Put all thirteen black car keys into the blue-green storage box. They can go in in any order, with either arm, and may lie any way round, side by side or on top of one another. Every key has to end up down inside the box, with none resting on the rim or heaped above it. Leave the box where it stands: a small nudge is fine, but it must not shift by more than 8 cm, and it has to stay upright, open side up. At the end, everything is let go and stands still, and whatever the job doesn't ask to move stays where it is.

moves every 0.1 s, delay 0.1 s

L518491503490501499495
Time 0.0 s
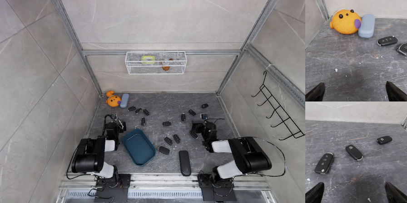C550 R587704373499540592600496503091 L432706372484545588599504515091

L535483507480501498495
L560486512467502496488
L570502509455501496490
L573532496441500497486
L570552484432500499491
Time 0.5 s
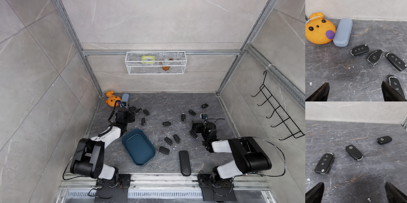C550 R587704373499540592600496503091 L456694384496563578600501505075

L561555475435500500489
L557547473440500499493
L532534466457499499500
L509520464471498501500
L494509464481497502500
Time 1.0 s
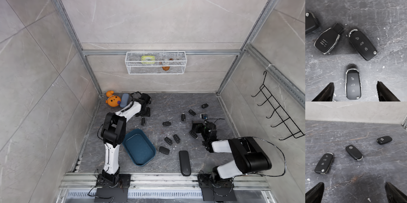C550 R587704373499540592600496503091 L482709387501596528600499500063

L494502478489498501500
L497499488494498501500
L498498492496499500500
L498498495497499500500
L499498498
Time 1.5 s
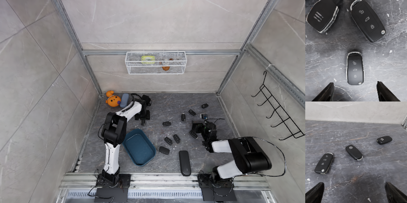C550 R587704373499540592600496503091 L481711380500599517600500501063

hold
hold
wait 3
L498514502
L498528504501499501500
L498537503
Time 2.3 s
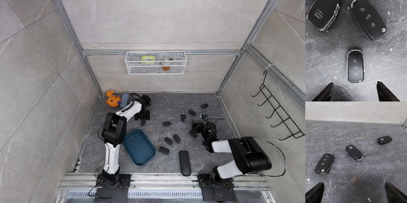C550 R587704373499540592600496503091 L481711380500599516600500502063

L498544502
L498533501
L499520502
L499510502
L498508501
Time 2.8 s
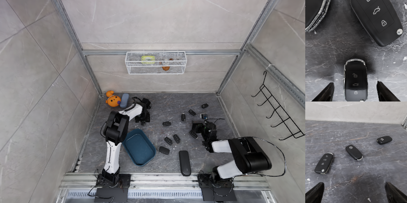C550 R587704373499540592600496503091 L481720381500599516600500502063

L498508499
L497509498
L497508498
L497507498
L498504499499500501460
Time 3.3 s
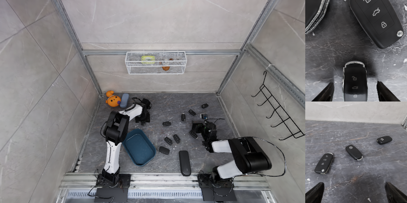C550 R587704373499540592600496503091 L481721381500599517600500502063

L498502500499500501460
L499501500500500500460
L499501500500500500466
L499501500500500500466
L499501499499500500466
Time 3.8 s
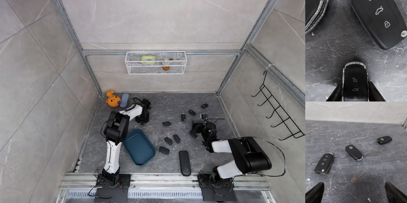C550 R587704373499540592600496503091 L480722381500599516600500503035

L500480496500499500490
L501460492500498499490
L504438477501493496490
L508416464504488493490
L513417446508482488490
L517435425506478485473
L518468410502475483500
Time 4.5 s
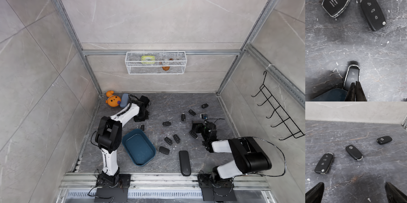C550 R587704373499540592600496503091 L481702371503598521599494515000

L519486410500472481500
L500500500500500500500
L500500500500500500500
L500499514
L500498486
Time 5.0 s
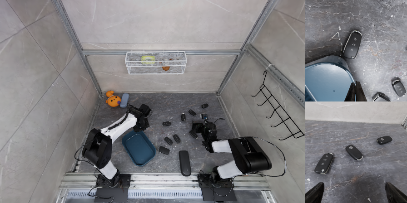C550 R587704373499540592600496503091 L482701353505598520595489530000

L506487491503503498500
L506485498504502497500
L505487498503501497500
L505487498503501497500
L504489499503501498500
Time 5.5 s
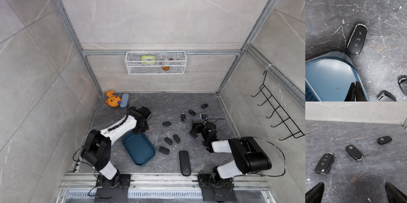C550 R587704373499540592600496503091 L482701350505598519595490529000

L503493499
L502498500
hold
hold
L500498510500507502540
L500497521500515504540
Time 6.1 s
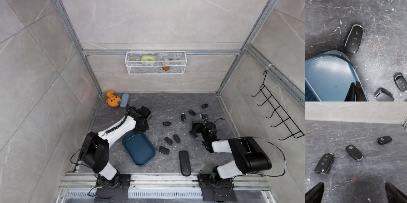C550 R587704373499540592600496503091 L483699350506597522595488528008

L501502532499522507540
L500511537498527509520
L497527529497527509511
L496536520497525508500
L498542513498518505500
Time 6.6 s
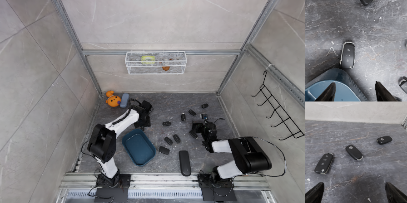C550 R587704373499540592600496503091 L484701361504598520600495504058

L500546511500511502500
L499546508500506501500
L499543508500504500500
L500529509
L500518507
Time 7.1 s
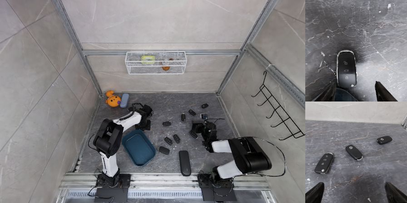C550 R587704373499540592600496503091 L484715363503598518600499493058

L499512504
L498510502
L497511501
L496511500
L497510499
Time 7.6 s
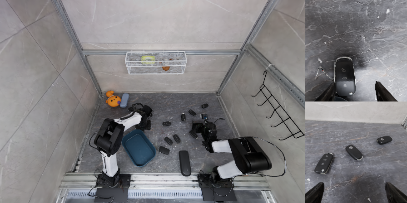C550 R587704373499540592600496503091 L484717365504598520600498492058

L498507498
L500503499499500500460
L500501499499500500460
L500501499499500500461
L500502498499500500481
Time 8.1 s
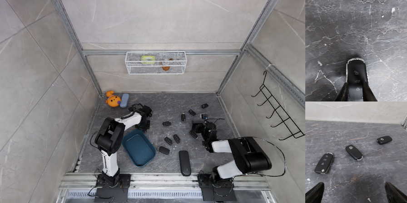C550 R587704373499540592600496503091 L483718365503598520600498491012

L500502497499500500495
L500502497
L500502497
L500502497
L503484504
L506465510
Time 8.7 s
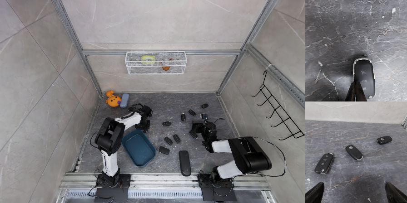C550 R587704373499540592600496503091 L483718365503598519600498491000

L505445510
L503430509
L501434480502490496500
L501439452502481491500
L503454427503469485500
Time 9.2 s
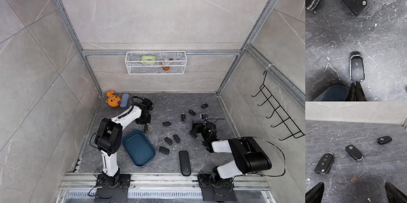C550 R587704373499540592600496503091 L485703366505598518600496495000

L509469417504462480500
L511486416503457476500
L514494423503453474500
L514516446504458476500
L514535466504463479500
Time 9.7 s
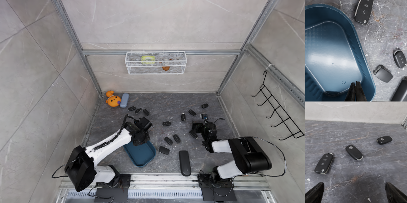C550 R587704373499540592600496503091 L487698328517596521592477532000

L510548493505473485500
L511547511507481489500
L516521521510488489500
L518500523512492490500
L517485523512495491500
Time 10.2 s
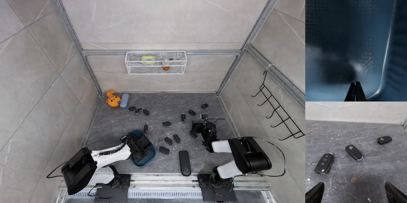C550 R587704373499540592600496503091 L486720318520596521579472554000

L512485518510496494500
L508487513508497496500
L506488512507497497500
L505489510506498498500
L503491508504499498500
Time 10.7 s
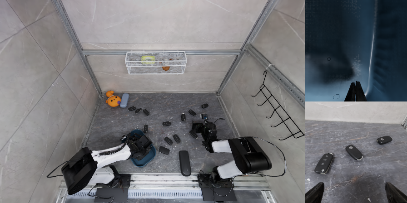C550 R587704373499540592600496503091 L489719321524593528576464555000

L503493505
L503495503
L502496502
L501498501
hold
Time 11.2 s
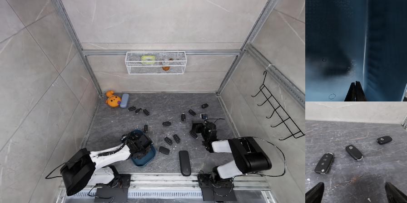C550 R587704373499540592600496503091 L490717323525592531575462554000

hold
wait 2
L500480499
L500459500
L498449522499509507518
L491455541498518516518
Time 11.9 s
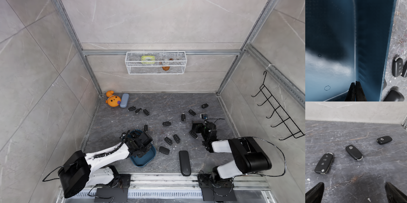C550 R587704373499540592600496503091 L492707325527590533574458553002

L483479558494528526534
L481497562491537532522
L482514562488544532533
L484521562487547530523
L486542540488538523515
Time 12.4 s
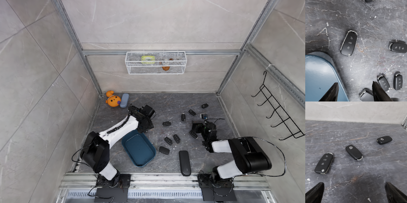C550 R587704373499540592600496503091 L490696356510596527594482529055

L488559519490528516500
L489550497492518511500
L493532496495511506500
L497515499498506503500
L497511499499503502500
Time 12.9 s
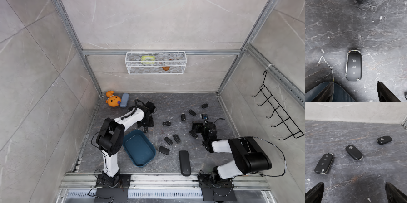C550 R587704373499540592600496503091 L487708365501599517600499503064

L496511497498502502500
L496511497497501502500
L496511496497501502500
L496510496497500502500
L496507497
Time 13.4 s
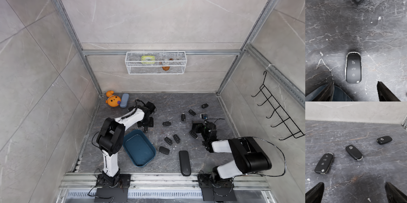C550 R587704373499540592600496503091 L487710365501599517600499500064

L498503499
hold
hold
hold
L500512500
L499524501501500499500
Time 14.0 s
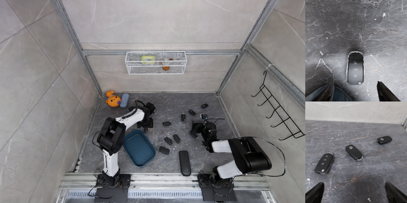C550 R587704373499540592600496503091 L487711364500599515600500500064

L499532501
L500533504
L503519507503500498500
L504508506503501498500
L504500505503501498500
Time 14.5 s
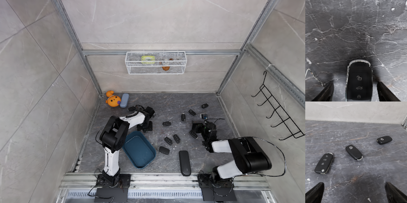C550 R587704373499540592600496503091 L485722364499599514600501501064

L503500502
L502500501
hold
hold
hold
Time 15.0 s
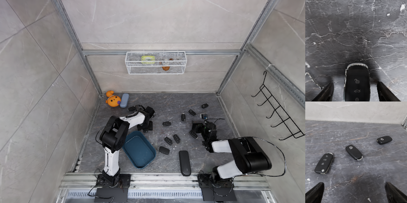C550 R587704373499540592600496503091 L486722365500599516600500500064

L501500499500500500460
L501500498499500500460
L500500498499500500460
L501499498499500500466
L501499498499500500466
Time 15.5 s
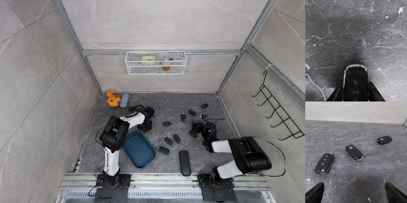C550 R587704373499540592600496503091 L486722366500598517600500500035

L501499498499500500466
L500489497
L500479496
L500467495
L501455498
L504457503503499497490
L504466505504499497490
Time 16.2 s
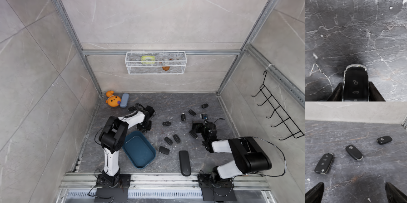C550 R587704373499540592600496503091 L485718363498599513600502500035

L503479503503499498490
L503486502
L504487504503499498490
L505486506504499497490
L505487506504499497490
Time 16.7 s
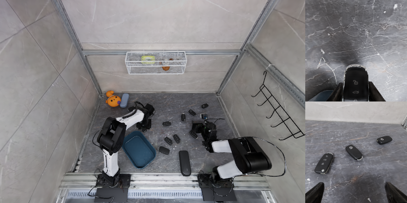C550 R587704373499540592600496503091 L485714363498599513600502500035

L505488505504500497490
L504492503
L502498501
L502501501
L501502501
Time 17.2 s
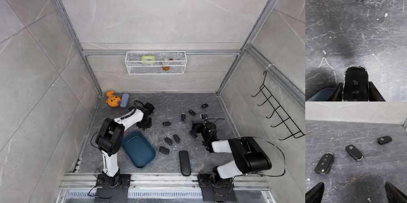C550 R587704373499540592600496503091 L486711364500599517600500501035

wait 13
L500483495499498500490
L500465491500496499490
L503455470502486493490
L505450449505477488490
L504464427504468483490
L503483418502462481490
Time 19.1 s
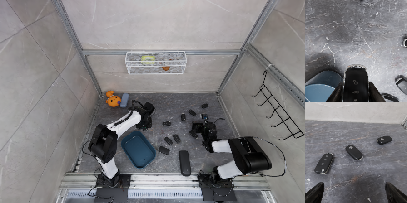C550 R587704373499540592600496503091 L488699355506597522599491511035

L503502419499457479490
L505510425499455477490
L505530448500462480490
L504549470501468485490
L503559493501477491490
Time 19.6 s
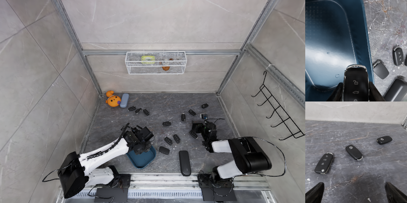C550 R587704373499540592600496503091 L489703320519595525583471547035

L505556506503484494490
L509530513506490494490
L511509515507494494490
L510497514507496495490
L505497510505497497490
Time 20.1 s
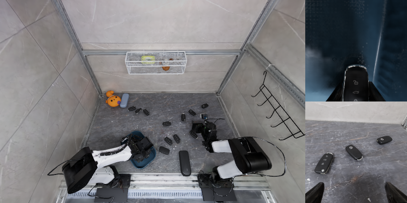C550 R587704373499540592600496503091 L489720319520594526573468560035

L500499506503498500490
L498500504502498501490
L497501503
L498501501
L498501500
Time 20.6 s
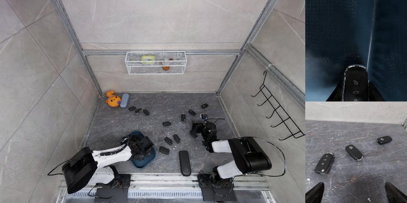C550 R587704373499540592600496503091 L490719321521593530572465560035

L498501500
hold
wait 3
L499500499500500500514
L500499499500500500511
L500480499500500500510
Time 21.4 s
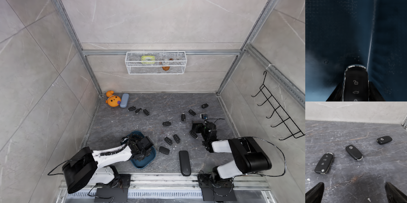C550 R587704373499540592600496503091 L489719321520593530571465560041

L500461499
L500443515500500501500
L500435529500500503500
L494452548498501508505
L489472558496503513505
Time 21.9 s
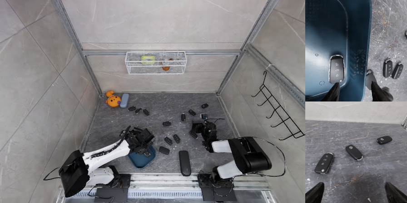C550 R587704373499540592600496503091 L492701329521592534569462561047

L489491564494505515506
L493496567494507514500
L495499570496508512506
L496502573497508511500
L494510573498507512506
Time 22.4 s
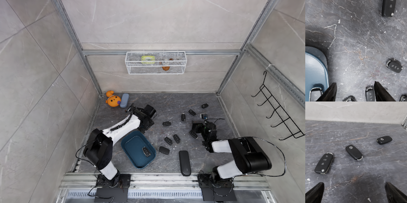C550 R587704373499540592600496503091 L489698359506595530574476563056

L494515572498506512500
L493519572498506513505
L492519572497505513500
L491522565497505512505
L489525556497504511500
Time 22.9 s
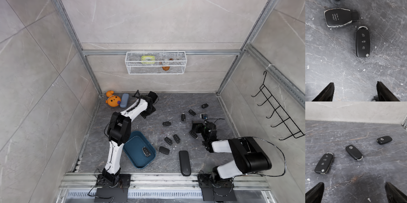C550 R587704373499540592600496503091 L490705392495596529578486561063

L489519528496503509500
L490510508496503507500
L492502495496502505500
L495497497498502503500
L497496499
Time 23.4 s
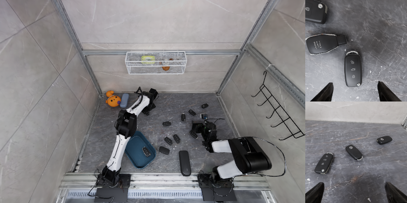C550 R587704373499540592600496503091 L488712402488596526580494560065

L498496501
L498496501
L498498501
L498502500
L499502500
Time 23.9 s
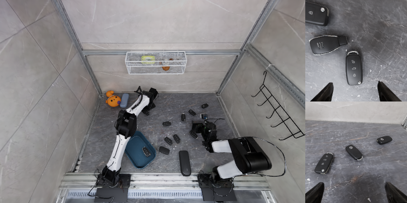C550 R587704373499540592600496503091 L487711402487596526581495558065

hold
hold
L500502501
L499502500
L499502500
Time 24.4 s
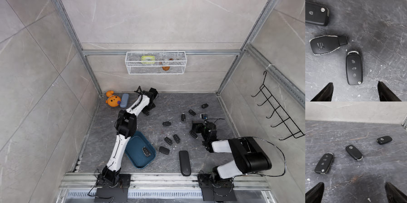C550 R587704373499540592600496503091 L487711402487596526581495558065

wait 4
L499515501496499501500
L497528503492498502500
L496536503493498502500
L495536499494498501500
L497520496496499500500
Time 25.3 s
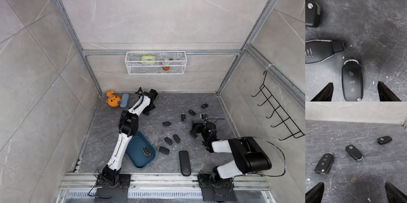C550 R587704373499540592600496503091 L486720404484597521581500559066

L502507500
L503503501
L503503500
L503503500
L503503500
L502503499
L502503499
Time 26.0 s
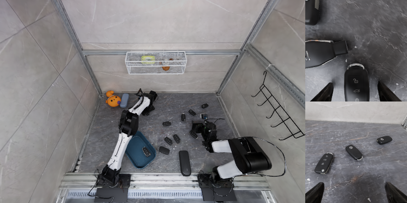C550 R587704373499540592600496503091 L485722404484597520580501560066

L502502499500500499460
L501502498499500500460
L500502497499500500460
L499502496499500500467
L499502496498500500468
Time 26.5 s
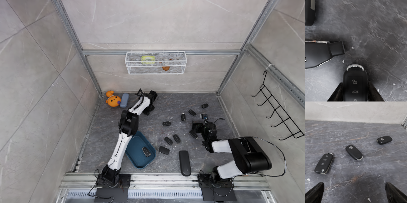C550 R587704373499540592600496503091 L486722405485597521580500560033

L500502496498500500468
L499483495500500500490
L499464493502500499490
L496452470502500495490
L493441449502499492490
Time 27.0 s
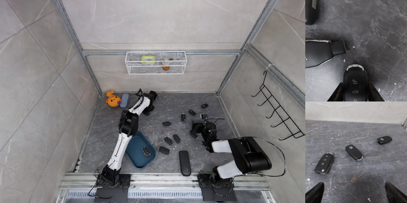C550 R587704373499540592600496503091 L485722403485597519580501560033

L494433436506499488490
L499429444513498484490
L502438444515498482490
L505448442514499481490
L505458440513499481490
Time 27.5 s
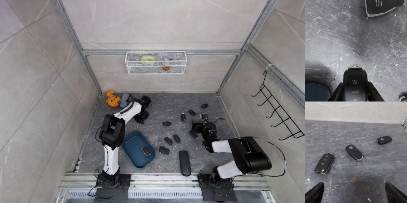C550 R587704373499540592600496503091 L478706372494599516578494562033

L504464438513499481490
L503475437512499481490
L502485436512499481490
L504513455510499485490
L507538474509499488490
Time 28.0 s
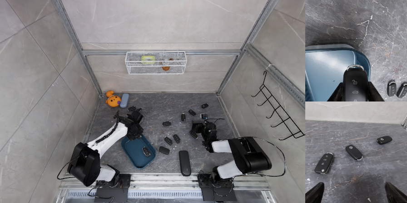C550 R587704373499540592600496503091 L474701340512597523575476562033

L510548497508499491490
L513545510509499492490
L517518522512500492490
L517498526513500492490
L500500500500500500490
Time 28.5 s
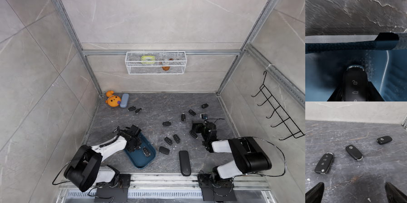C550 R587704373499540592600496503091 L472721332515596523573474563033

L500500500500500500490
L498500498
hold
L503493503502500499490
L506486506504501497490
L510487510506501496490
L513487513508501495490
L512487513508501495490
L511487512507501495490
L509488510506501496490
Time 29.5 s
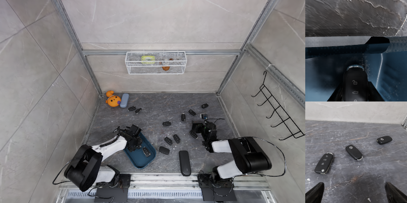C550 R587704373499540592600496503091 L474721334517595525572471563033

L508489510506501496490
L508489510506501496490
L508489509506501497490
L507489508505501497490
L505491507504500498490
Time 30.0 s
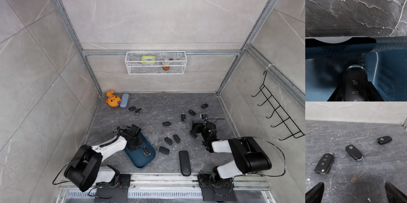C550 R587704373499540592600496503091 L475720334519595527572469562033

L503493506503500498490
L503495504
L502496503
L501497503
L501498502
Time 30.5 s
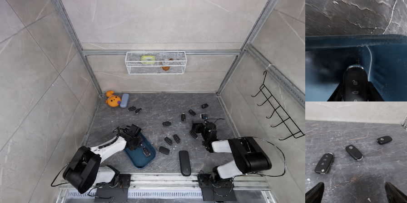C550 R587704373499540592600496503091 L476718335520594529572466561033

L501498502
hold
hold
hold
hold
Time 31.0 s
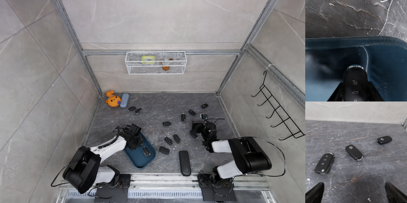C550 R587704373499540592600496503091 L476718336521593530572465560033

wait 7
L499500499500500501514
L499500499500500501511
L499480499500500501510
L499459499
L511445509501513505500
L521446514501526510500
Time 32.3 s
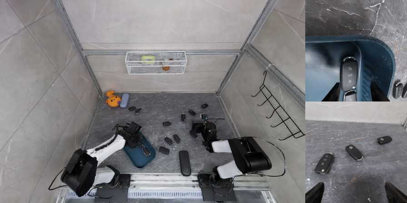C550 R587704373499540592600496503091 L477709338522592532572462559044

L530468518500542517506
L533489518499552522506
L535507519500558523507
L537514522501562522500
L539518525503564519506
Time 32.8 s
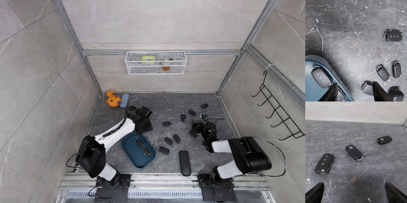C550 R587704373499540592600496503091 L493695351522594525596474513051

L541521527504565517505
L542523527504566514506
L543524527504567513500
L544524527503568512506
L544524526503568511505
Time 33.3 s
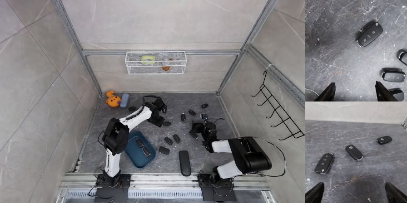C550 R587704373499540592600496503091 L511701367519597516581494441060

L540529521502564510506
L534535516500561509500
L518530503498543508500
L505522492496527506500
L497514484494515505500
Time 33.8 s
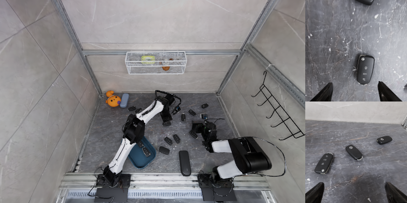C550 R587704373499540592600496503091 L527709380519598511528505404066

L499508488495509502500
L501507491496506501500
L502509492497504500500
L502509493497503500500
L501509495
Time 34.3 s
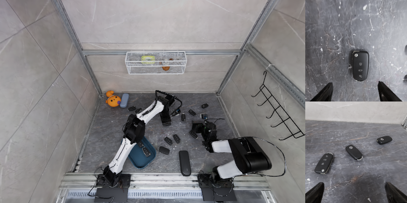C550 R587704373499540592600496503091 L526710378518598507518504402066

L500508496
L499508498
L499506499
L499504500
hold
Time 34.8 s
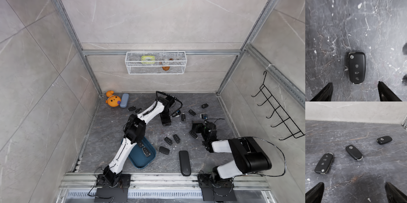C550 R587704373499540592600496503091 L526712376518598504517501401066

hold
L500497502
L500497502
L500497502
L500497502
L500497501
L500497502
L500497501
L500497501
L500497501
L500497501
L500497501
L503508502499499501500
L505519502498498503500
L506529503498498502500
L504539500497498503500
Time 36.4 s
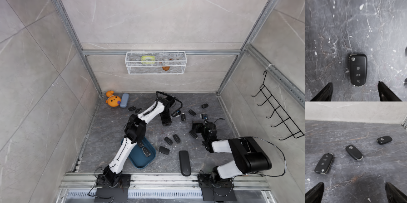C550 R587704373499540592600496503091 L527713378518598505517501402066

L502532497498499503500
L502522497
L501514498
L501511498
L500511497
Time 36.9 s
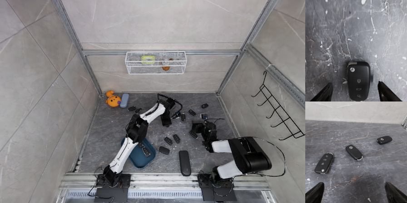C550 R587704373499540592600496503091 L528719378517598503518500402066

L499511497
L498511497498500502500
L498509497
L498506498499500502460
L499502500500500501460
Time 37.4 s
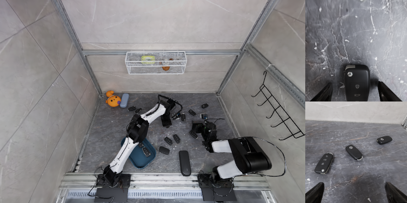C550 R587704373499540592600496503091 L528722377516599502518499402057

L500499500500500500460
L500499501500500500468
L500499501500500500468
L500499501501500500468
L497481496500499500490
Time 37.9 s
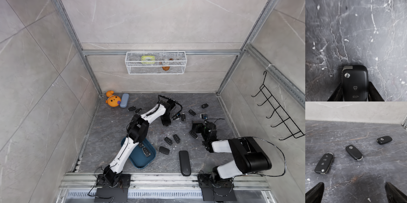C550 R587704373499540592600496503091 L528722377515599502518499402033

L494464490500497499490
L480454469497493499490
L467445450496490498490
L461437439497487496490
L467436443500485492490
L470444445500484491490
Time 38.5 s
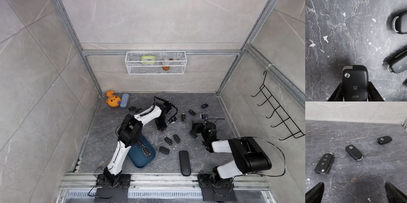C550 R587704373499540592600496503091 L515712360510599495528492404033

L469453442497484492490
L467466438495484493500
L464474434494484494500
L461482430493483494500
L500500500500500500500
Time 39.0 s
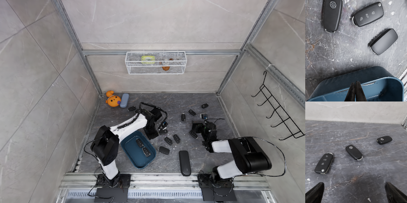C550 R587704373499540592600496503091 L499699335515599494546487412000

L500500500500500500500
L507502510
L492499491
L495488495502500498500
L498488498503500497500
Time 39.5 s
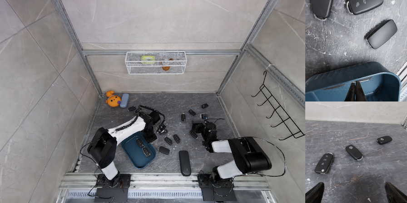C550 R587704373499540592600496503091 L498702332514599491548485413000

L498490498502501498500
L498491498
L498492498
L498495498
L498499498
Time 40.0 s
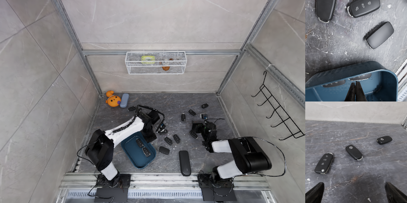C550 R587704373499540592600496503091 L498699332516598494548487413000

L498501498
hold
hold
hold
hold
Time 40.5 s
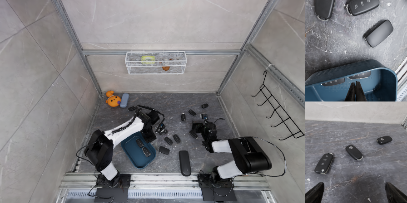C550 R587704373499540592600496503091 L497699331516599493547486413000

L511495514503504499516
L521490527505508499516
L537499548509514498537
L547515563512518498526
L545531561512519500531
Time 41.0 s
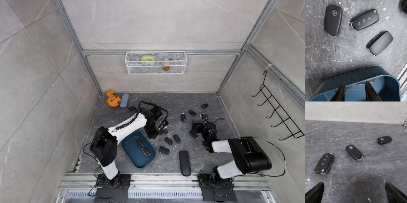C550 R587704373499540592600496503091 L504697340517598497540490409034

L543537558513519500519
L530524540511513499509
L520510526509508498500
L512501514506504498500
L510499511504503498500
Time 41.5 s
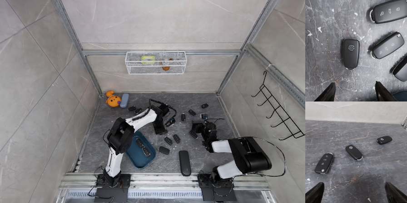C550 R587704373499540592600496503091 L514707354516599502524498403058

L509499509504502498500
L509500509503501499500
L507502507
L505503504
L501504501
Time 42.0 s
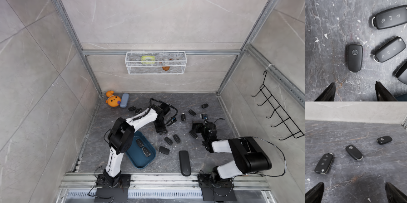C550 R587704373499540592600496503091 L516706357517598505522501402058

L500503500
hold
hold
hold
hold
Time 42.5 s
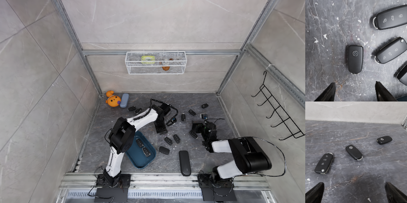C550 R587704373499540592600496503091 L516707357517598505522501402058

hold
L502510501499499500500
L505521502499498500500
L507531503498497501500
L507536502498496501500
L504536500498496501500
L502535499499497501500
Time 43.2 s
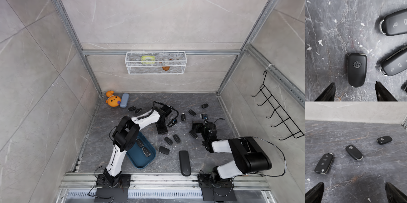C550 R587704373499540592600496503091 L519716358516599504523500403058

L500524499
L499514499
L498507498
L497504497
L496505496
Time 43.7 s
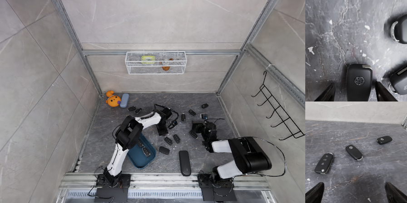C550 R587704373499540592600496503091 L520722359516599505524501403058

L495505495
L495504495
L497502497
L497502497499499500460
L497502497499499500460
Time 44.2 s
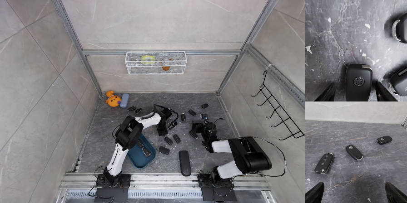C550 R587704373499540592600496503091 L519723359516599504525500403049

L497502496498500501461
L497502497498500501468
L497502497499500501468
L497502497499500501468
L497502497
L497502497
L497502497
L497502497
L497502497
L497502497
L497502497
L497502497
L496483496
L495464495498499501490
L483447478496495500490
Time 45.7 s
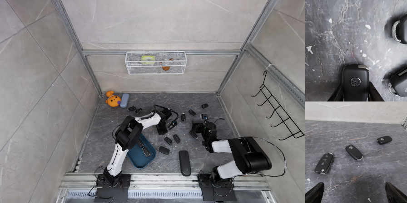C550 R587704373499540592600496503091 L519722358516599504525500403033

L475432466496492498490
L467426454496488495490
L463432445494486494490
L459454437491484495490
L456471434489483496490
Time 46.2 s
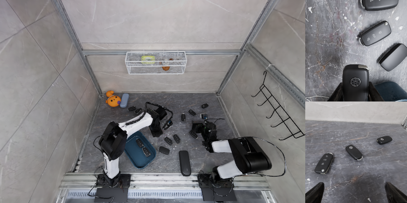C550 R587704373499540592600496503091 L507702343516599500536494407033

L455483432488482497490
L457486433489481496490
L459492435490481495490
L459499436490481495490
L473522454492486496490
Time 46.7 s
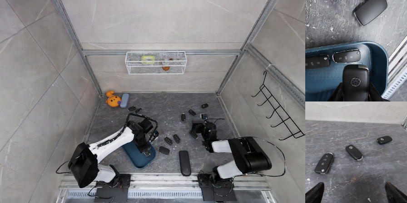C550 R587704373499540592600496503091 L486699315518598491555482418033

L486542472494491497490
L500543491497494497490
L509534505501497494490
L515522513504498492490
L515520514505499492490
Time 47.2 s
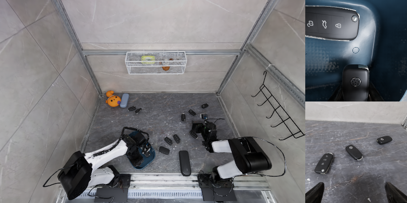C550 R587704373499540592600496503091 L478716302516597483563477426033

L513511512504499493490
L512502511504499493490
L512496510504499494490
L508495507502499495490
L507495505501499496490
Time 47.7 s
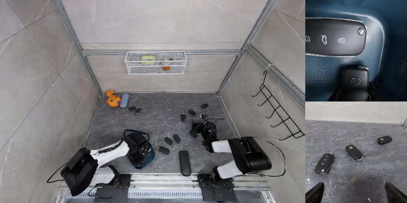C550 R587704373499540592600496503091 L479721304519597486563477426033

L506495504501500496490
L506495504501500497490
L505496504
L504496504
L503496504
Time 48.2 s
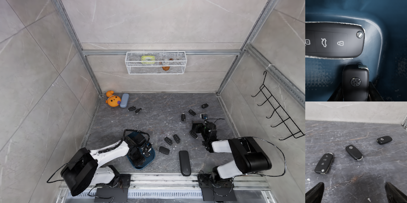C550 R587704373499540592600496503091 L480721304521597486563476426033

L503496504
L502497503
L501498501
hold
hold
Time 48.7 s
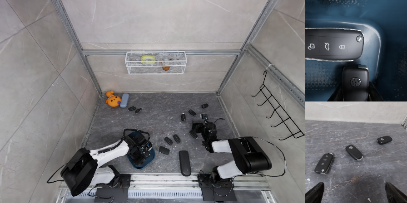C550 R587704373499540592600496503091 L481720305522597487563476426033

hold
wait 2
L500499500500500500514
L500499500500500500511
L500481500500500500509
L499464499
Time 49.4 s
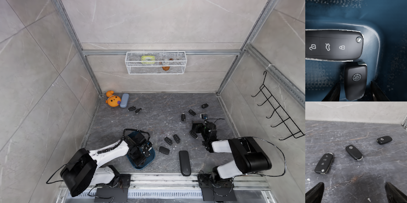C550 R587704373499540592600496503091 L481719305523597488563476426044

L506446502501506501500
L511439502502512502500
L525457506504527506511
L537478511507540509511
L545500517509549511514
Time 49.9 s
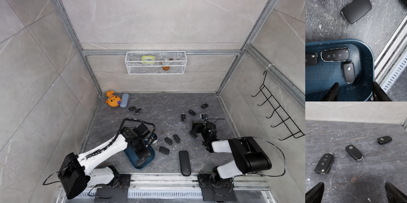C550 R587704373499540592600496503091 L491696311527596492549479415051

L548508524512553510508
L550517528514555508512
L551525529514556507509
L540540524512548506508
L532550520510539505500
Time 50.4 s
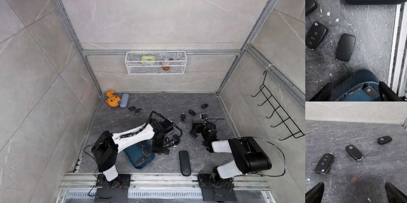C550 R587704373499540592600496503091 L514700320512599492489493401070

L516538513507525504500
L510523509505515502500
L506509506504508500500
L504505505503505500500
L502505503503503501500
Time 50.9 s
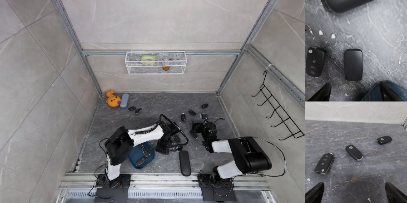C550 R587704373499540592600496503091 L519710323508600494464497407072

L501505502502502502500
L501505501
L500505500
L499505500
L499503500
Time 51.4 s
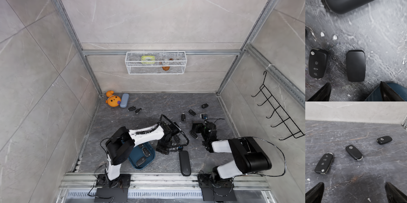C550 R587704373499540592600496503091 L520710324507600496462499407072

hold
hold
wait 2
L506514499501499498495
L512529498501498497495
L509538497
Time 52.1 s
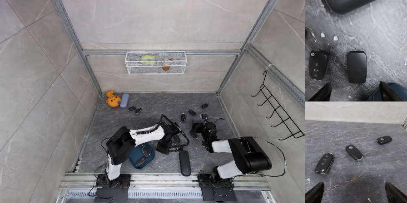C550 R587704373499540592600496503091 L521712324508600497462500408069

L502540495499498501500
L499525497
L499511498
L499504498
L497503498
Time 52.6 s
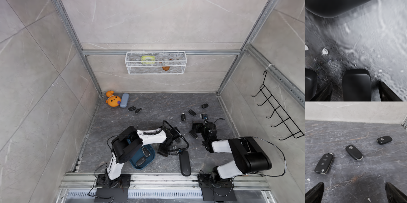C550 R587704373499540592600496503091 L523723323507600497462500408068

L496502497
L496502497
L496502497
L496502497
L496502497499498501460
L496502497499498501460
L496502497499499501460
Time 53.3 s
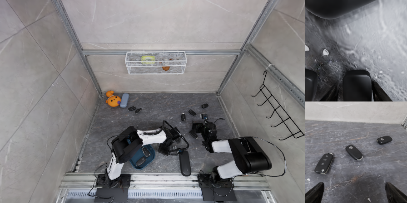C550 R587704373499540592600496503091 L523723323508600497462500407043

L496502498499499501463
L496502498499499501463
L496502498499499501463
L496483498
L496465498
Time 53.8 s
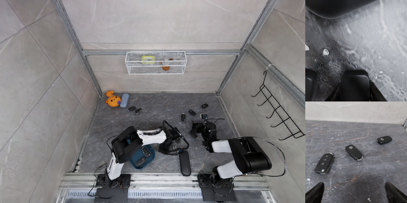C550 R587704373499540592600496503091 L523723323508600497463500407038

L489441498499496501490
L487418501500493499490
L466423501501480499490
L444440499500469501490
L420468498498458503490
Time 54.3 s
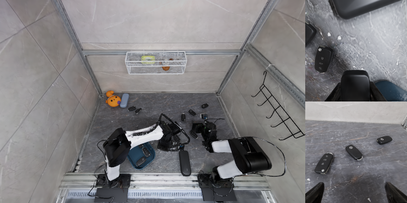C550 R587704373499540592600496503091 L519703323510599499472502404038

L411487499497453505490
L413495500498451503490
L419496502500450500490
L426502506503452497490
L430509509505454496490
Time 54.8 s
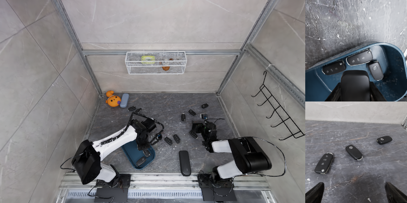C550 R587704373499540592600496503091 L484699323508600502532499405038

L456529509505468497490
L480545510505482497490
L498544509504493498490
L503534511504497498490
L504523512504498498490
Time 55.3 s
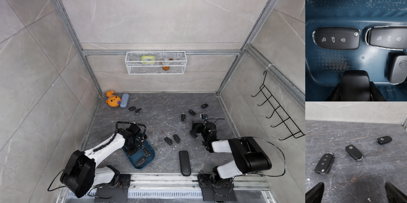C550 R587704373499540592600496503091 L468714321506600503561499421038

L502521508503498498490
L501514506
L501506506
L502499508503499498490
L501498507
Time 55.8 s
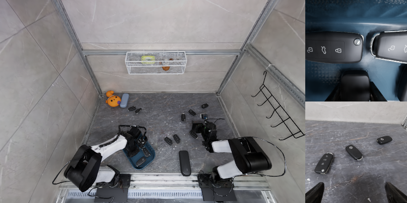C550 R587704373499540592600496503091 L469721321507600504561499421038

L500498505
L499498503
L499498502
L500498502
L501498501
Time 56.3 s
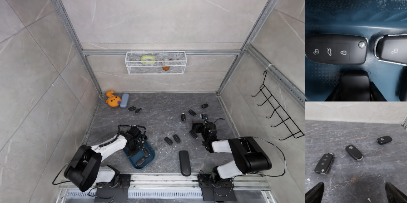C550 R587704373499540592600496503091 L468721323507600506562500422038

L501498501
L501498501
L501498501
L501498501
L501498501
L501498501
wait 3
L500499501500500500514
L500498501500500500511
L500478503500500500510
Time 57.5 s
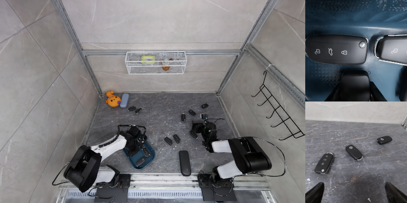C550 R587704373499540592600496503091 L468721323508600506562500422043

L500458504
L496443522501502499500
L490440534500504499500
L483460549498506500500
L481481557497510500500
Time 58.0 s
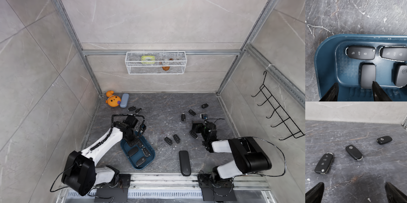C550 R587704373499540592600496503091 L468700336512598514563504423049

L482500563497513499500
L485507569500514497500
L489510574503515495500
L491513578505515494500
L491518580505514494500
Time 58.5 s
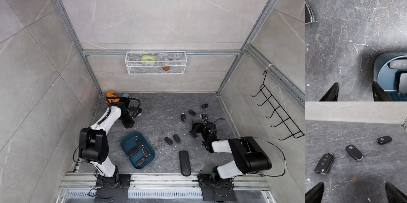C550 R587704373499540592600496503091 L459697365515598514556503417049

L491521581506513494500
L492522581506513494500
L492523580506512494500
L493527571505511495500
L494534559502510495500
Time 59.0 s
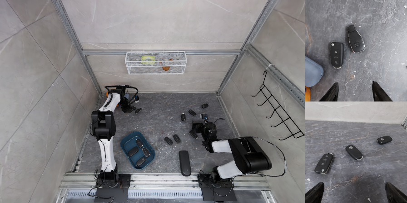C550 R587704373499540592600496503091 L453702402523595523546510412049

L499530530498508496500
L503524508496506497500
L506516492494504497500
L507511493496502498500
L506511496497502498500
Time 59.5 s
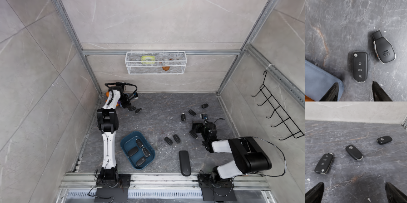C550 R587704373499540592600496503091 L451708414526594523540512409049

L505511497497501498500
L505510497498501498500
L504510497
L503510498
L501508498
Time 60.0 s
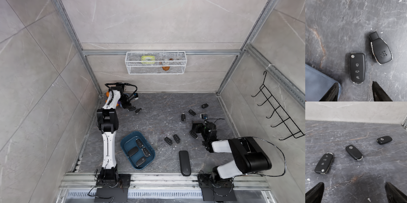C550 R587704373499540592600496503091 L452709413528593522539510408049

L500506500
L500504500
hold
hold
hold
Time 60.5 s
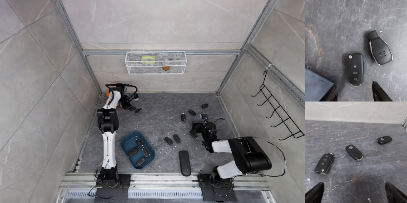C550 R587704373499540592600496503091 L452711412529594521539508408049

hold
hold
hold
L501512502499500507520
L503525505499500513520
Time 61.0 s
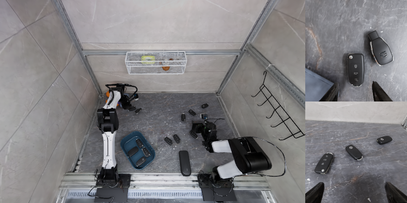C550 R587704373499540592600496503091 L452711412529594521539509408053

L503534506499499513511
L503537506500499510500
L499524505501498506500
L494510506502497504500
L500500500500500500500
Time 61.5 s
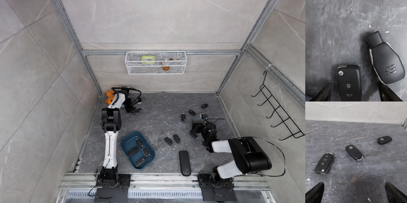C550 R587704373499540592600496503091 L455721412522596518536509407068

hold
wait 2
L497501504499497500486
L494501507499495499486
L495501507499496499492
L495501504499496500500
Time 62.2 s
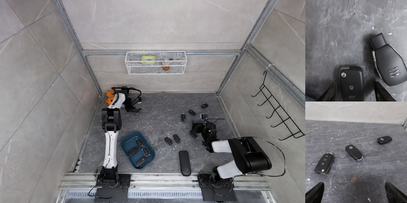C550 R587704373499540592600496503091 L455721414522596519537510407055

L495501500499497500500
L495501500499497501500
L495501500
L495501500
L495501500499498501460
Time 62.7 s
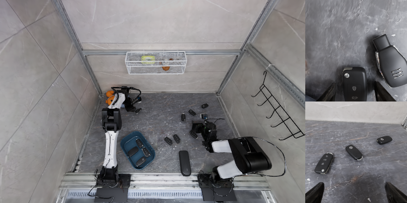C550 R587704373499540592600496503091 L455721414523596519538509408055

L495501500499499501460
L496500501499499501465
L497500501500499501467
L498500500500500501467
L499500499500500501467
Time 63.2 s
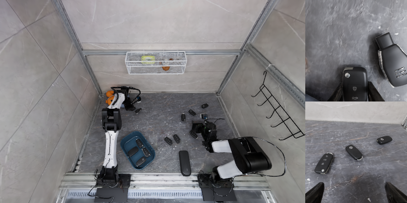C550 R587704373499540592600496503091 L454722415522596518539508408033

L498490498
L497480497
L495468496502500501490
L495456497505500500490
L498459500506500499490
L500459502507501499490
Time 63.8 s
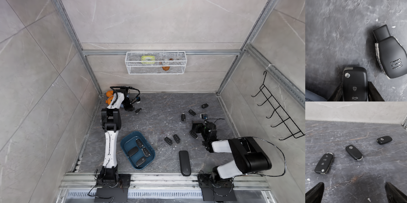C550 R587704373499540592600496503091 L452720413521597515540506409033

L503464503507501499490
L503470503506501499490
L503471504506501499490
L503471504506501499490
L503473504506501499490
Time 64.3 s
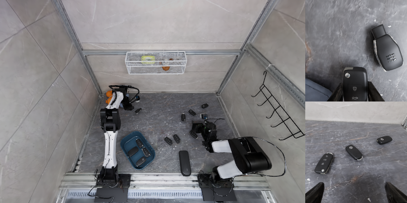C550 R587704373499540592600496503091 L452717412521596517541507409033

L503479504505501499490
L503489503503501499490
L503500501
L503505501
L503505501
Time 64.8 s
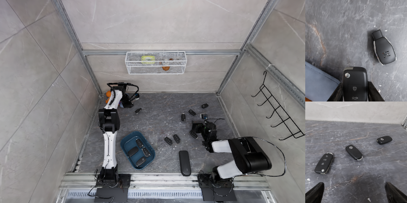C550 R587704373499540592600496503091 L452709413521595522541512409033

L502505501
L502505501
L501504501
L501505500
L501505500
L500506499
L500506499
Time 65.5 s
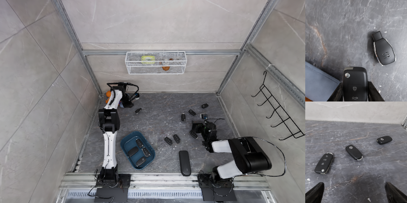C550 R587704373499540592600496503091 L452709414522595522541512409033

L500506499
L500506499
L500504499
L500502499
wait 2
L502489487
L505476476499499500490
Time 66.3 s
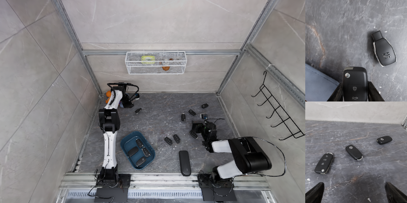C550 R587704373499540592600496503091 L452710413522595521541511409033

L509471452499497499490
L514458439503495499490
L519453432506493498490
L520456437509492498490
L519466439508491499490
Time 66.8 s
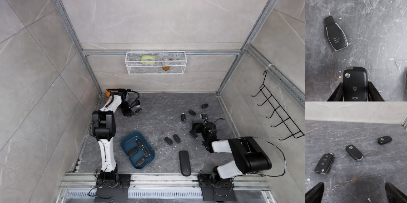C550 R587704373499540592600496503091 L456706387523597512543502410033

L516475437505490499490
L515479434504490499490
L514481433503489500490
L514484430503489500490
L513488430502489500490
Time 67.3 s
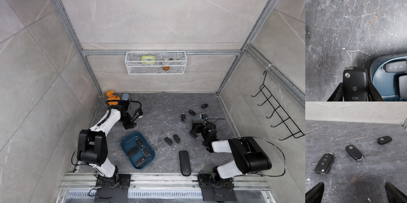C550 R587704373499540592600496503091 L465698357524596515549501413033

L512494428501488500490
L511498426500487500490
L511501426500487500490
L510503427499486499490
L506523450500486499490
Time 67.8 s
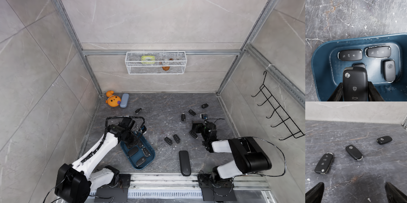C550 R587704373499540592600496503091 L473697326527595517553501415033

L502542471501486499490
L496548491501487501490
L498537505504490500490
L500525511506493499490
L500523510506495499490
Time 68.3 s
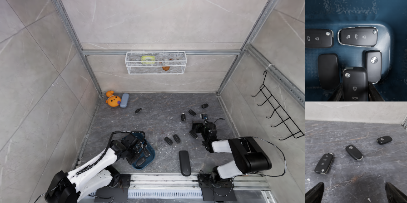C550 R587704373499540592600496503091 L474712311524596513559496420033

L499516509505496500490
L499507509505496500490
L501499511506496499490
L500498509506497500490
L498499507505497500490
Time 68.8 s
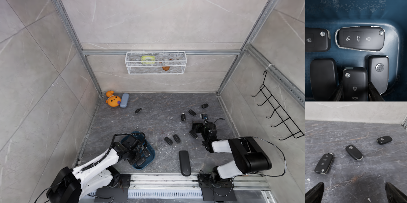C550 R587704373499540592600496503091 L474717311524596513561496420033

L498499507505497501490
L498499505504497500490
L498499503503498500490
L499500501
hold
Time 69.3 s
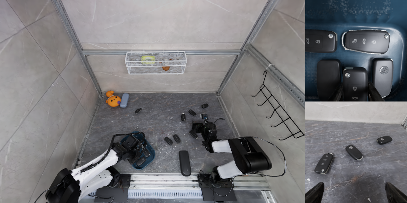C550 R587704373499540592600496503091 L474717313524595518563499422033

hold
hold
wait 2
L500500500500501500514
L500499500500501500511
L499482507500500501511
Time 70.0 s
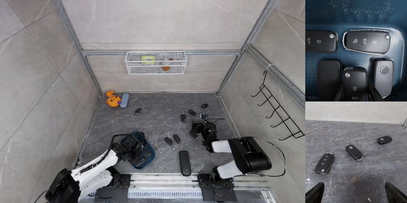C550 R587704373499540592600496503091 L474717313523595519563500422039

L499465514
L497454538499499501500
L494455557498499502500
L491466567495500504505
L492474566494503504505
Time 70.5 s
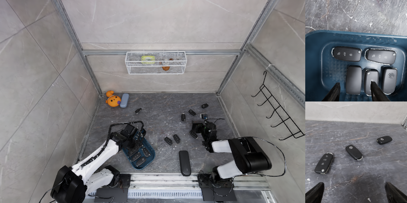C550 R587704373499540592600496503091 L473704328521595522568502427045

L494482568495504502506
L494488571496503501500
L493498572495502501500
L493504573495502501500
L493509573495501501505
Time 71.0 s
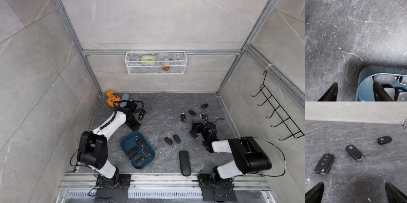C550 R587704373499540592600496503091 L470699361516597518570502428051

L493513572495501501505
L493516571495500502506
L491518569494500502500
L491523560494499502500
L489528551493499502500
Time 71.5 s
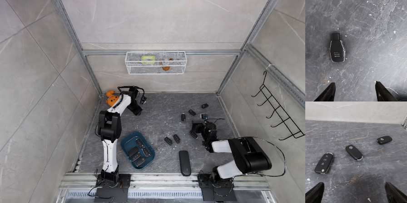C550 R587704373499540592600496503091 L469705396513598517571503430059

L489522523492500502500
L491514503492501502500
L492506489492501502500
L494501492495501501500
L495502496497501500500
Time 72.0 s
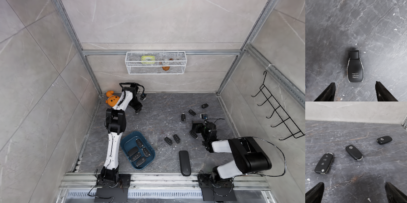C550 R587704373499540592600496503091 L467711406512598514572501430059

L495504496497501500500
L495504497
L496504498
L498503499
L501502500
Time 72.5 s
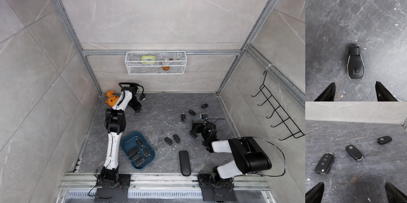C550 R587704373499540592600496503091 L466711405511599511571500430059

L502501500
L502500500
L502500500
L502499500
L502499500
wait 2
L501512500
L501525499
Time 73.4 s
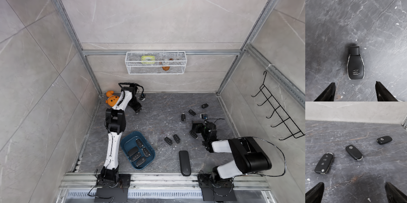C550 R587704373499540592600496503091 L466712405511599511571499430059

L501531499
L502527503
L503515508504499500500
L502512507503499500500
L501510503
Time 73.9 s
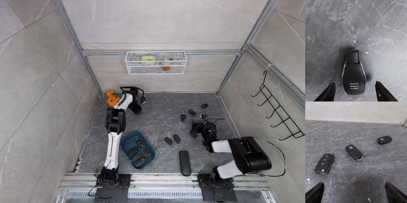C550 R587704373499540592600496503091 L466720404512599510571499430059

L500508501
L500508500
L499508499
L499507499
L499506499
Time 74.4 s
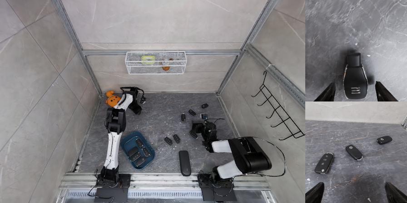C550 R587704373499540592600496503091 L466721405512599511571499430059

L500505499
L500505498
L499504499500499501460
L499502499500500500460
L499501498499500500461
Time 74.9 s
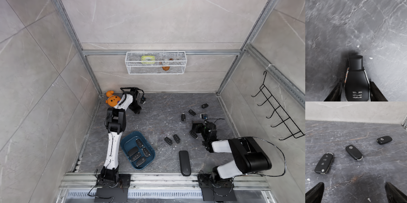C550 R587704373499540592600496503091 L466722406511599512572500430035

L499501496499500500470
L500501497499500500470
L500501497499500500470
L499483490
L498465484499501501490
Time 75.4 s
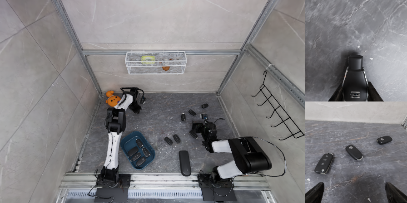C550 R587704373499540592600496503091 L466722406512599512572500430031

L495455459498502503490
L493446439500503505490
L493439428503504507490
L495435434508505507490
L495441439510505507490
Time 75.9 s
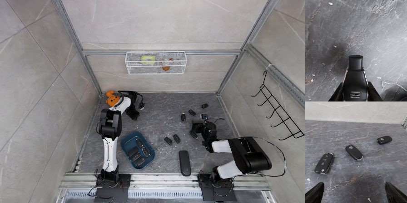C550 R587704373499540592600496503091 L463713382507600502570496429031

L492450437509505507490
L490459434507504507490
L490464431506504508490
R491502507489501501495 L490475428505504508490
R482503514477502503495 L490485427505504508490
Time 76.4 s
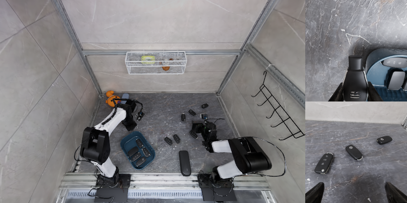C550 R587704373499541591600496503090 L461699352500600506565505424031

R470503523463504504489 L491509441505502506490
R466510522451506504491 L492528457506501505490
R467527513439508503487 L495534482506499503490
R470547500430510500492 L499529502507499501490
R474555488429510499490 L502519514509499500490
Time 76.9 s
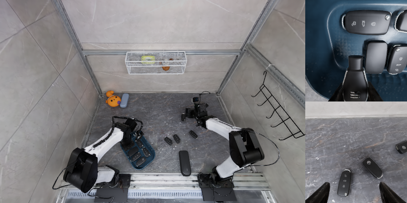C550 R572696393497569573600504501073 L458710326492600502560506421031

R472551484432509499493 L502518514508499500490
R483539473448507498500 L501510511506499501490
R495528461463505498500 L501501511506500500490
R506517453474503497500 L502494513507500500490
R505507468484502498500 L502493511506500500490
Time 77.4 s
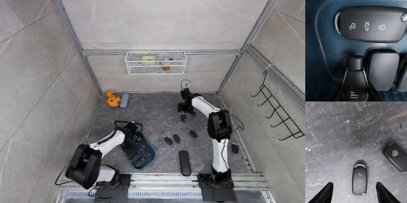C550 R564709396500597525600502492065 L458717326492600504561508421031

R502503483491501499500 L501493510505500500490
R500502489494501499500 L501493508505500500490
R500502492496501500500 L501493508504500500490
R500503495 L501493507504500500490
R499504497 L501494506503500500490
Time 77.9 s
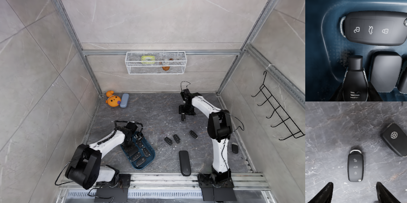C550 R564709391502599516599500490065 L458717327492599506561510422031

R499503499 L502495505
R500503500 L502496504
R500503500 L501498503
L500499501
hold
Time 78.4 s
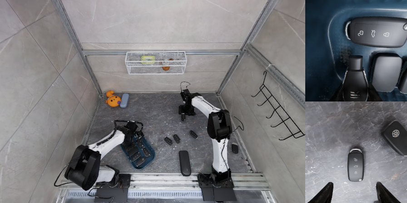C550 R564710390502599515599500490065 L458716329492599509561512422031

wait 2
R500515502 L500499500500500500514
R500530505 L500498500500500500511
R501536505 L500480500500500500510
R501535505 L499462499
R500521506 L485449503499497499500
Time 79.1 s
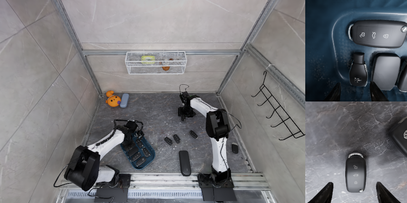C550 R564718390502599513599499490065 L459712330493599511561513422042

R500510508503500500500 L470447503498493498500
R500503507503500500500 L447469505496488496500
R501502504 L435489508494487495500
R502502502 L432505512494487492500
R502502501 L436509520496489490500
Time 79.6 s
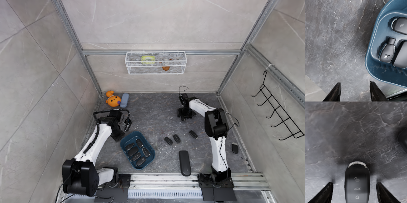C550 R564722391502599514599500490065 L440695337493599515577515438042

R502502501 L439510527499491488500
R502502500 L439509532502491487500
R502502500 L446508532504492488500
R502502500 L453507529504492489500
R502501500500500499460 L476507519503497491500
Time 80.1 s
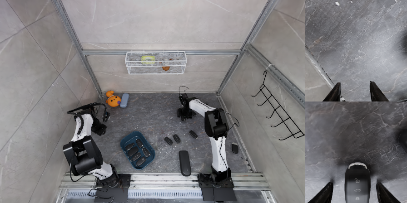C550 R564722391502599515599500490065 L411697347500599512591505458042

R502500501501500500460 L493506511502501493500
R502500501500500500460 L506506503501503494500
R501500500500500500467 L507506502500503494500
R500500500500500500467 L507506502500503495500
R500500500500500500467 L506506501500503495500
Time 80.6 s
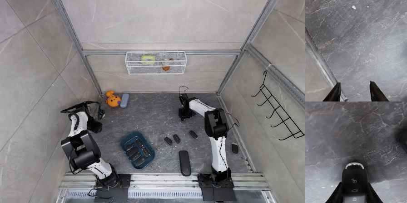C550 R564722392502599515599500490033 L405697350503599515592503461042

R495484495500499500490 L505506501499502496500
R489468489499497500490 L504505500499502497500
R471463472497493501490 L502503499
R452458457496488502490
R439454448497485504490
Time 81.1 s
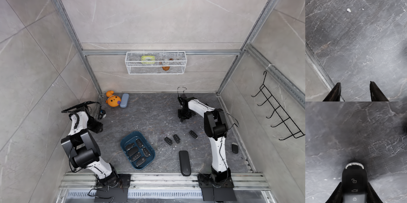C550 R561721387503599511600498494033 L407699351507599515591500459042

R435457442497485505490
R439463440495487505490
R443467441494488505490
R445468441494489506490
R445467440494489506490
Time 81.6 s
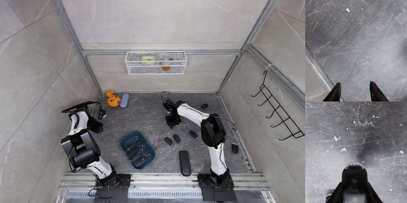C550 R534712366499600505598500518033 L407699351507599515591499458042

R443463441494489507490
R441461442495489508490
R439460444495489509490
R441463443495489508490
R443470441493489507490
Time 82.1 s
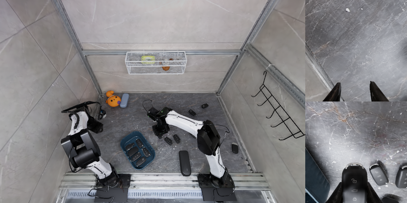C550 R510703343493600499592507538033 L407699351507599515591499459042

R444480440492488506490
R444496440491488505490
R443504440492488506490
R446513446493489506490
R448518451494490507490
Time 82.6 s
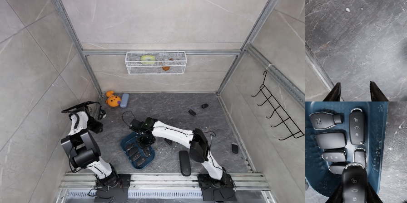C550 R486701320487599491582516555033 L407699351507599515591499459042

R462520469496495507490
R475520483497498507490
R488517493497501505490
R496519498497502502490
R497510499498502502490
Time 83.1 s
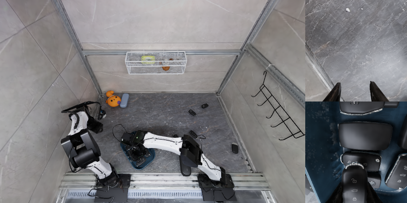C550 R476713308485598486576520562033 L407699351507599515591499459042

R496504499498501502490
R496498500498501502490
R496496499498501502490
R497496499498502502490
R497496499498502502490
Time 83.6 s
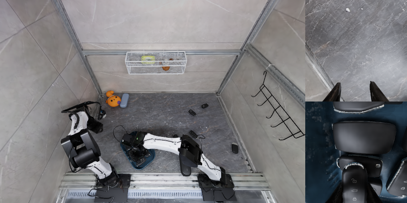C550 R476715308485598486576520562033 L407699351507599515591499459042

R498497499
R499497499
R499497500
R500498500
R500498500
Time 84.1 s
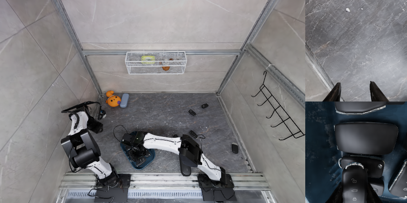C550 R476715308484597485577522560033 L407699351507599515591499459042

R500498500
R500498500
hold
R500498500
R500498500
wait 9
R500498500500499500514
R500497500500500500511
R502476501500500500510
R503456502
R526448514503500500500
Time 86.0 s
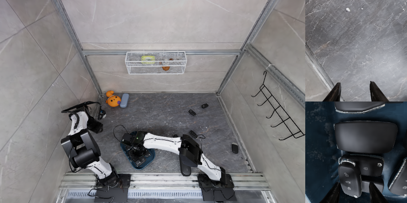C550 R476713308484597484577522560044 L407699351507599515591499459042

R552450524504501499500
R578469532506501496505
R584485537507500496505
R581502537508499496505
R575511537509497497500
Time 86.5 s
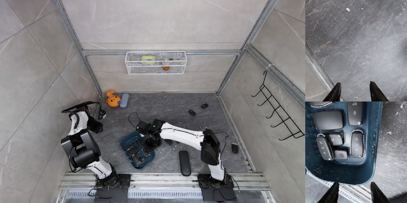C550 R500698318485598488580519557049 L407699351507599515591499459042

R571513538510496499500
R570510540511496500500
R570508541511496500506
R571508541511495499506
R572510540510494498506
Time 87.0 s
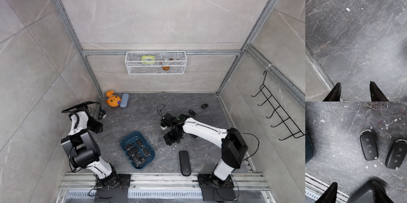C550 R533702332487599497583512555054 L407699351507599515591499459042

R573511539510494498500
R573511538510493498505
R574511537510493497500
R567514535509492497500
R560519532508492497500
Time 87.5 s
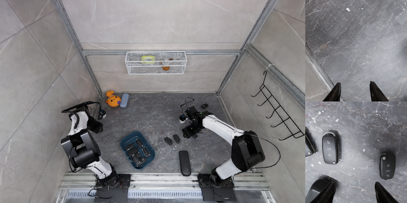C550 R565706347489599507585506552061 L407699351507599515591499459042

R535515521506491498500
R514511511503491498500
R499509505501492499500
R497508501499494499500
R498509500498496499500
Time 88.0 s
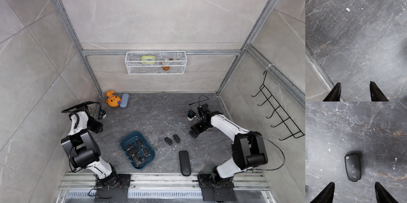C550 R578708354491599514583500555061 L407699351507599515591499459042

R498509498497497499500
R498508498498498499500
R499504499
R500502500
hold
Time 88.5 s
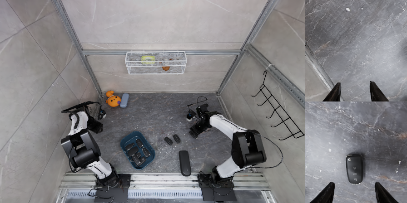C550 R578710354491599513581500558061 L407699351507599515591499459042

hold
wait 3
R499514499500499500500
R497528499499498500500
R497533499
R496529503
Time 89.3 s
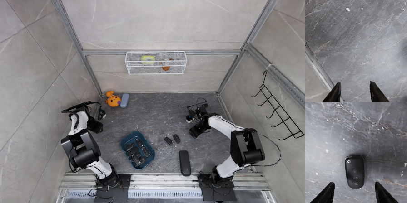C550 R578716353492599510581501559061 L407699351507599515591499459042

R496516508504499501500
R496508509504499501500
R497503507504500501500
R498501504
R499500502
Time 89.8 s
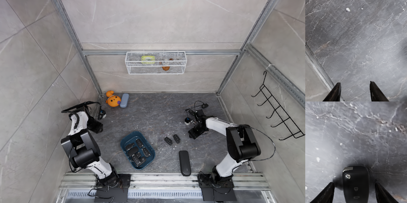C550 R577722353491599511581500559061 L407699351507599515591499459042

hold
hold
hold
hold
hold
R499499500500500501460
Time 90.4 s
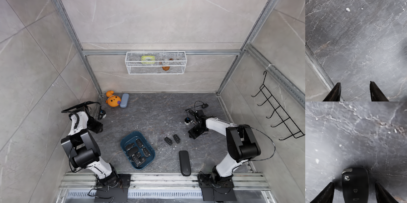C550 R577723354491599512580500559061 L407699351507599515591499459042

R499499500500500501460
R499499500500500500460
R499499500500500500468
R499499500500500501468
R500499500500500500468
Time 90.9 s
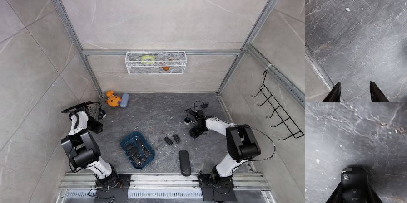C550 R577723354491599512580500560033 L407699351507599515591499459042

R492481498500500501490
R484463496
R458457491499500503490
R436458488500500504490
R423469481498502505490
R422477476495504505490
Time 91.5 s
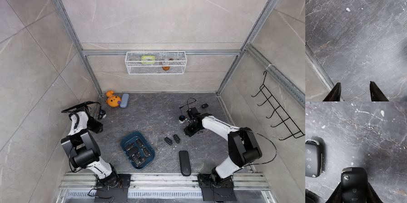C550 R561712351488598513577501564033 L407699351507599515591499459042

R424478478495507505490
R423480481495508505490
R422482481495508504490
R422483480494507504490
R422483481495507504490
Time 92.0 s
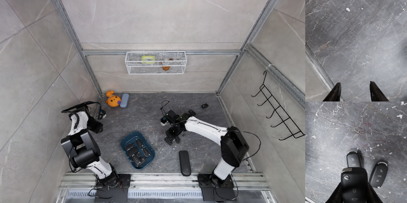C550 R527703341482598508575509565033 L407699351507599515591499459042

R422483481495507504490
R422487481495507504490
R422490480495506504490
R423499480495505503490
R424506479495505503490
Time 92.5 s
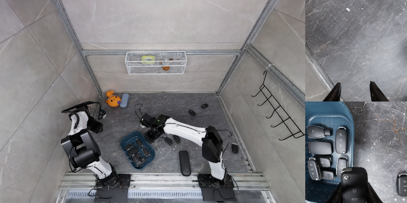C550 R492697333474597505575517564033 L407699351507599515591499459042

R426516481496504504490
R429524482497504506490
R451530489497504504490
R471533495497504501490
R489531502498503499490
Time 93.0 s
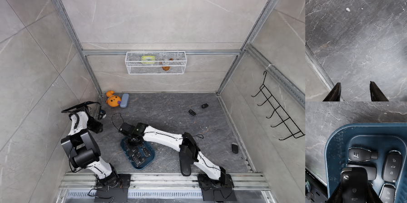C550 R465706324470595501575523562033 L407699351507599515591499459042

R493528505499503499490
R494517507
R495513506
R497510506
R497509506
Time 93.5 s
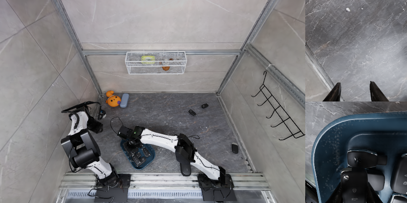C550 R463712323471596500576523561033 L407699351507599515591499459042

R498509505
R498509505
R499508505
R500505504
R500502503
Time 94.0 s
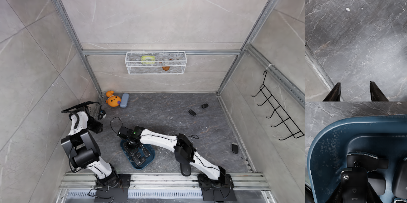C550 R462714323471596500576523560033 L407699351507599515591499459042

hold
hold
hold
R500498500501500500514
R500498500501500500511
R502477500501499502510
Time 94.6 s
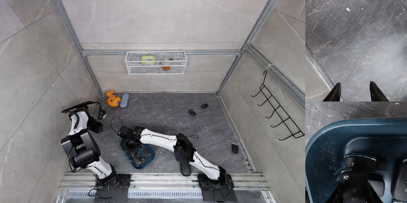C550 R463715324471596500577523560039 L407699351507599515591499459042

R505456501502499504500
R532448508503498500500
R557441515505496497500
R580448521506494494507
R589461525508493494507
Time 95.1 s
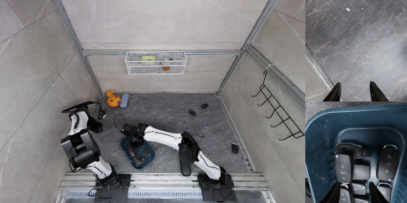C550 R473707326475597500577520561045 L407699351507599515591499459042

R590482524508491493507
R587495522509489493500
R580504522509488494506
R577508523510488496505
R567514522510488497505
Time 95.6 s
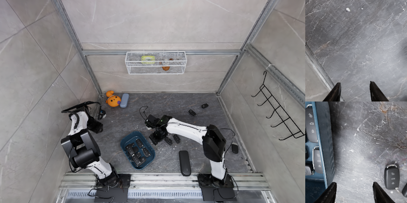C550 R511705335487599503575508565056 L407699351507599515591499459042

R559519521510489498500
R533510515508490500500
R512499510507492502500
R497489507507493503500
R495488503505495503500
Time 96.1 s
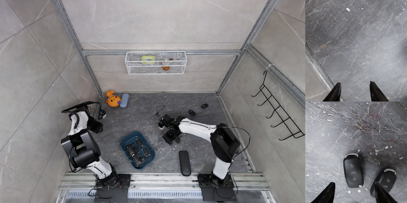C550 R530714341491599507572502570059 L407699351507599515591499459042

R498488500504496502500
R499489499503497502500
R500490498502498501500
R501495498
R502500498
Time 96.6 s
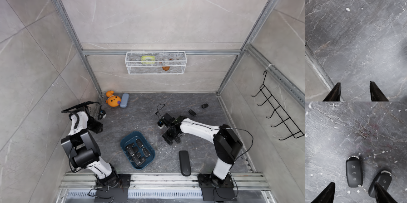C550 R529711342488599511569501572059 L407699351507599515591499459042

R502502498
R502502498
R502502498
R501502499
R501502499
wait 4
R499515499
R497529499500499500500
R496534499
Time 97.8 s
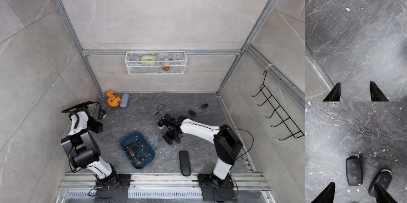C550 R530712341489599510569500573059 L407699351507599515591499459042

R494533503
R492522506
R492513508503500503500
R493507507502500502500
R495505505
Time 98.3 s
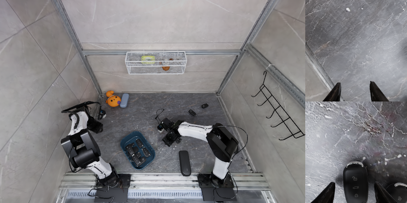C550 R529721341490599509568500573059 L407699351507599515591499459042

R497505503
R497504503
R497504503
R497503502
R498501502
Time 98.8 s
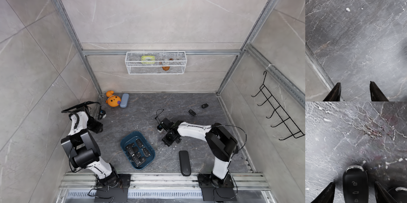C550 R529723341489599510568500573059 L407699351507599515591499459042

R498499502
R498499502501500501460
R498498502501500501460
R499499501500500501460
R499499500500500500467
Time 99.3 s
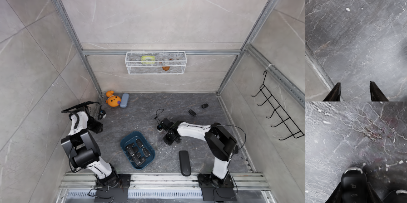C550 R529723341489599510568500573034 L407699351507599515591499459042

R499499500500500500467
R500499500500500500467
R496481499500497500490
R493462497500494500490
R474447488499478499490
R460440478499463498490
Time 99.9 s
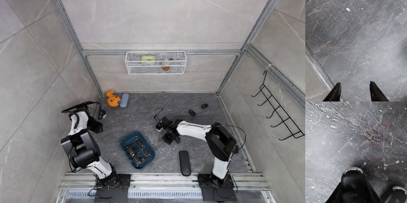C550 R526718342489599510565500576034 L407699351507599515591499459042

R450442468498450498490
R451454461496444495490
R457480458494442493490
R459497457493441492490
R459505458494440495490
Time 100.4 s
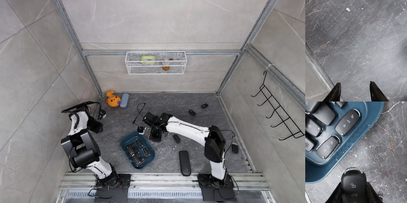C550 R500697334482598505509496599034 L407699351507599515591499459042

R455504459495439498490
R461518467496447501490
R466533474497456503490
R486541482497472501490
R494539491497484501490
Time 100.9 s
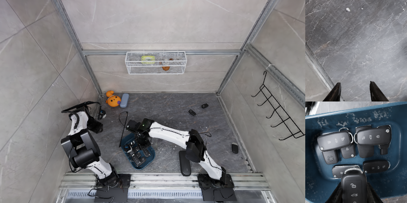C550 R481704322484598492447498585034 L407699351507599515591499459042

R501532495497492501490
R503529495497495500490
R503521496497497500490
R502513496497498500490
R502507497497499500490
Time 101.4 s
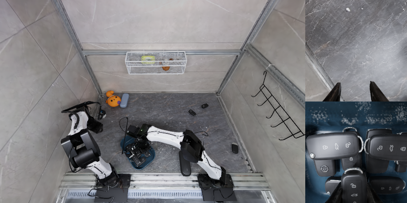C550 R481715321485598490439499579034 L407699351507599515591499459042

R503506496496499500490
R504506496496499499490
R505506495496499499490
R504505495497499499490
R504504497
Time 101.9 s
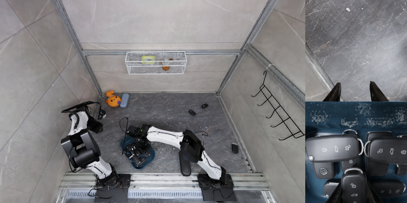C550 R481716320485598489438499578034 L407699351507599515591499459042

R501501499
hold
hold
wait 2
R500499501500501499514
R501498501500501499511
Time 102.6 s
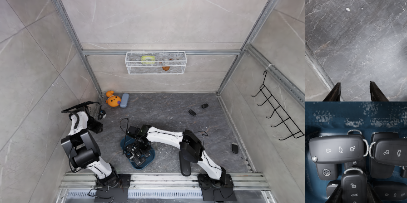C550 R481716319485598487437501578034 L407699351507599515591499459042

R503480502500503499510
R506461503500505499500
R524449511501521497500
R544446518501536495500
R564457524501549493507
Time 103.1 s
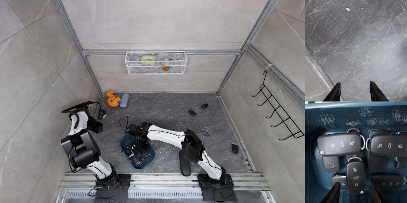C550 R484710320487598487444503583044 L407699351507599515591499459042

R571467529503557494507
R570483530504560495508
R565494531506561497500
R561500533508562499506
R559502535509562501500
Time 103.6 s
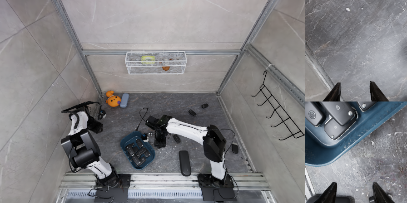C550 R514704329493600493510507599055 L407699351507599515591499459042

R558502537511562503506
R558502538512562504500
R553507536512558505505
R547510534512553505500
R527505526511536505500
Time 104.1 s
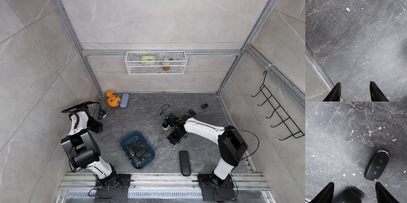C550 R540711338494600503575502566063 L407699351507599515591499459042

R509497519510521504500
R498490516510510503500
R496487512509505503500
R498488509508503502500
R499488508507502501500
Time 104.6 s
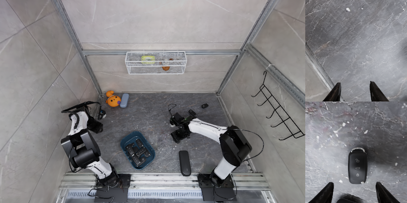C550 R546714342494599508589502546064 L407699351507599515591499459042

R499491506505501500500
R500496503503501500500
R501499502
hold
hold
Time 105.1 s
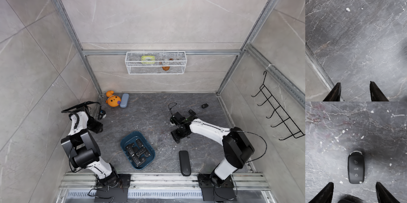C550 R545711344493599514590500545064 L407699351507599515591499459042

hold
hold
R500513500
R499526502
R499531503
R497532505
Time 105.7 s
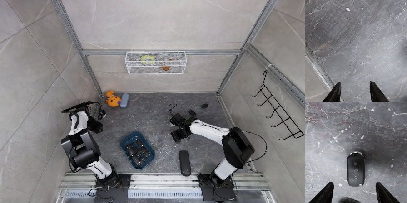C550 R546714344493599514590500545064 L407699351507599515591499459042

R497526505
R497520504
R498513503
R498510501
R500510500
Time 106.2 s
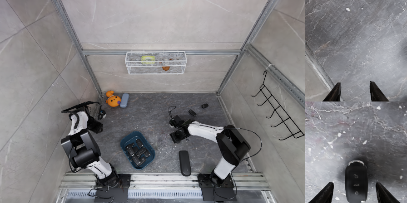C550 R545720345492598516589500545064 L407699351507599515591499459042

R501510499498499498500
R502510498497499498500
R502510498497499498500
R502508498497500498500
R500504499
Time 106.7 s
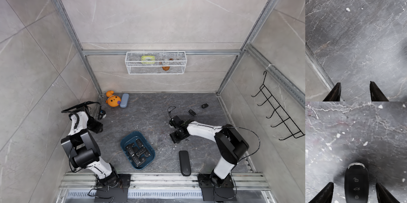C550 R545722345493599514589500545064 L407699351507599515591499459042

R499501499500499500460
R499499500500499500460
R499499500500500500460
R500499501500500500467
R500499501500500500467
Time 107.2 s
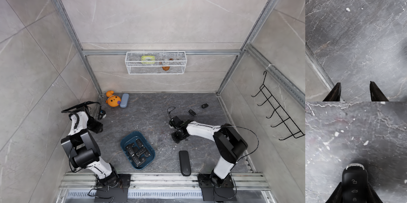C550 R545723345494599514589500545033 L407699351507599515591499459042

R500499501500500500467
R493481499500495500490
R487464499500491500490
R462454498502475501490
R440453494503460501490
R428458488504449500490
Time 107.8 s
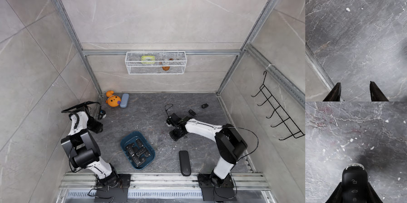C550 R538714346492599514583499556033 L407699351507599515591499459042

R427467485503445498490
R431476484503443496490
R432476485504442496490
R429481485505441498490
R428486484507440499490
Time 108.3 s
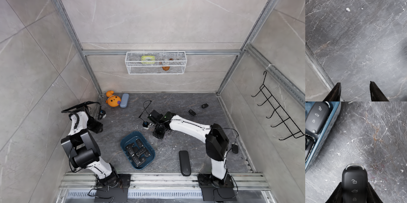C550 R505700344482597513527492596033 L407699351507599515591499459042

R428495483508439499490
R429500482509438498490
R437516486510446500490
R446530489510454502490
R471538491505470500490
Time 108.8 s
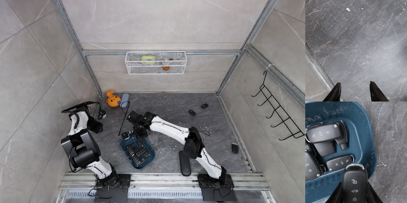C550 R474700340472595510457479588033 L407699351507599515591499459042

R482535497503482502490
R492528498501491502490
R497526497499495502490
R496514497499498503490
R494504498499499504490
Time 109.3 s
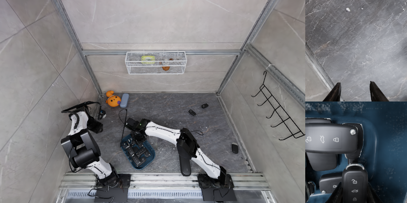C550 R472715338475597506440479577033 L407699351507599515591499459042

R493497499500499504490
R494495499499499504490
R496496498499499503490
R496496498499499503490
R497497498
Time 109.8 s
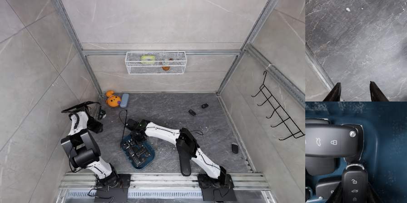C550 R471716338473596506440478577033 L407699351507599515591499459042

R498497498
R499496499
R499495500
R500495500
R500495500
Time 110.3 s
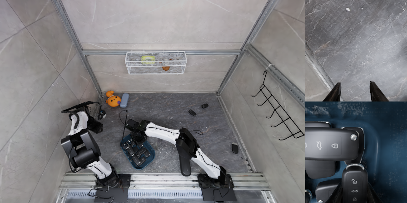C550 R470717338472596505440478577033 L407699351507599515591499459042

R500495500
R500495500
R500495500
R500496500
R500497500
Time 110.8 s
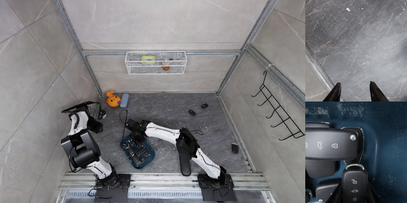C550 R470716338471596505440478577033 L407699351507599515591499459042

hold
hold
hold
R501500500500500499514
R501499500500500499511
R501479501500501499510
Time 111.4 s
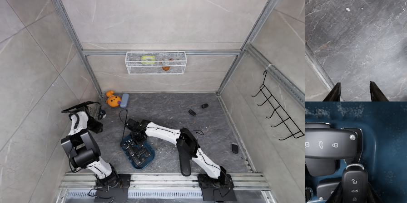C550 R470716338471596505440478577039 L407699351507599515591499459042

R501459502
R520450514498509500500
R544457524495516498500
R569481531491524494500
R579496541490529494500
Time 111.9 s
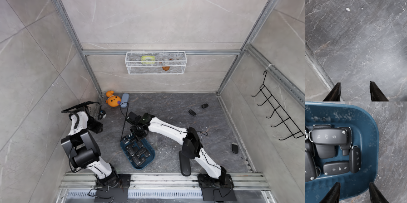C550 R475699341469595507445476580044 L407699351507599515591499459042

R579508542491531495506
R572514539491530497506
R567514539493530499506
R564511540494530501500
R565509541495530501500
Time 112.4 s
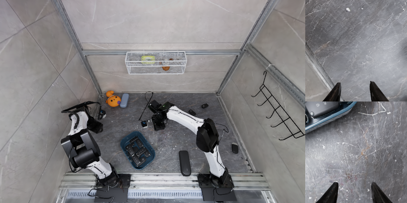C550 R509700358479598506480489598051 L407699351507599515591499459042

R566508542495530501500
R566509541495530501505
R567511540495530500505
R567512538495530500505
R567513538495529500500
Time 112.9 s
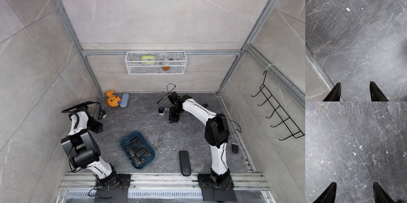C550 R538702376482598510521494598056 L407699351507599515591499459042

R568515538495530500500
R568517540494530500500
R569522541493530499505
R569526539492530499505
R564532533491528499500
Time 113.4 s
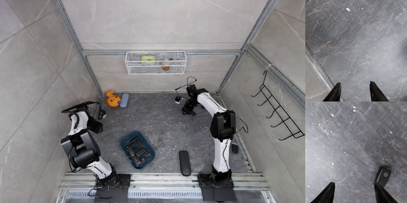C550 R567701395485598516558495582061 L407699351507599515591499459042

R558536528492525499500
R536532515492517499500
R517527504493509499500
R504520498494504499500
R498517498495502499500
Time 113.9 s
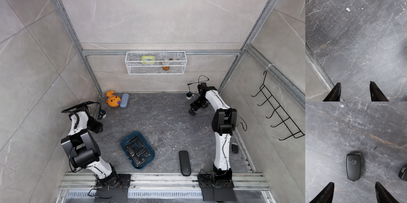C550 R586707404489598515576499564062 L407699351507599515591499459042

R499516499496501499500
R500516500496501499500
R500516500496501499500
R500512499497501499500
R500507498
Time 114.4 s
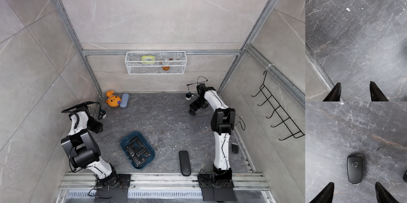C550 R585710404489599512577501564062 L407699351507599515591499459042

R501500499
hold
hold
R500512500
R499525500
R499531500
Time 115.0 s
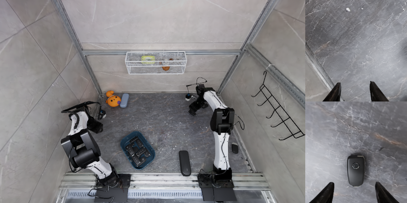C550 R585713403490599511577501563062 L407699351507599515591499459042

R498529503
R498520507
R498516507
R498512505
R499509502
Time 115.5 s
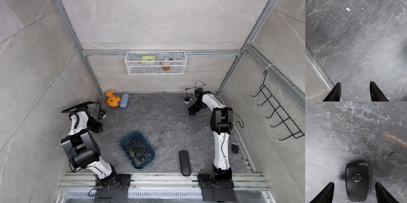C550 R585720403490599511577501563062 L407699351507599515591499459042

R499508500
R499508499
R499508499
R499508499
R499507499
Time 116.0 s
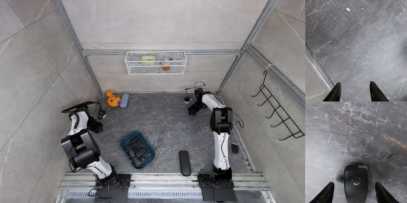C550 R585721403490599512577500563062 L407699351507599515591499459042

R500505498
R500502499500499500460
R500500500500499500460
R500498501501500500460
R500498500500500500467
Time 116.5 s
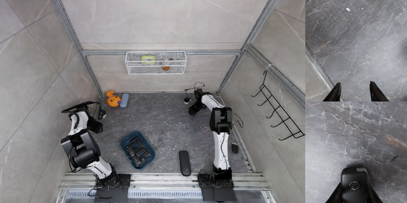C550 R585723403490599512577500563033 L407699351507599515591499459042

R500498500500500500467
R500498500500500500467
R492482493500496500490
R485466487500493499490
R465462467499484499490
R449459451500476499490
R439459442502470499490
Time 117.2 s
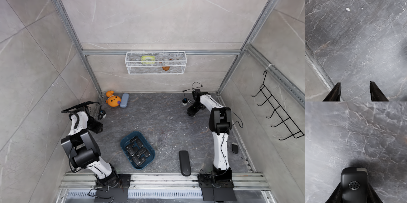C550 R579721397490599507572503570033 L407699351507599515591499459042

R437461443503468499490
R440466446504469500490
R443471446503469500490
R444473445502470501490
R443472445502470502490
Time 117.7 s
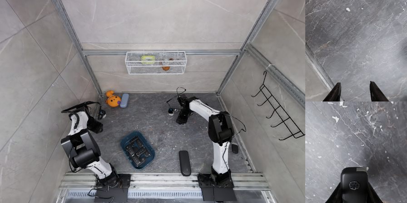C550 R552711372490599501537503593033 L407699351507599515591499459042

R443472443502470502490
R443472441501470503490
R444473440500470503490
R444473439500470504490
R443473440500471505490
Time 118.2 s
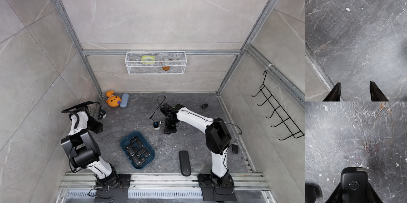C550 R526706349490599496495504600033 L407699351507599515591499459042

R440470442500471507490
R439473443500471508490
R439482442499471507490
R443500445498472505490
R446514449498474504490
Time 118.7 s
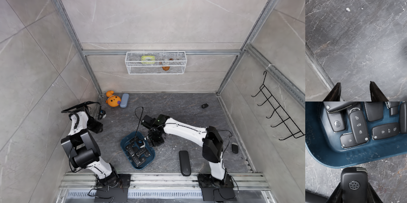C550 R500698324485599493455500589033 L407699351507599515591499459042

R465523468498483504490
R479525486499490505490
R492524497499496504490
R500526503499499501490
R500518503
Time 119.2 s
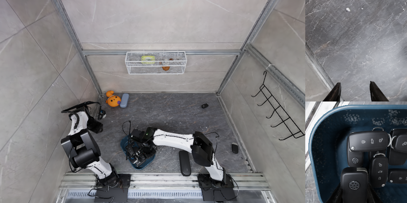C550 R489709311487598488438501579033 L407699351507599515591499459042

R498509503
R497501503
R498498503
R499498502
R499498502
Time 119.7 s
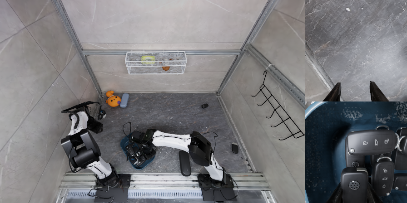C550 R489713311487598488438501579033 L407699351507599515591499459042

R500498502
hold
hold
R499499499
R499499499
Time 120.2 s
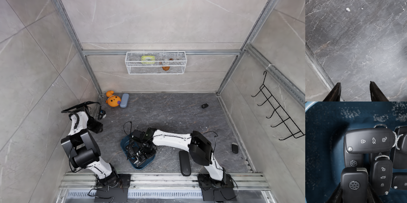C550 R489713312486598488438501579033 L407699351507599515591499459042

hold
hold
R500498499500500501514
R500498499500500501511
R501478501500501500510
R503458502500502499500
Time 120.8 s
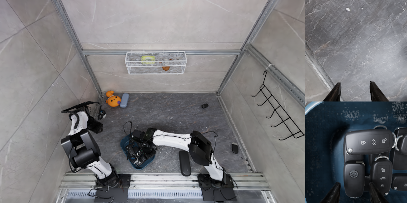C550 R489713312486598487438501578044 L407699351507599515591499459042

R523454520500517495500
R544460536500532490500
R568478549500545484500
R576488556502551482500
R576495553504553482505
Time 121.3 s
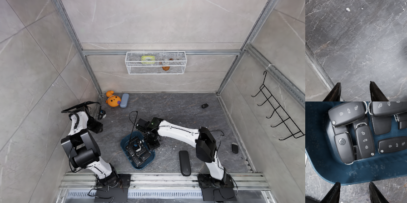C550 R499702324489599490464506593044 L407699351507599515591499459042

R573498551506554483505
R572497552509554484505
R571495554511555485500
R571494555513555486500
R571494555514555487500
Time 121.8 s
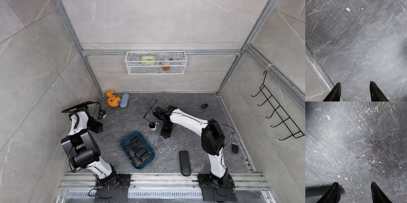C550 R527704347504600497532502595050 L407699351507599515591499459042

R572496554516554488500
R571497554517554488500
R570499556519554489506
R569500558520554489506
R567502561522553490505
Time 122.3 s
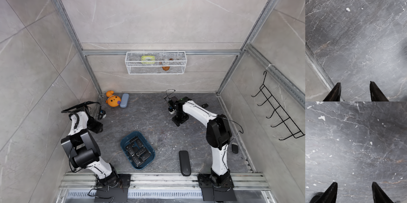C550 R554703368517598505584483552054 L407699351507599515591499459042

R567503563523553491500
R568502562525552492500
R568501563527552493500
R569500563529552493500
R568500563530552494500
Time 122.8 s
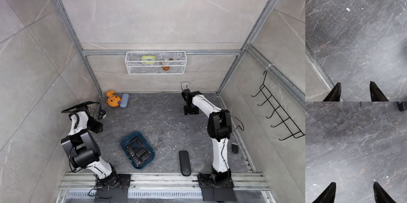C550 R580706391529595514595473484057 L407699351507599515591499459042

R569500563531551495506
R570500562532551496506
R565504556531547496505
R560508550529543496500
R539506531520530496500
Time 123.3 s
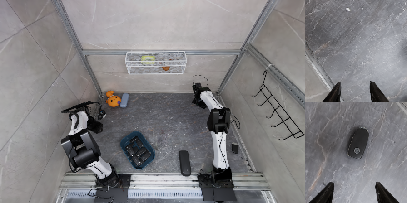C550 R606709414541588523566489426063 L407699351507599515591499459042

R522501516513518496500
R510496505507510495500
R505492505506506495500
R505493503504504495500
R505493503503503494500
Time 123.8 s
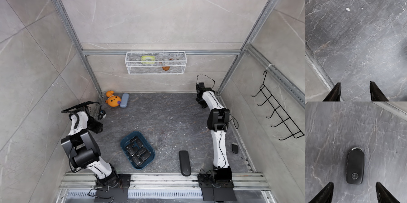C550 R613712419545586525551498414064 L407699351507599515591499459042

R504494502503503495500
R503495501502502496500
R502497501
R502499500
hold
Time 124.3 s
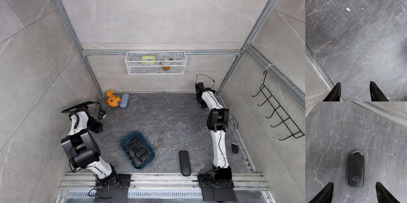C550 R614711420550583526549498413064 L407699351507599515591499459042

hold
hold
R506512502
R512525504
R513531505
R512533506
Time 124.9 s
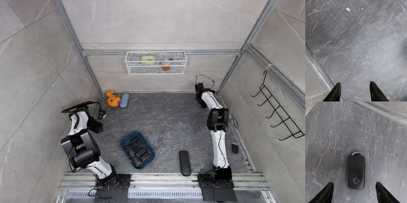C550 R614713421550582527549499413064 L407699351507599515591499459042

R509529505
R506525504
R502519502
R501514502
R501513500497499502500
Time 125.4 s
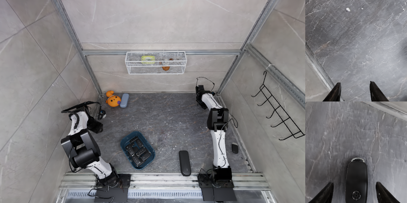C550 R617718422551582528548500412064 L407699351507599515591499459042

R501513499497499502500
R501513499497499502500
R501511499498499502500
R501508500
R500505500
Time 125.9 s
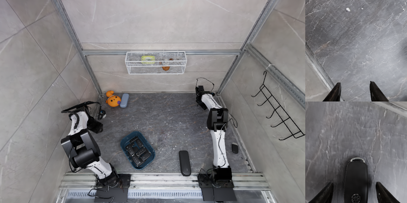C550 R617721422550582526548499412064 L407699351507599515591499459042

R500503501499499501460
R499500501500500500460
R499499501500500500460
R499498500500500500467
R500498500500500500467
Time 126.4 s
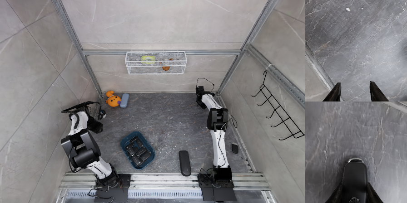C550 R617722422549583526549498413034 L407699351507599515591499459042

R500498500500500500467
R491482494496495500490
R482466489492490500490
R461457475483478501490
R441450463477467502490
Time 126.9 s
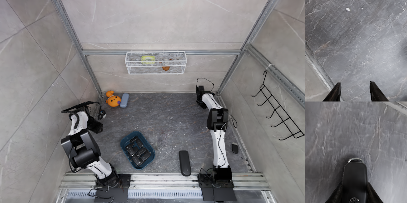C550 R616720420548585523553493415034 L407699351507599515591499459042

R425451453473458505490
R420454447472453506490
R423464444472452508490
R428475441472451508490
R430481441473450510490
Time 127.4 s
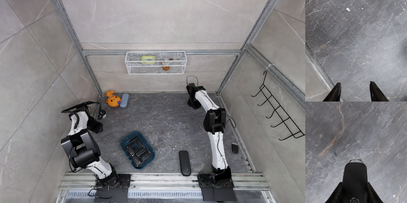C550 R588707406532593516588477458034 L407699351507599515591499459042

R430481440475449511490
R428478442478448514490
R427476441480448515490
R427477441483447517490
R428479440484447519490
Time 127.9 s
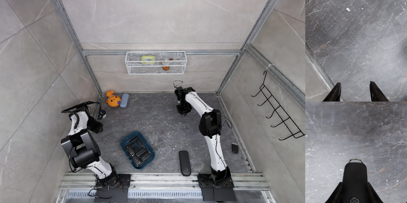C550 R559705387514599501596486526034 L407699351507599515591499459042

R428480440486447521490
R428479441488448522490
R428482441491448524490
R428484440493448526490
R427481441495448528490
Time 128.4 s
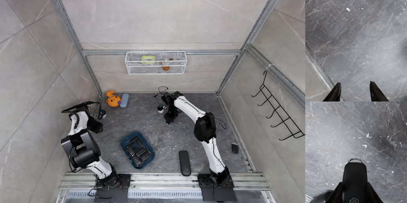C550 R530703367496599487559513580034 L407699351507599515591499459042

R425476445498448531490
R424473446500449533490
R423472447502450535490
R418476450506451538490
R413482453509451541490
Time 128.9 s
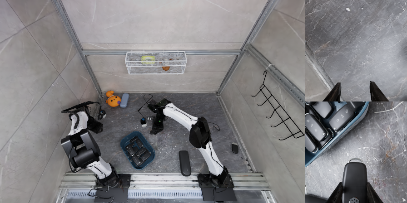C550 R502700346476594476493523597034 L407699351507599515591499459042

R420497456509456538490
R429510458508460535490
R455524470503473524490
R477533481499484514490
R492531489497492507490
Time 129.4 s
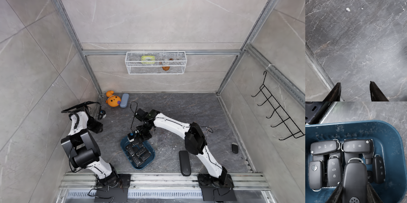C550 R477703331458585468443502582034 L407699351507599515591499459042

R498527493496496504490
R498516494497497504490
R498507494496498504490
R499502494496498503490
R499500494496499503490
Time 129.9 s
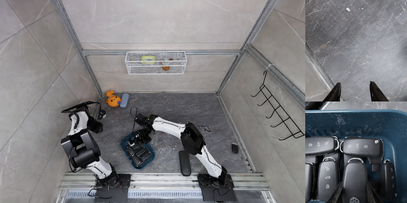C550 R476712330457584467439500579034 L407699351507599515591499459042

R500500493495499502490
R500500493495499502490
R501500494496499502490
R502500495497499501490
R501500497
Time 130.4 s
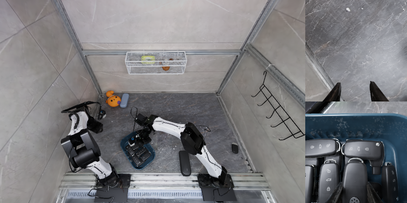C550 R476712328456582464438502579034 L407699351507599515591499459042

R499497499
R499497500
R500497501
R500498501
R499498501
R499497501
R499498501
R499498501
R499498501
R499498501
R499498501
R499498501
R499498501
R499498501
R499498501
hold
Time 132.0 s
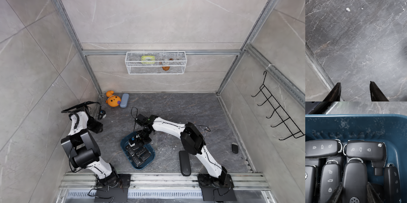C550 R476712328456582463438502578034 L407699351507599515591499459042

hold
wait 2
R501499500500500500514
R501498500500500500511
R510481500499504497510
R519464500499507495500
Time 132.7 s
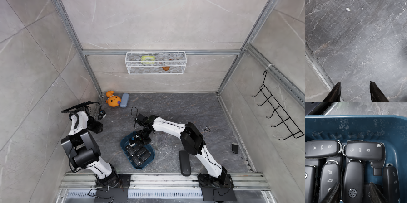C550 R476712328456582463438502578044 L407699351507599515591499459042

R545456499497516489500
R567453499496525484500
R586471497494532479500
R593492497493536476500
R594510496493538474500
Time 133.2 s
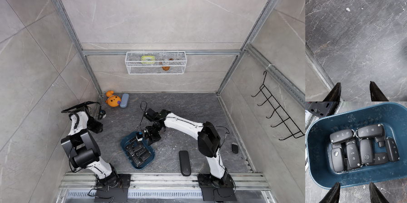C550 R495696328458586470458511590044 L407699351507599515591499459042

R593516497494539475500
R591514497496539477500
R590510498498540479500
R590509498499540480500
R591510497499540480500
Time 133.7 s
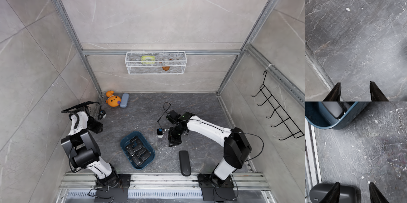C550 R531699328470594482510522597044 L407699351507599515591499459042

R593512496499540481500
R593512494499540482500
R593512492500540483500
R592512490501539484500
R592512489501539485505
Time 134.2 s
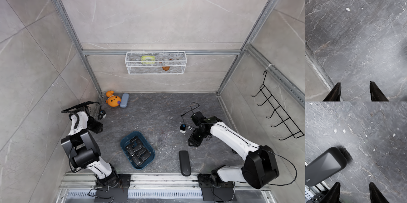C550 R567701329481598498563514577044 L407699351507599515591499459042

R591513488502538486505
R590513489502537488500
R588513489503536489500
R587512492506534491500
R585512493507532492500
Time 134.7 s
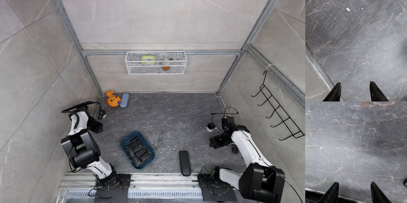C550 R605703327496599510596501527049 L407699351507599515591499459042

R581511495509530493500
R577512497509528494500
R560516500508521496500
R546518503507515497500
R525513506506507498500
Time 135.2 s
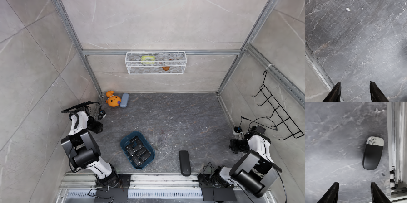C550 R636707323509598519598494482049 L407699351507599515591499459042

R511509506504502499500
R502506503
R499507500
R498508498
R498508497
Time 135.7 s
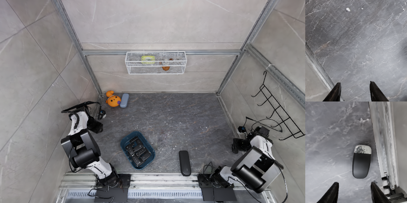C550 R641708325512596524597493478049 L407699351507599515591499459042

R497508497
R498506497
R499503498
hold
hold
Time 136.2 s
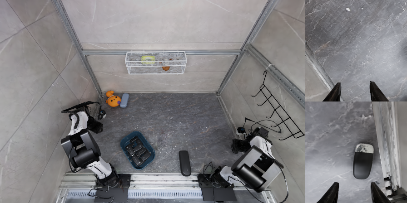C550 R640710325511597523597494479049 L407699351507599515591499459042

hold
R507513503499501500500
R515526506499502500500
R515531506
R512527506
R510514507503501496500
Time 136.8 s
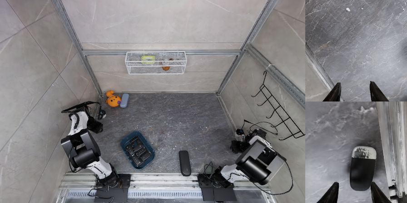C550 R642718325508598519597496477049 L407699351507599515591499459042

R508508507503501496500
R504505504
R503502502
R502500502
hold
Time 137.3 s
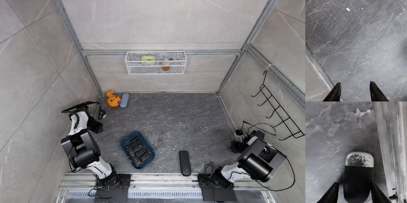C550 R644721326511597522597494477049 L407699351507599515591499459042

hold
hold
hold
hold
R500500500500500500460
R500500500500500500460
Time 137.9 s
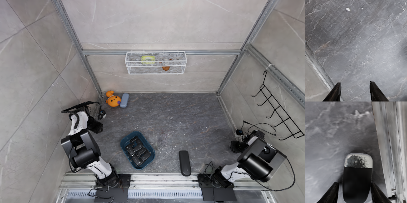C550 R644721327512597522597494477044 L407699351507599515591499459042

R500500500500500500461
R500500500500500500462
R500500500500500500462
R498481500
R497461500
R473454500499496500490
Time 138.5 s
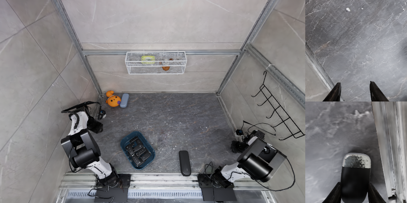C550 R644721326511597521597494477039 L407699351507599515591499459042

R451454501500492498490
R426467497498489500490
R416480489494489503490
R416489484492492504490
R419491484493493502490
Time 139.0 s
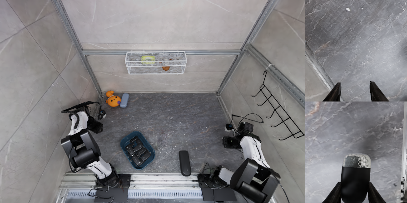C550 R620706329508596525600493495039 L407699351507599515591499459042

R422492485494495501490
R425493486495497500490
R428494488496499500490
R431493493498500499490
R431488499500501499490
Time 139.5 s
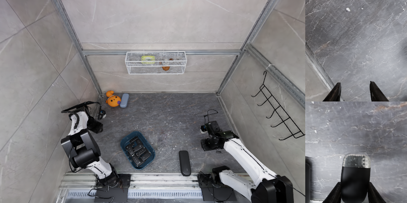C550 R584705324500599517598496519039 L407699351507599515591499459042

R428485504502501500490
R426483506504500501490
R424483507504498501490
R422483507505496502490
R421483508505495503490
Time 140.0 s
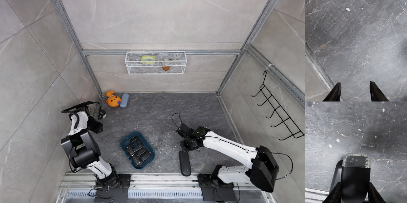C550 R552703322500599513595496532039 L407699351507599515591499459042

R421483507505494503490
R420483507504492503490
R420484505504491502490
R421485503503490501490
R425488500503489500490
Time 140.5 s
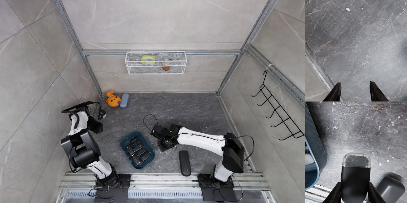C550 R516699323493599515590500544039 L407699351507599515591499459042

R427491499502488499490
R432502499502488499490
R434511500502488500490
R454519501502491500490
R470522501502493500490
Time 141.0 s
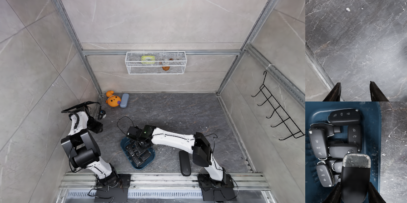C550 R484702323488598515583502556039 L407699351507599515591499459042

R488521500502495499490
R493518501502497500490
R494511501502497501490
R496508500502497500490
R496503501502497500490
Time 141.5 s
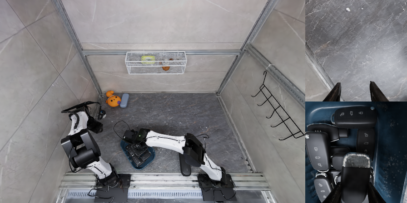C550 R481710322490599514581500559039 L407699351507599515591499459042

R497501500502498500490
R498501500
R498502500
R499501500
R499501501
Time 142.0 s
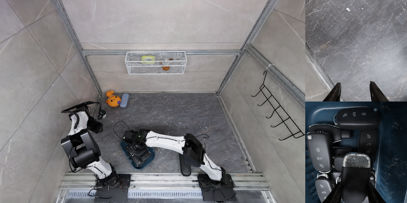C550 R480710322489598514580501560039 L407699351507599515591499459042

R500500502
R500499503
R500498502
R499499502
R499499501
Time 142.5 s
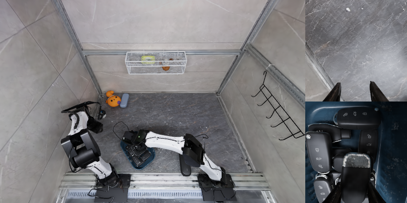C550 R480711322490598515580499561039 L407699351507599515591499459042

hold
R499498501
R499498501
R499498500
R499498500
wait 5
R500499500500500500514
R500498500500500500511
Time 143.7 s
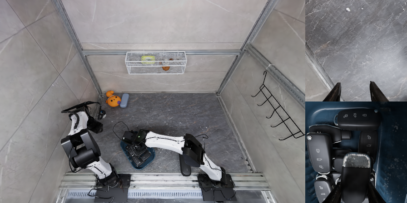C550 R480711322489598515580499561039 L407699351507599515591499459042

R506479502500500500510
R513461503
R540461510498500498500
R566466515497499497500
R588475521496500497500
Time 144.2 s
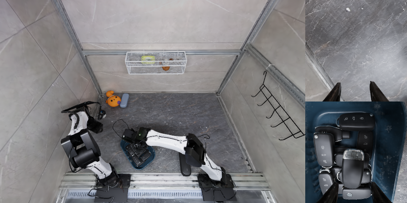C550 R484705323490598515579499561050 L407699351507599515591499459042

R590481524496499499500
R583490521496497500500
R577496518496495501500
R569499515496495501500
R562499514496495502500
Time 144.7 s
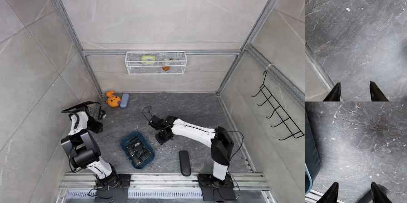C550 R521700334498600510582496557050 L407699351507599515591499459042

R536497506498494503500
R515497499498494503500
R501497494499494503500
R498498492499495503500
R499498493499497503500
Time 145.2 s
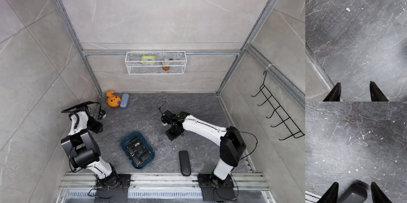C550 R534700340498600508581497559050 L407699351507599515591499459042

R500498493499498502500
R500497494
R500497496
R500499497
R501500498
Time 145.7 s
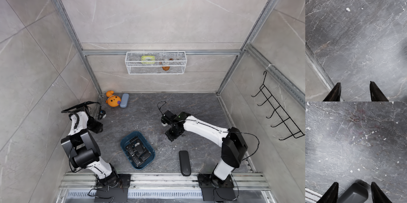C550 R534699338495600508580499561050 L407699351507599515591499459042

hold
hold
hold
hold
hold
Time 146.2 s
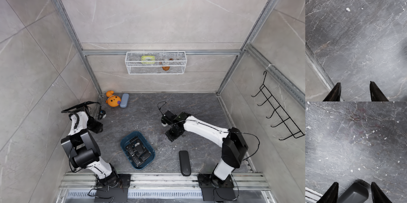C550 R534699338495600508579499561050 L407699351507599515591499459042

hold
hold
hold
hold
hold
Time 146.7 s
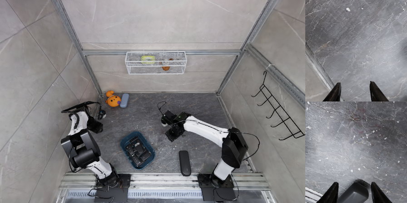C550 R534699338495600508579499561050 L407699351507599515591499459042

hold
hold
hold
hold
hold
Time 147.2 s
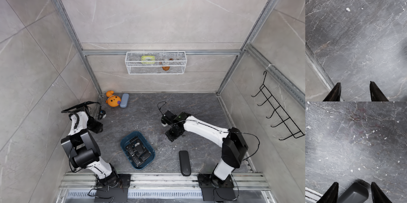C550 R534699338495600508579499561050 L407699351507599515591499459042

done
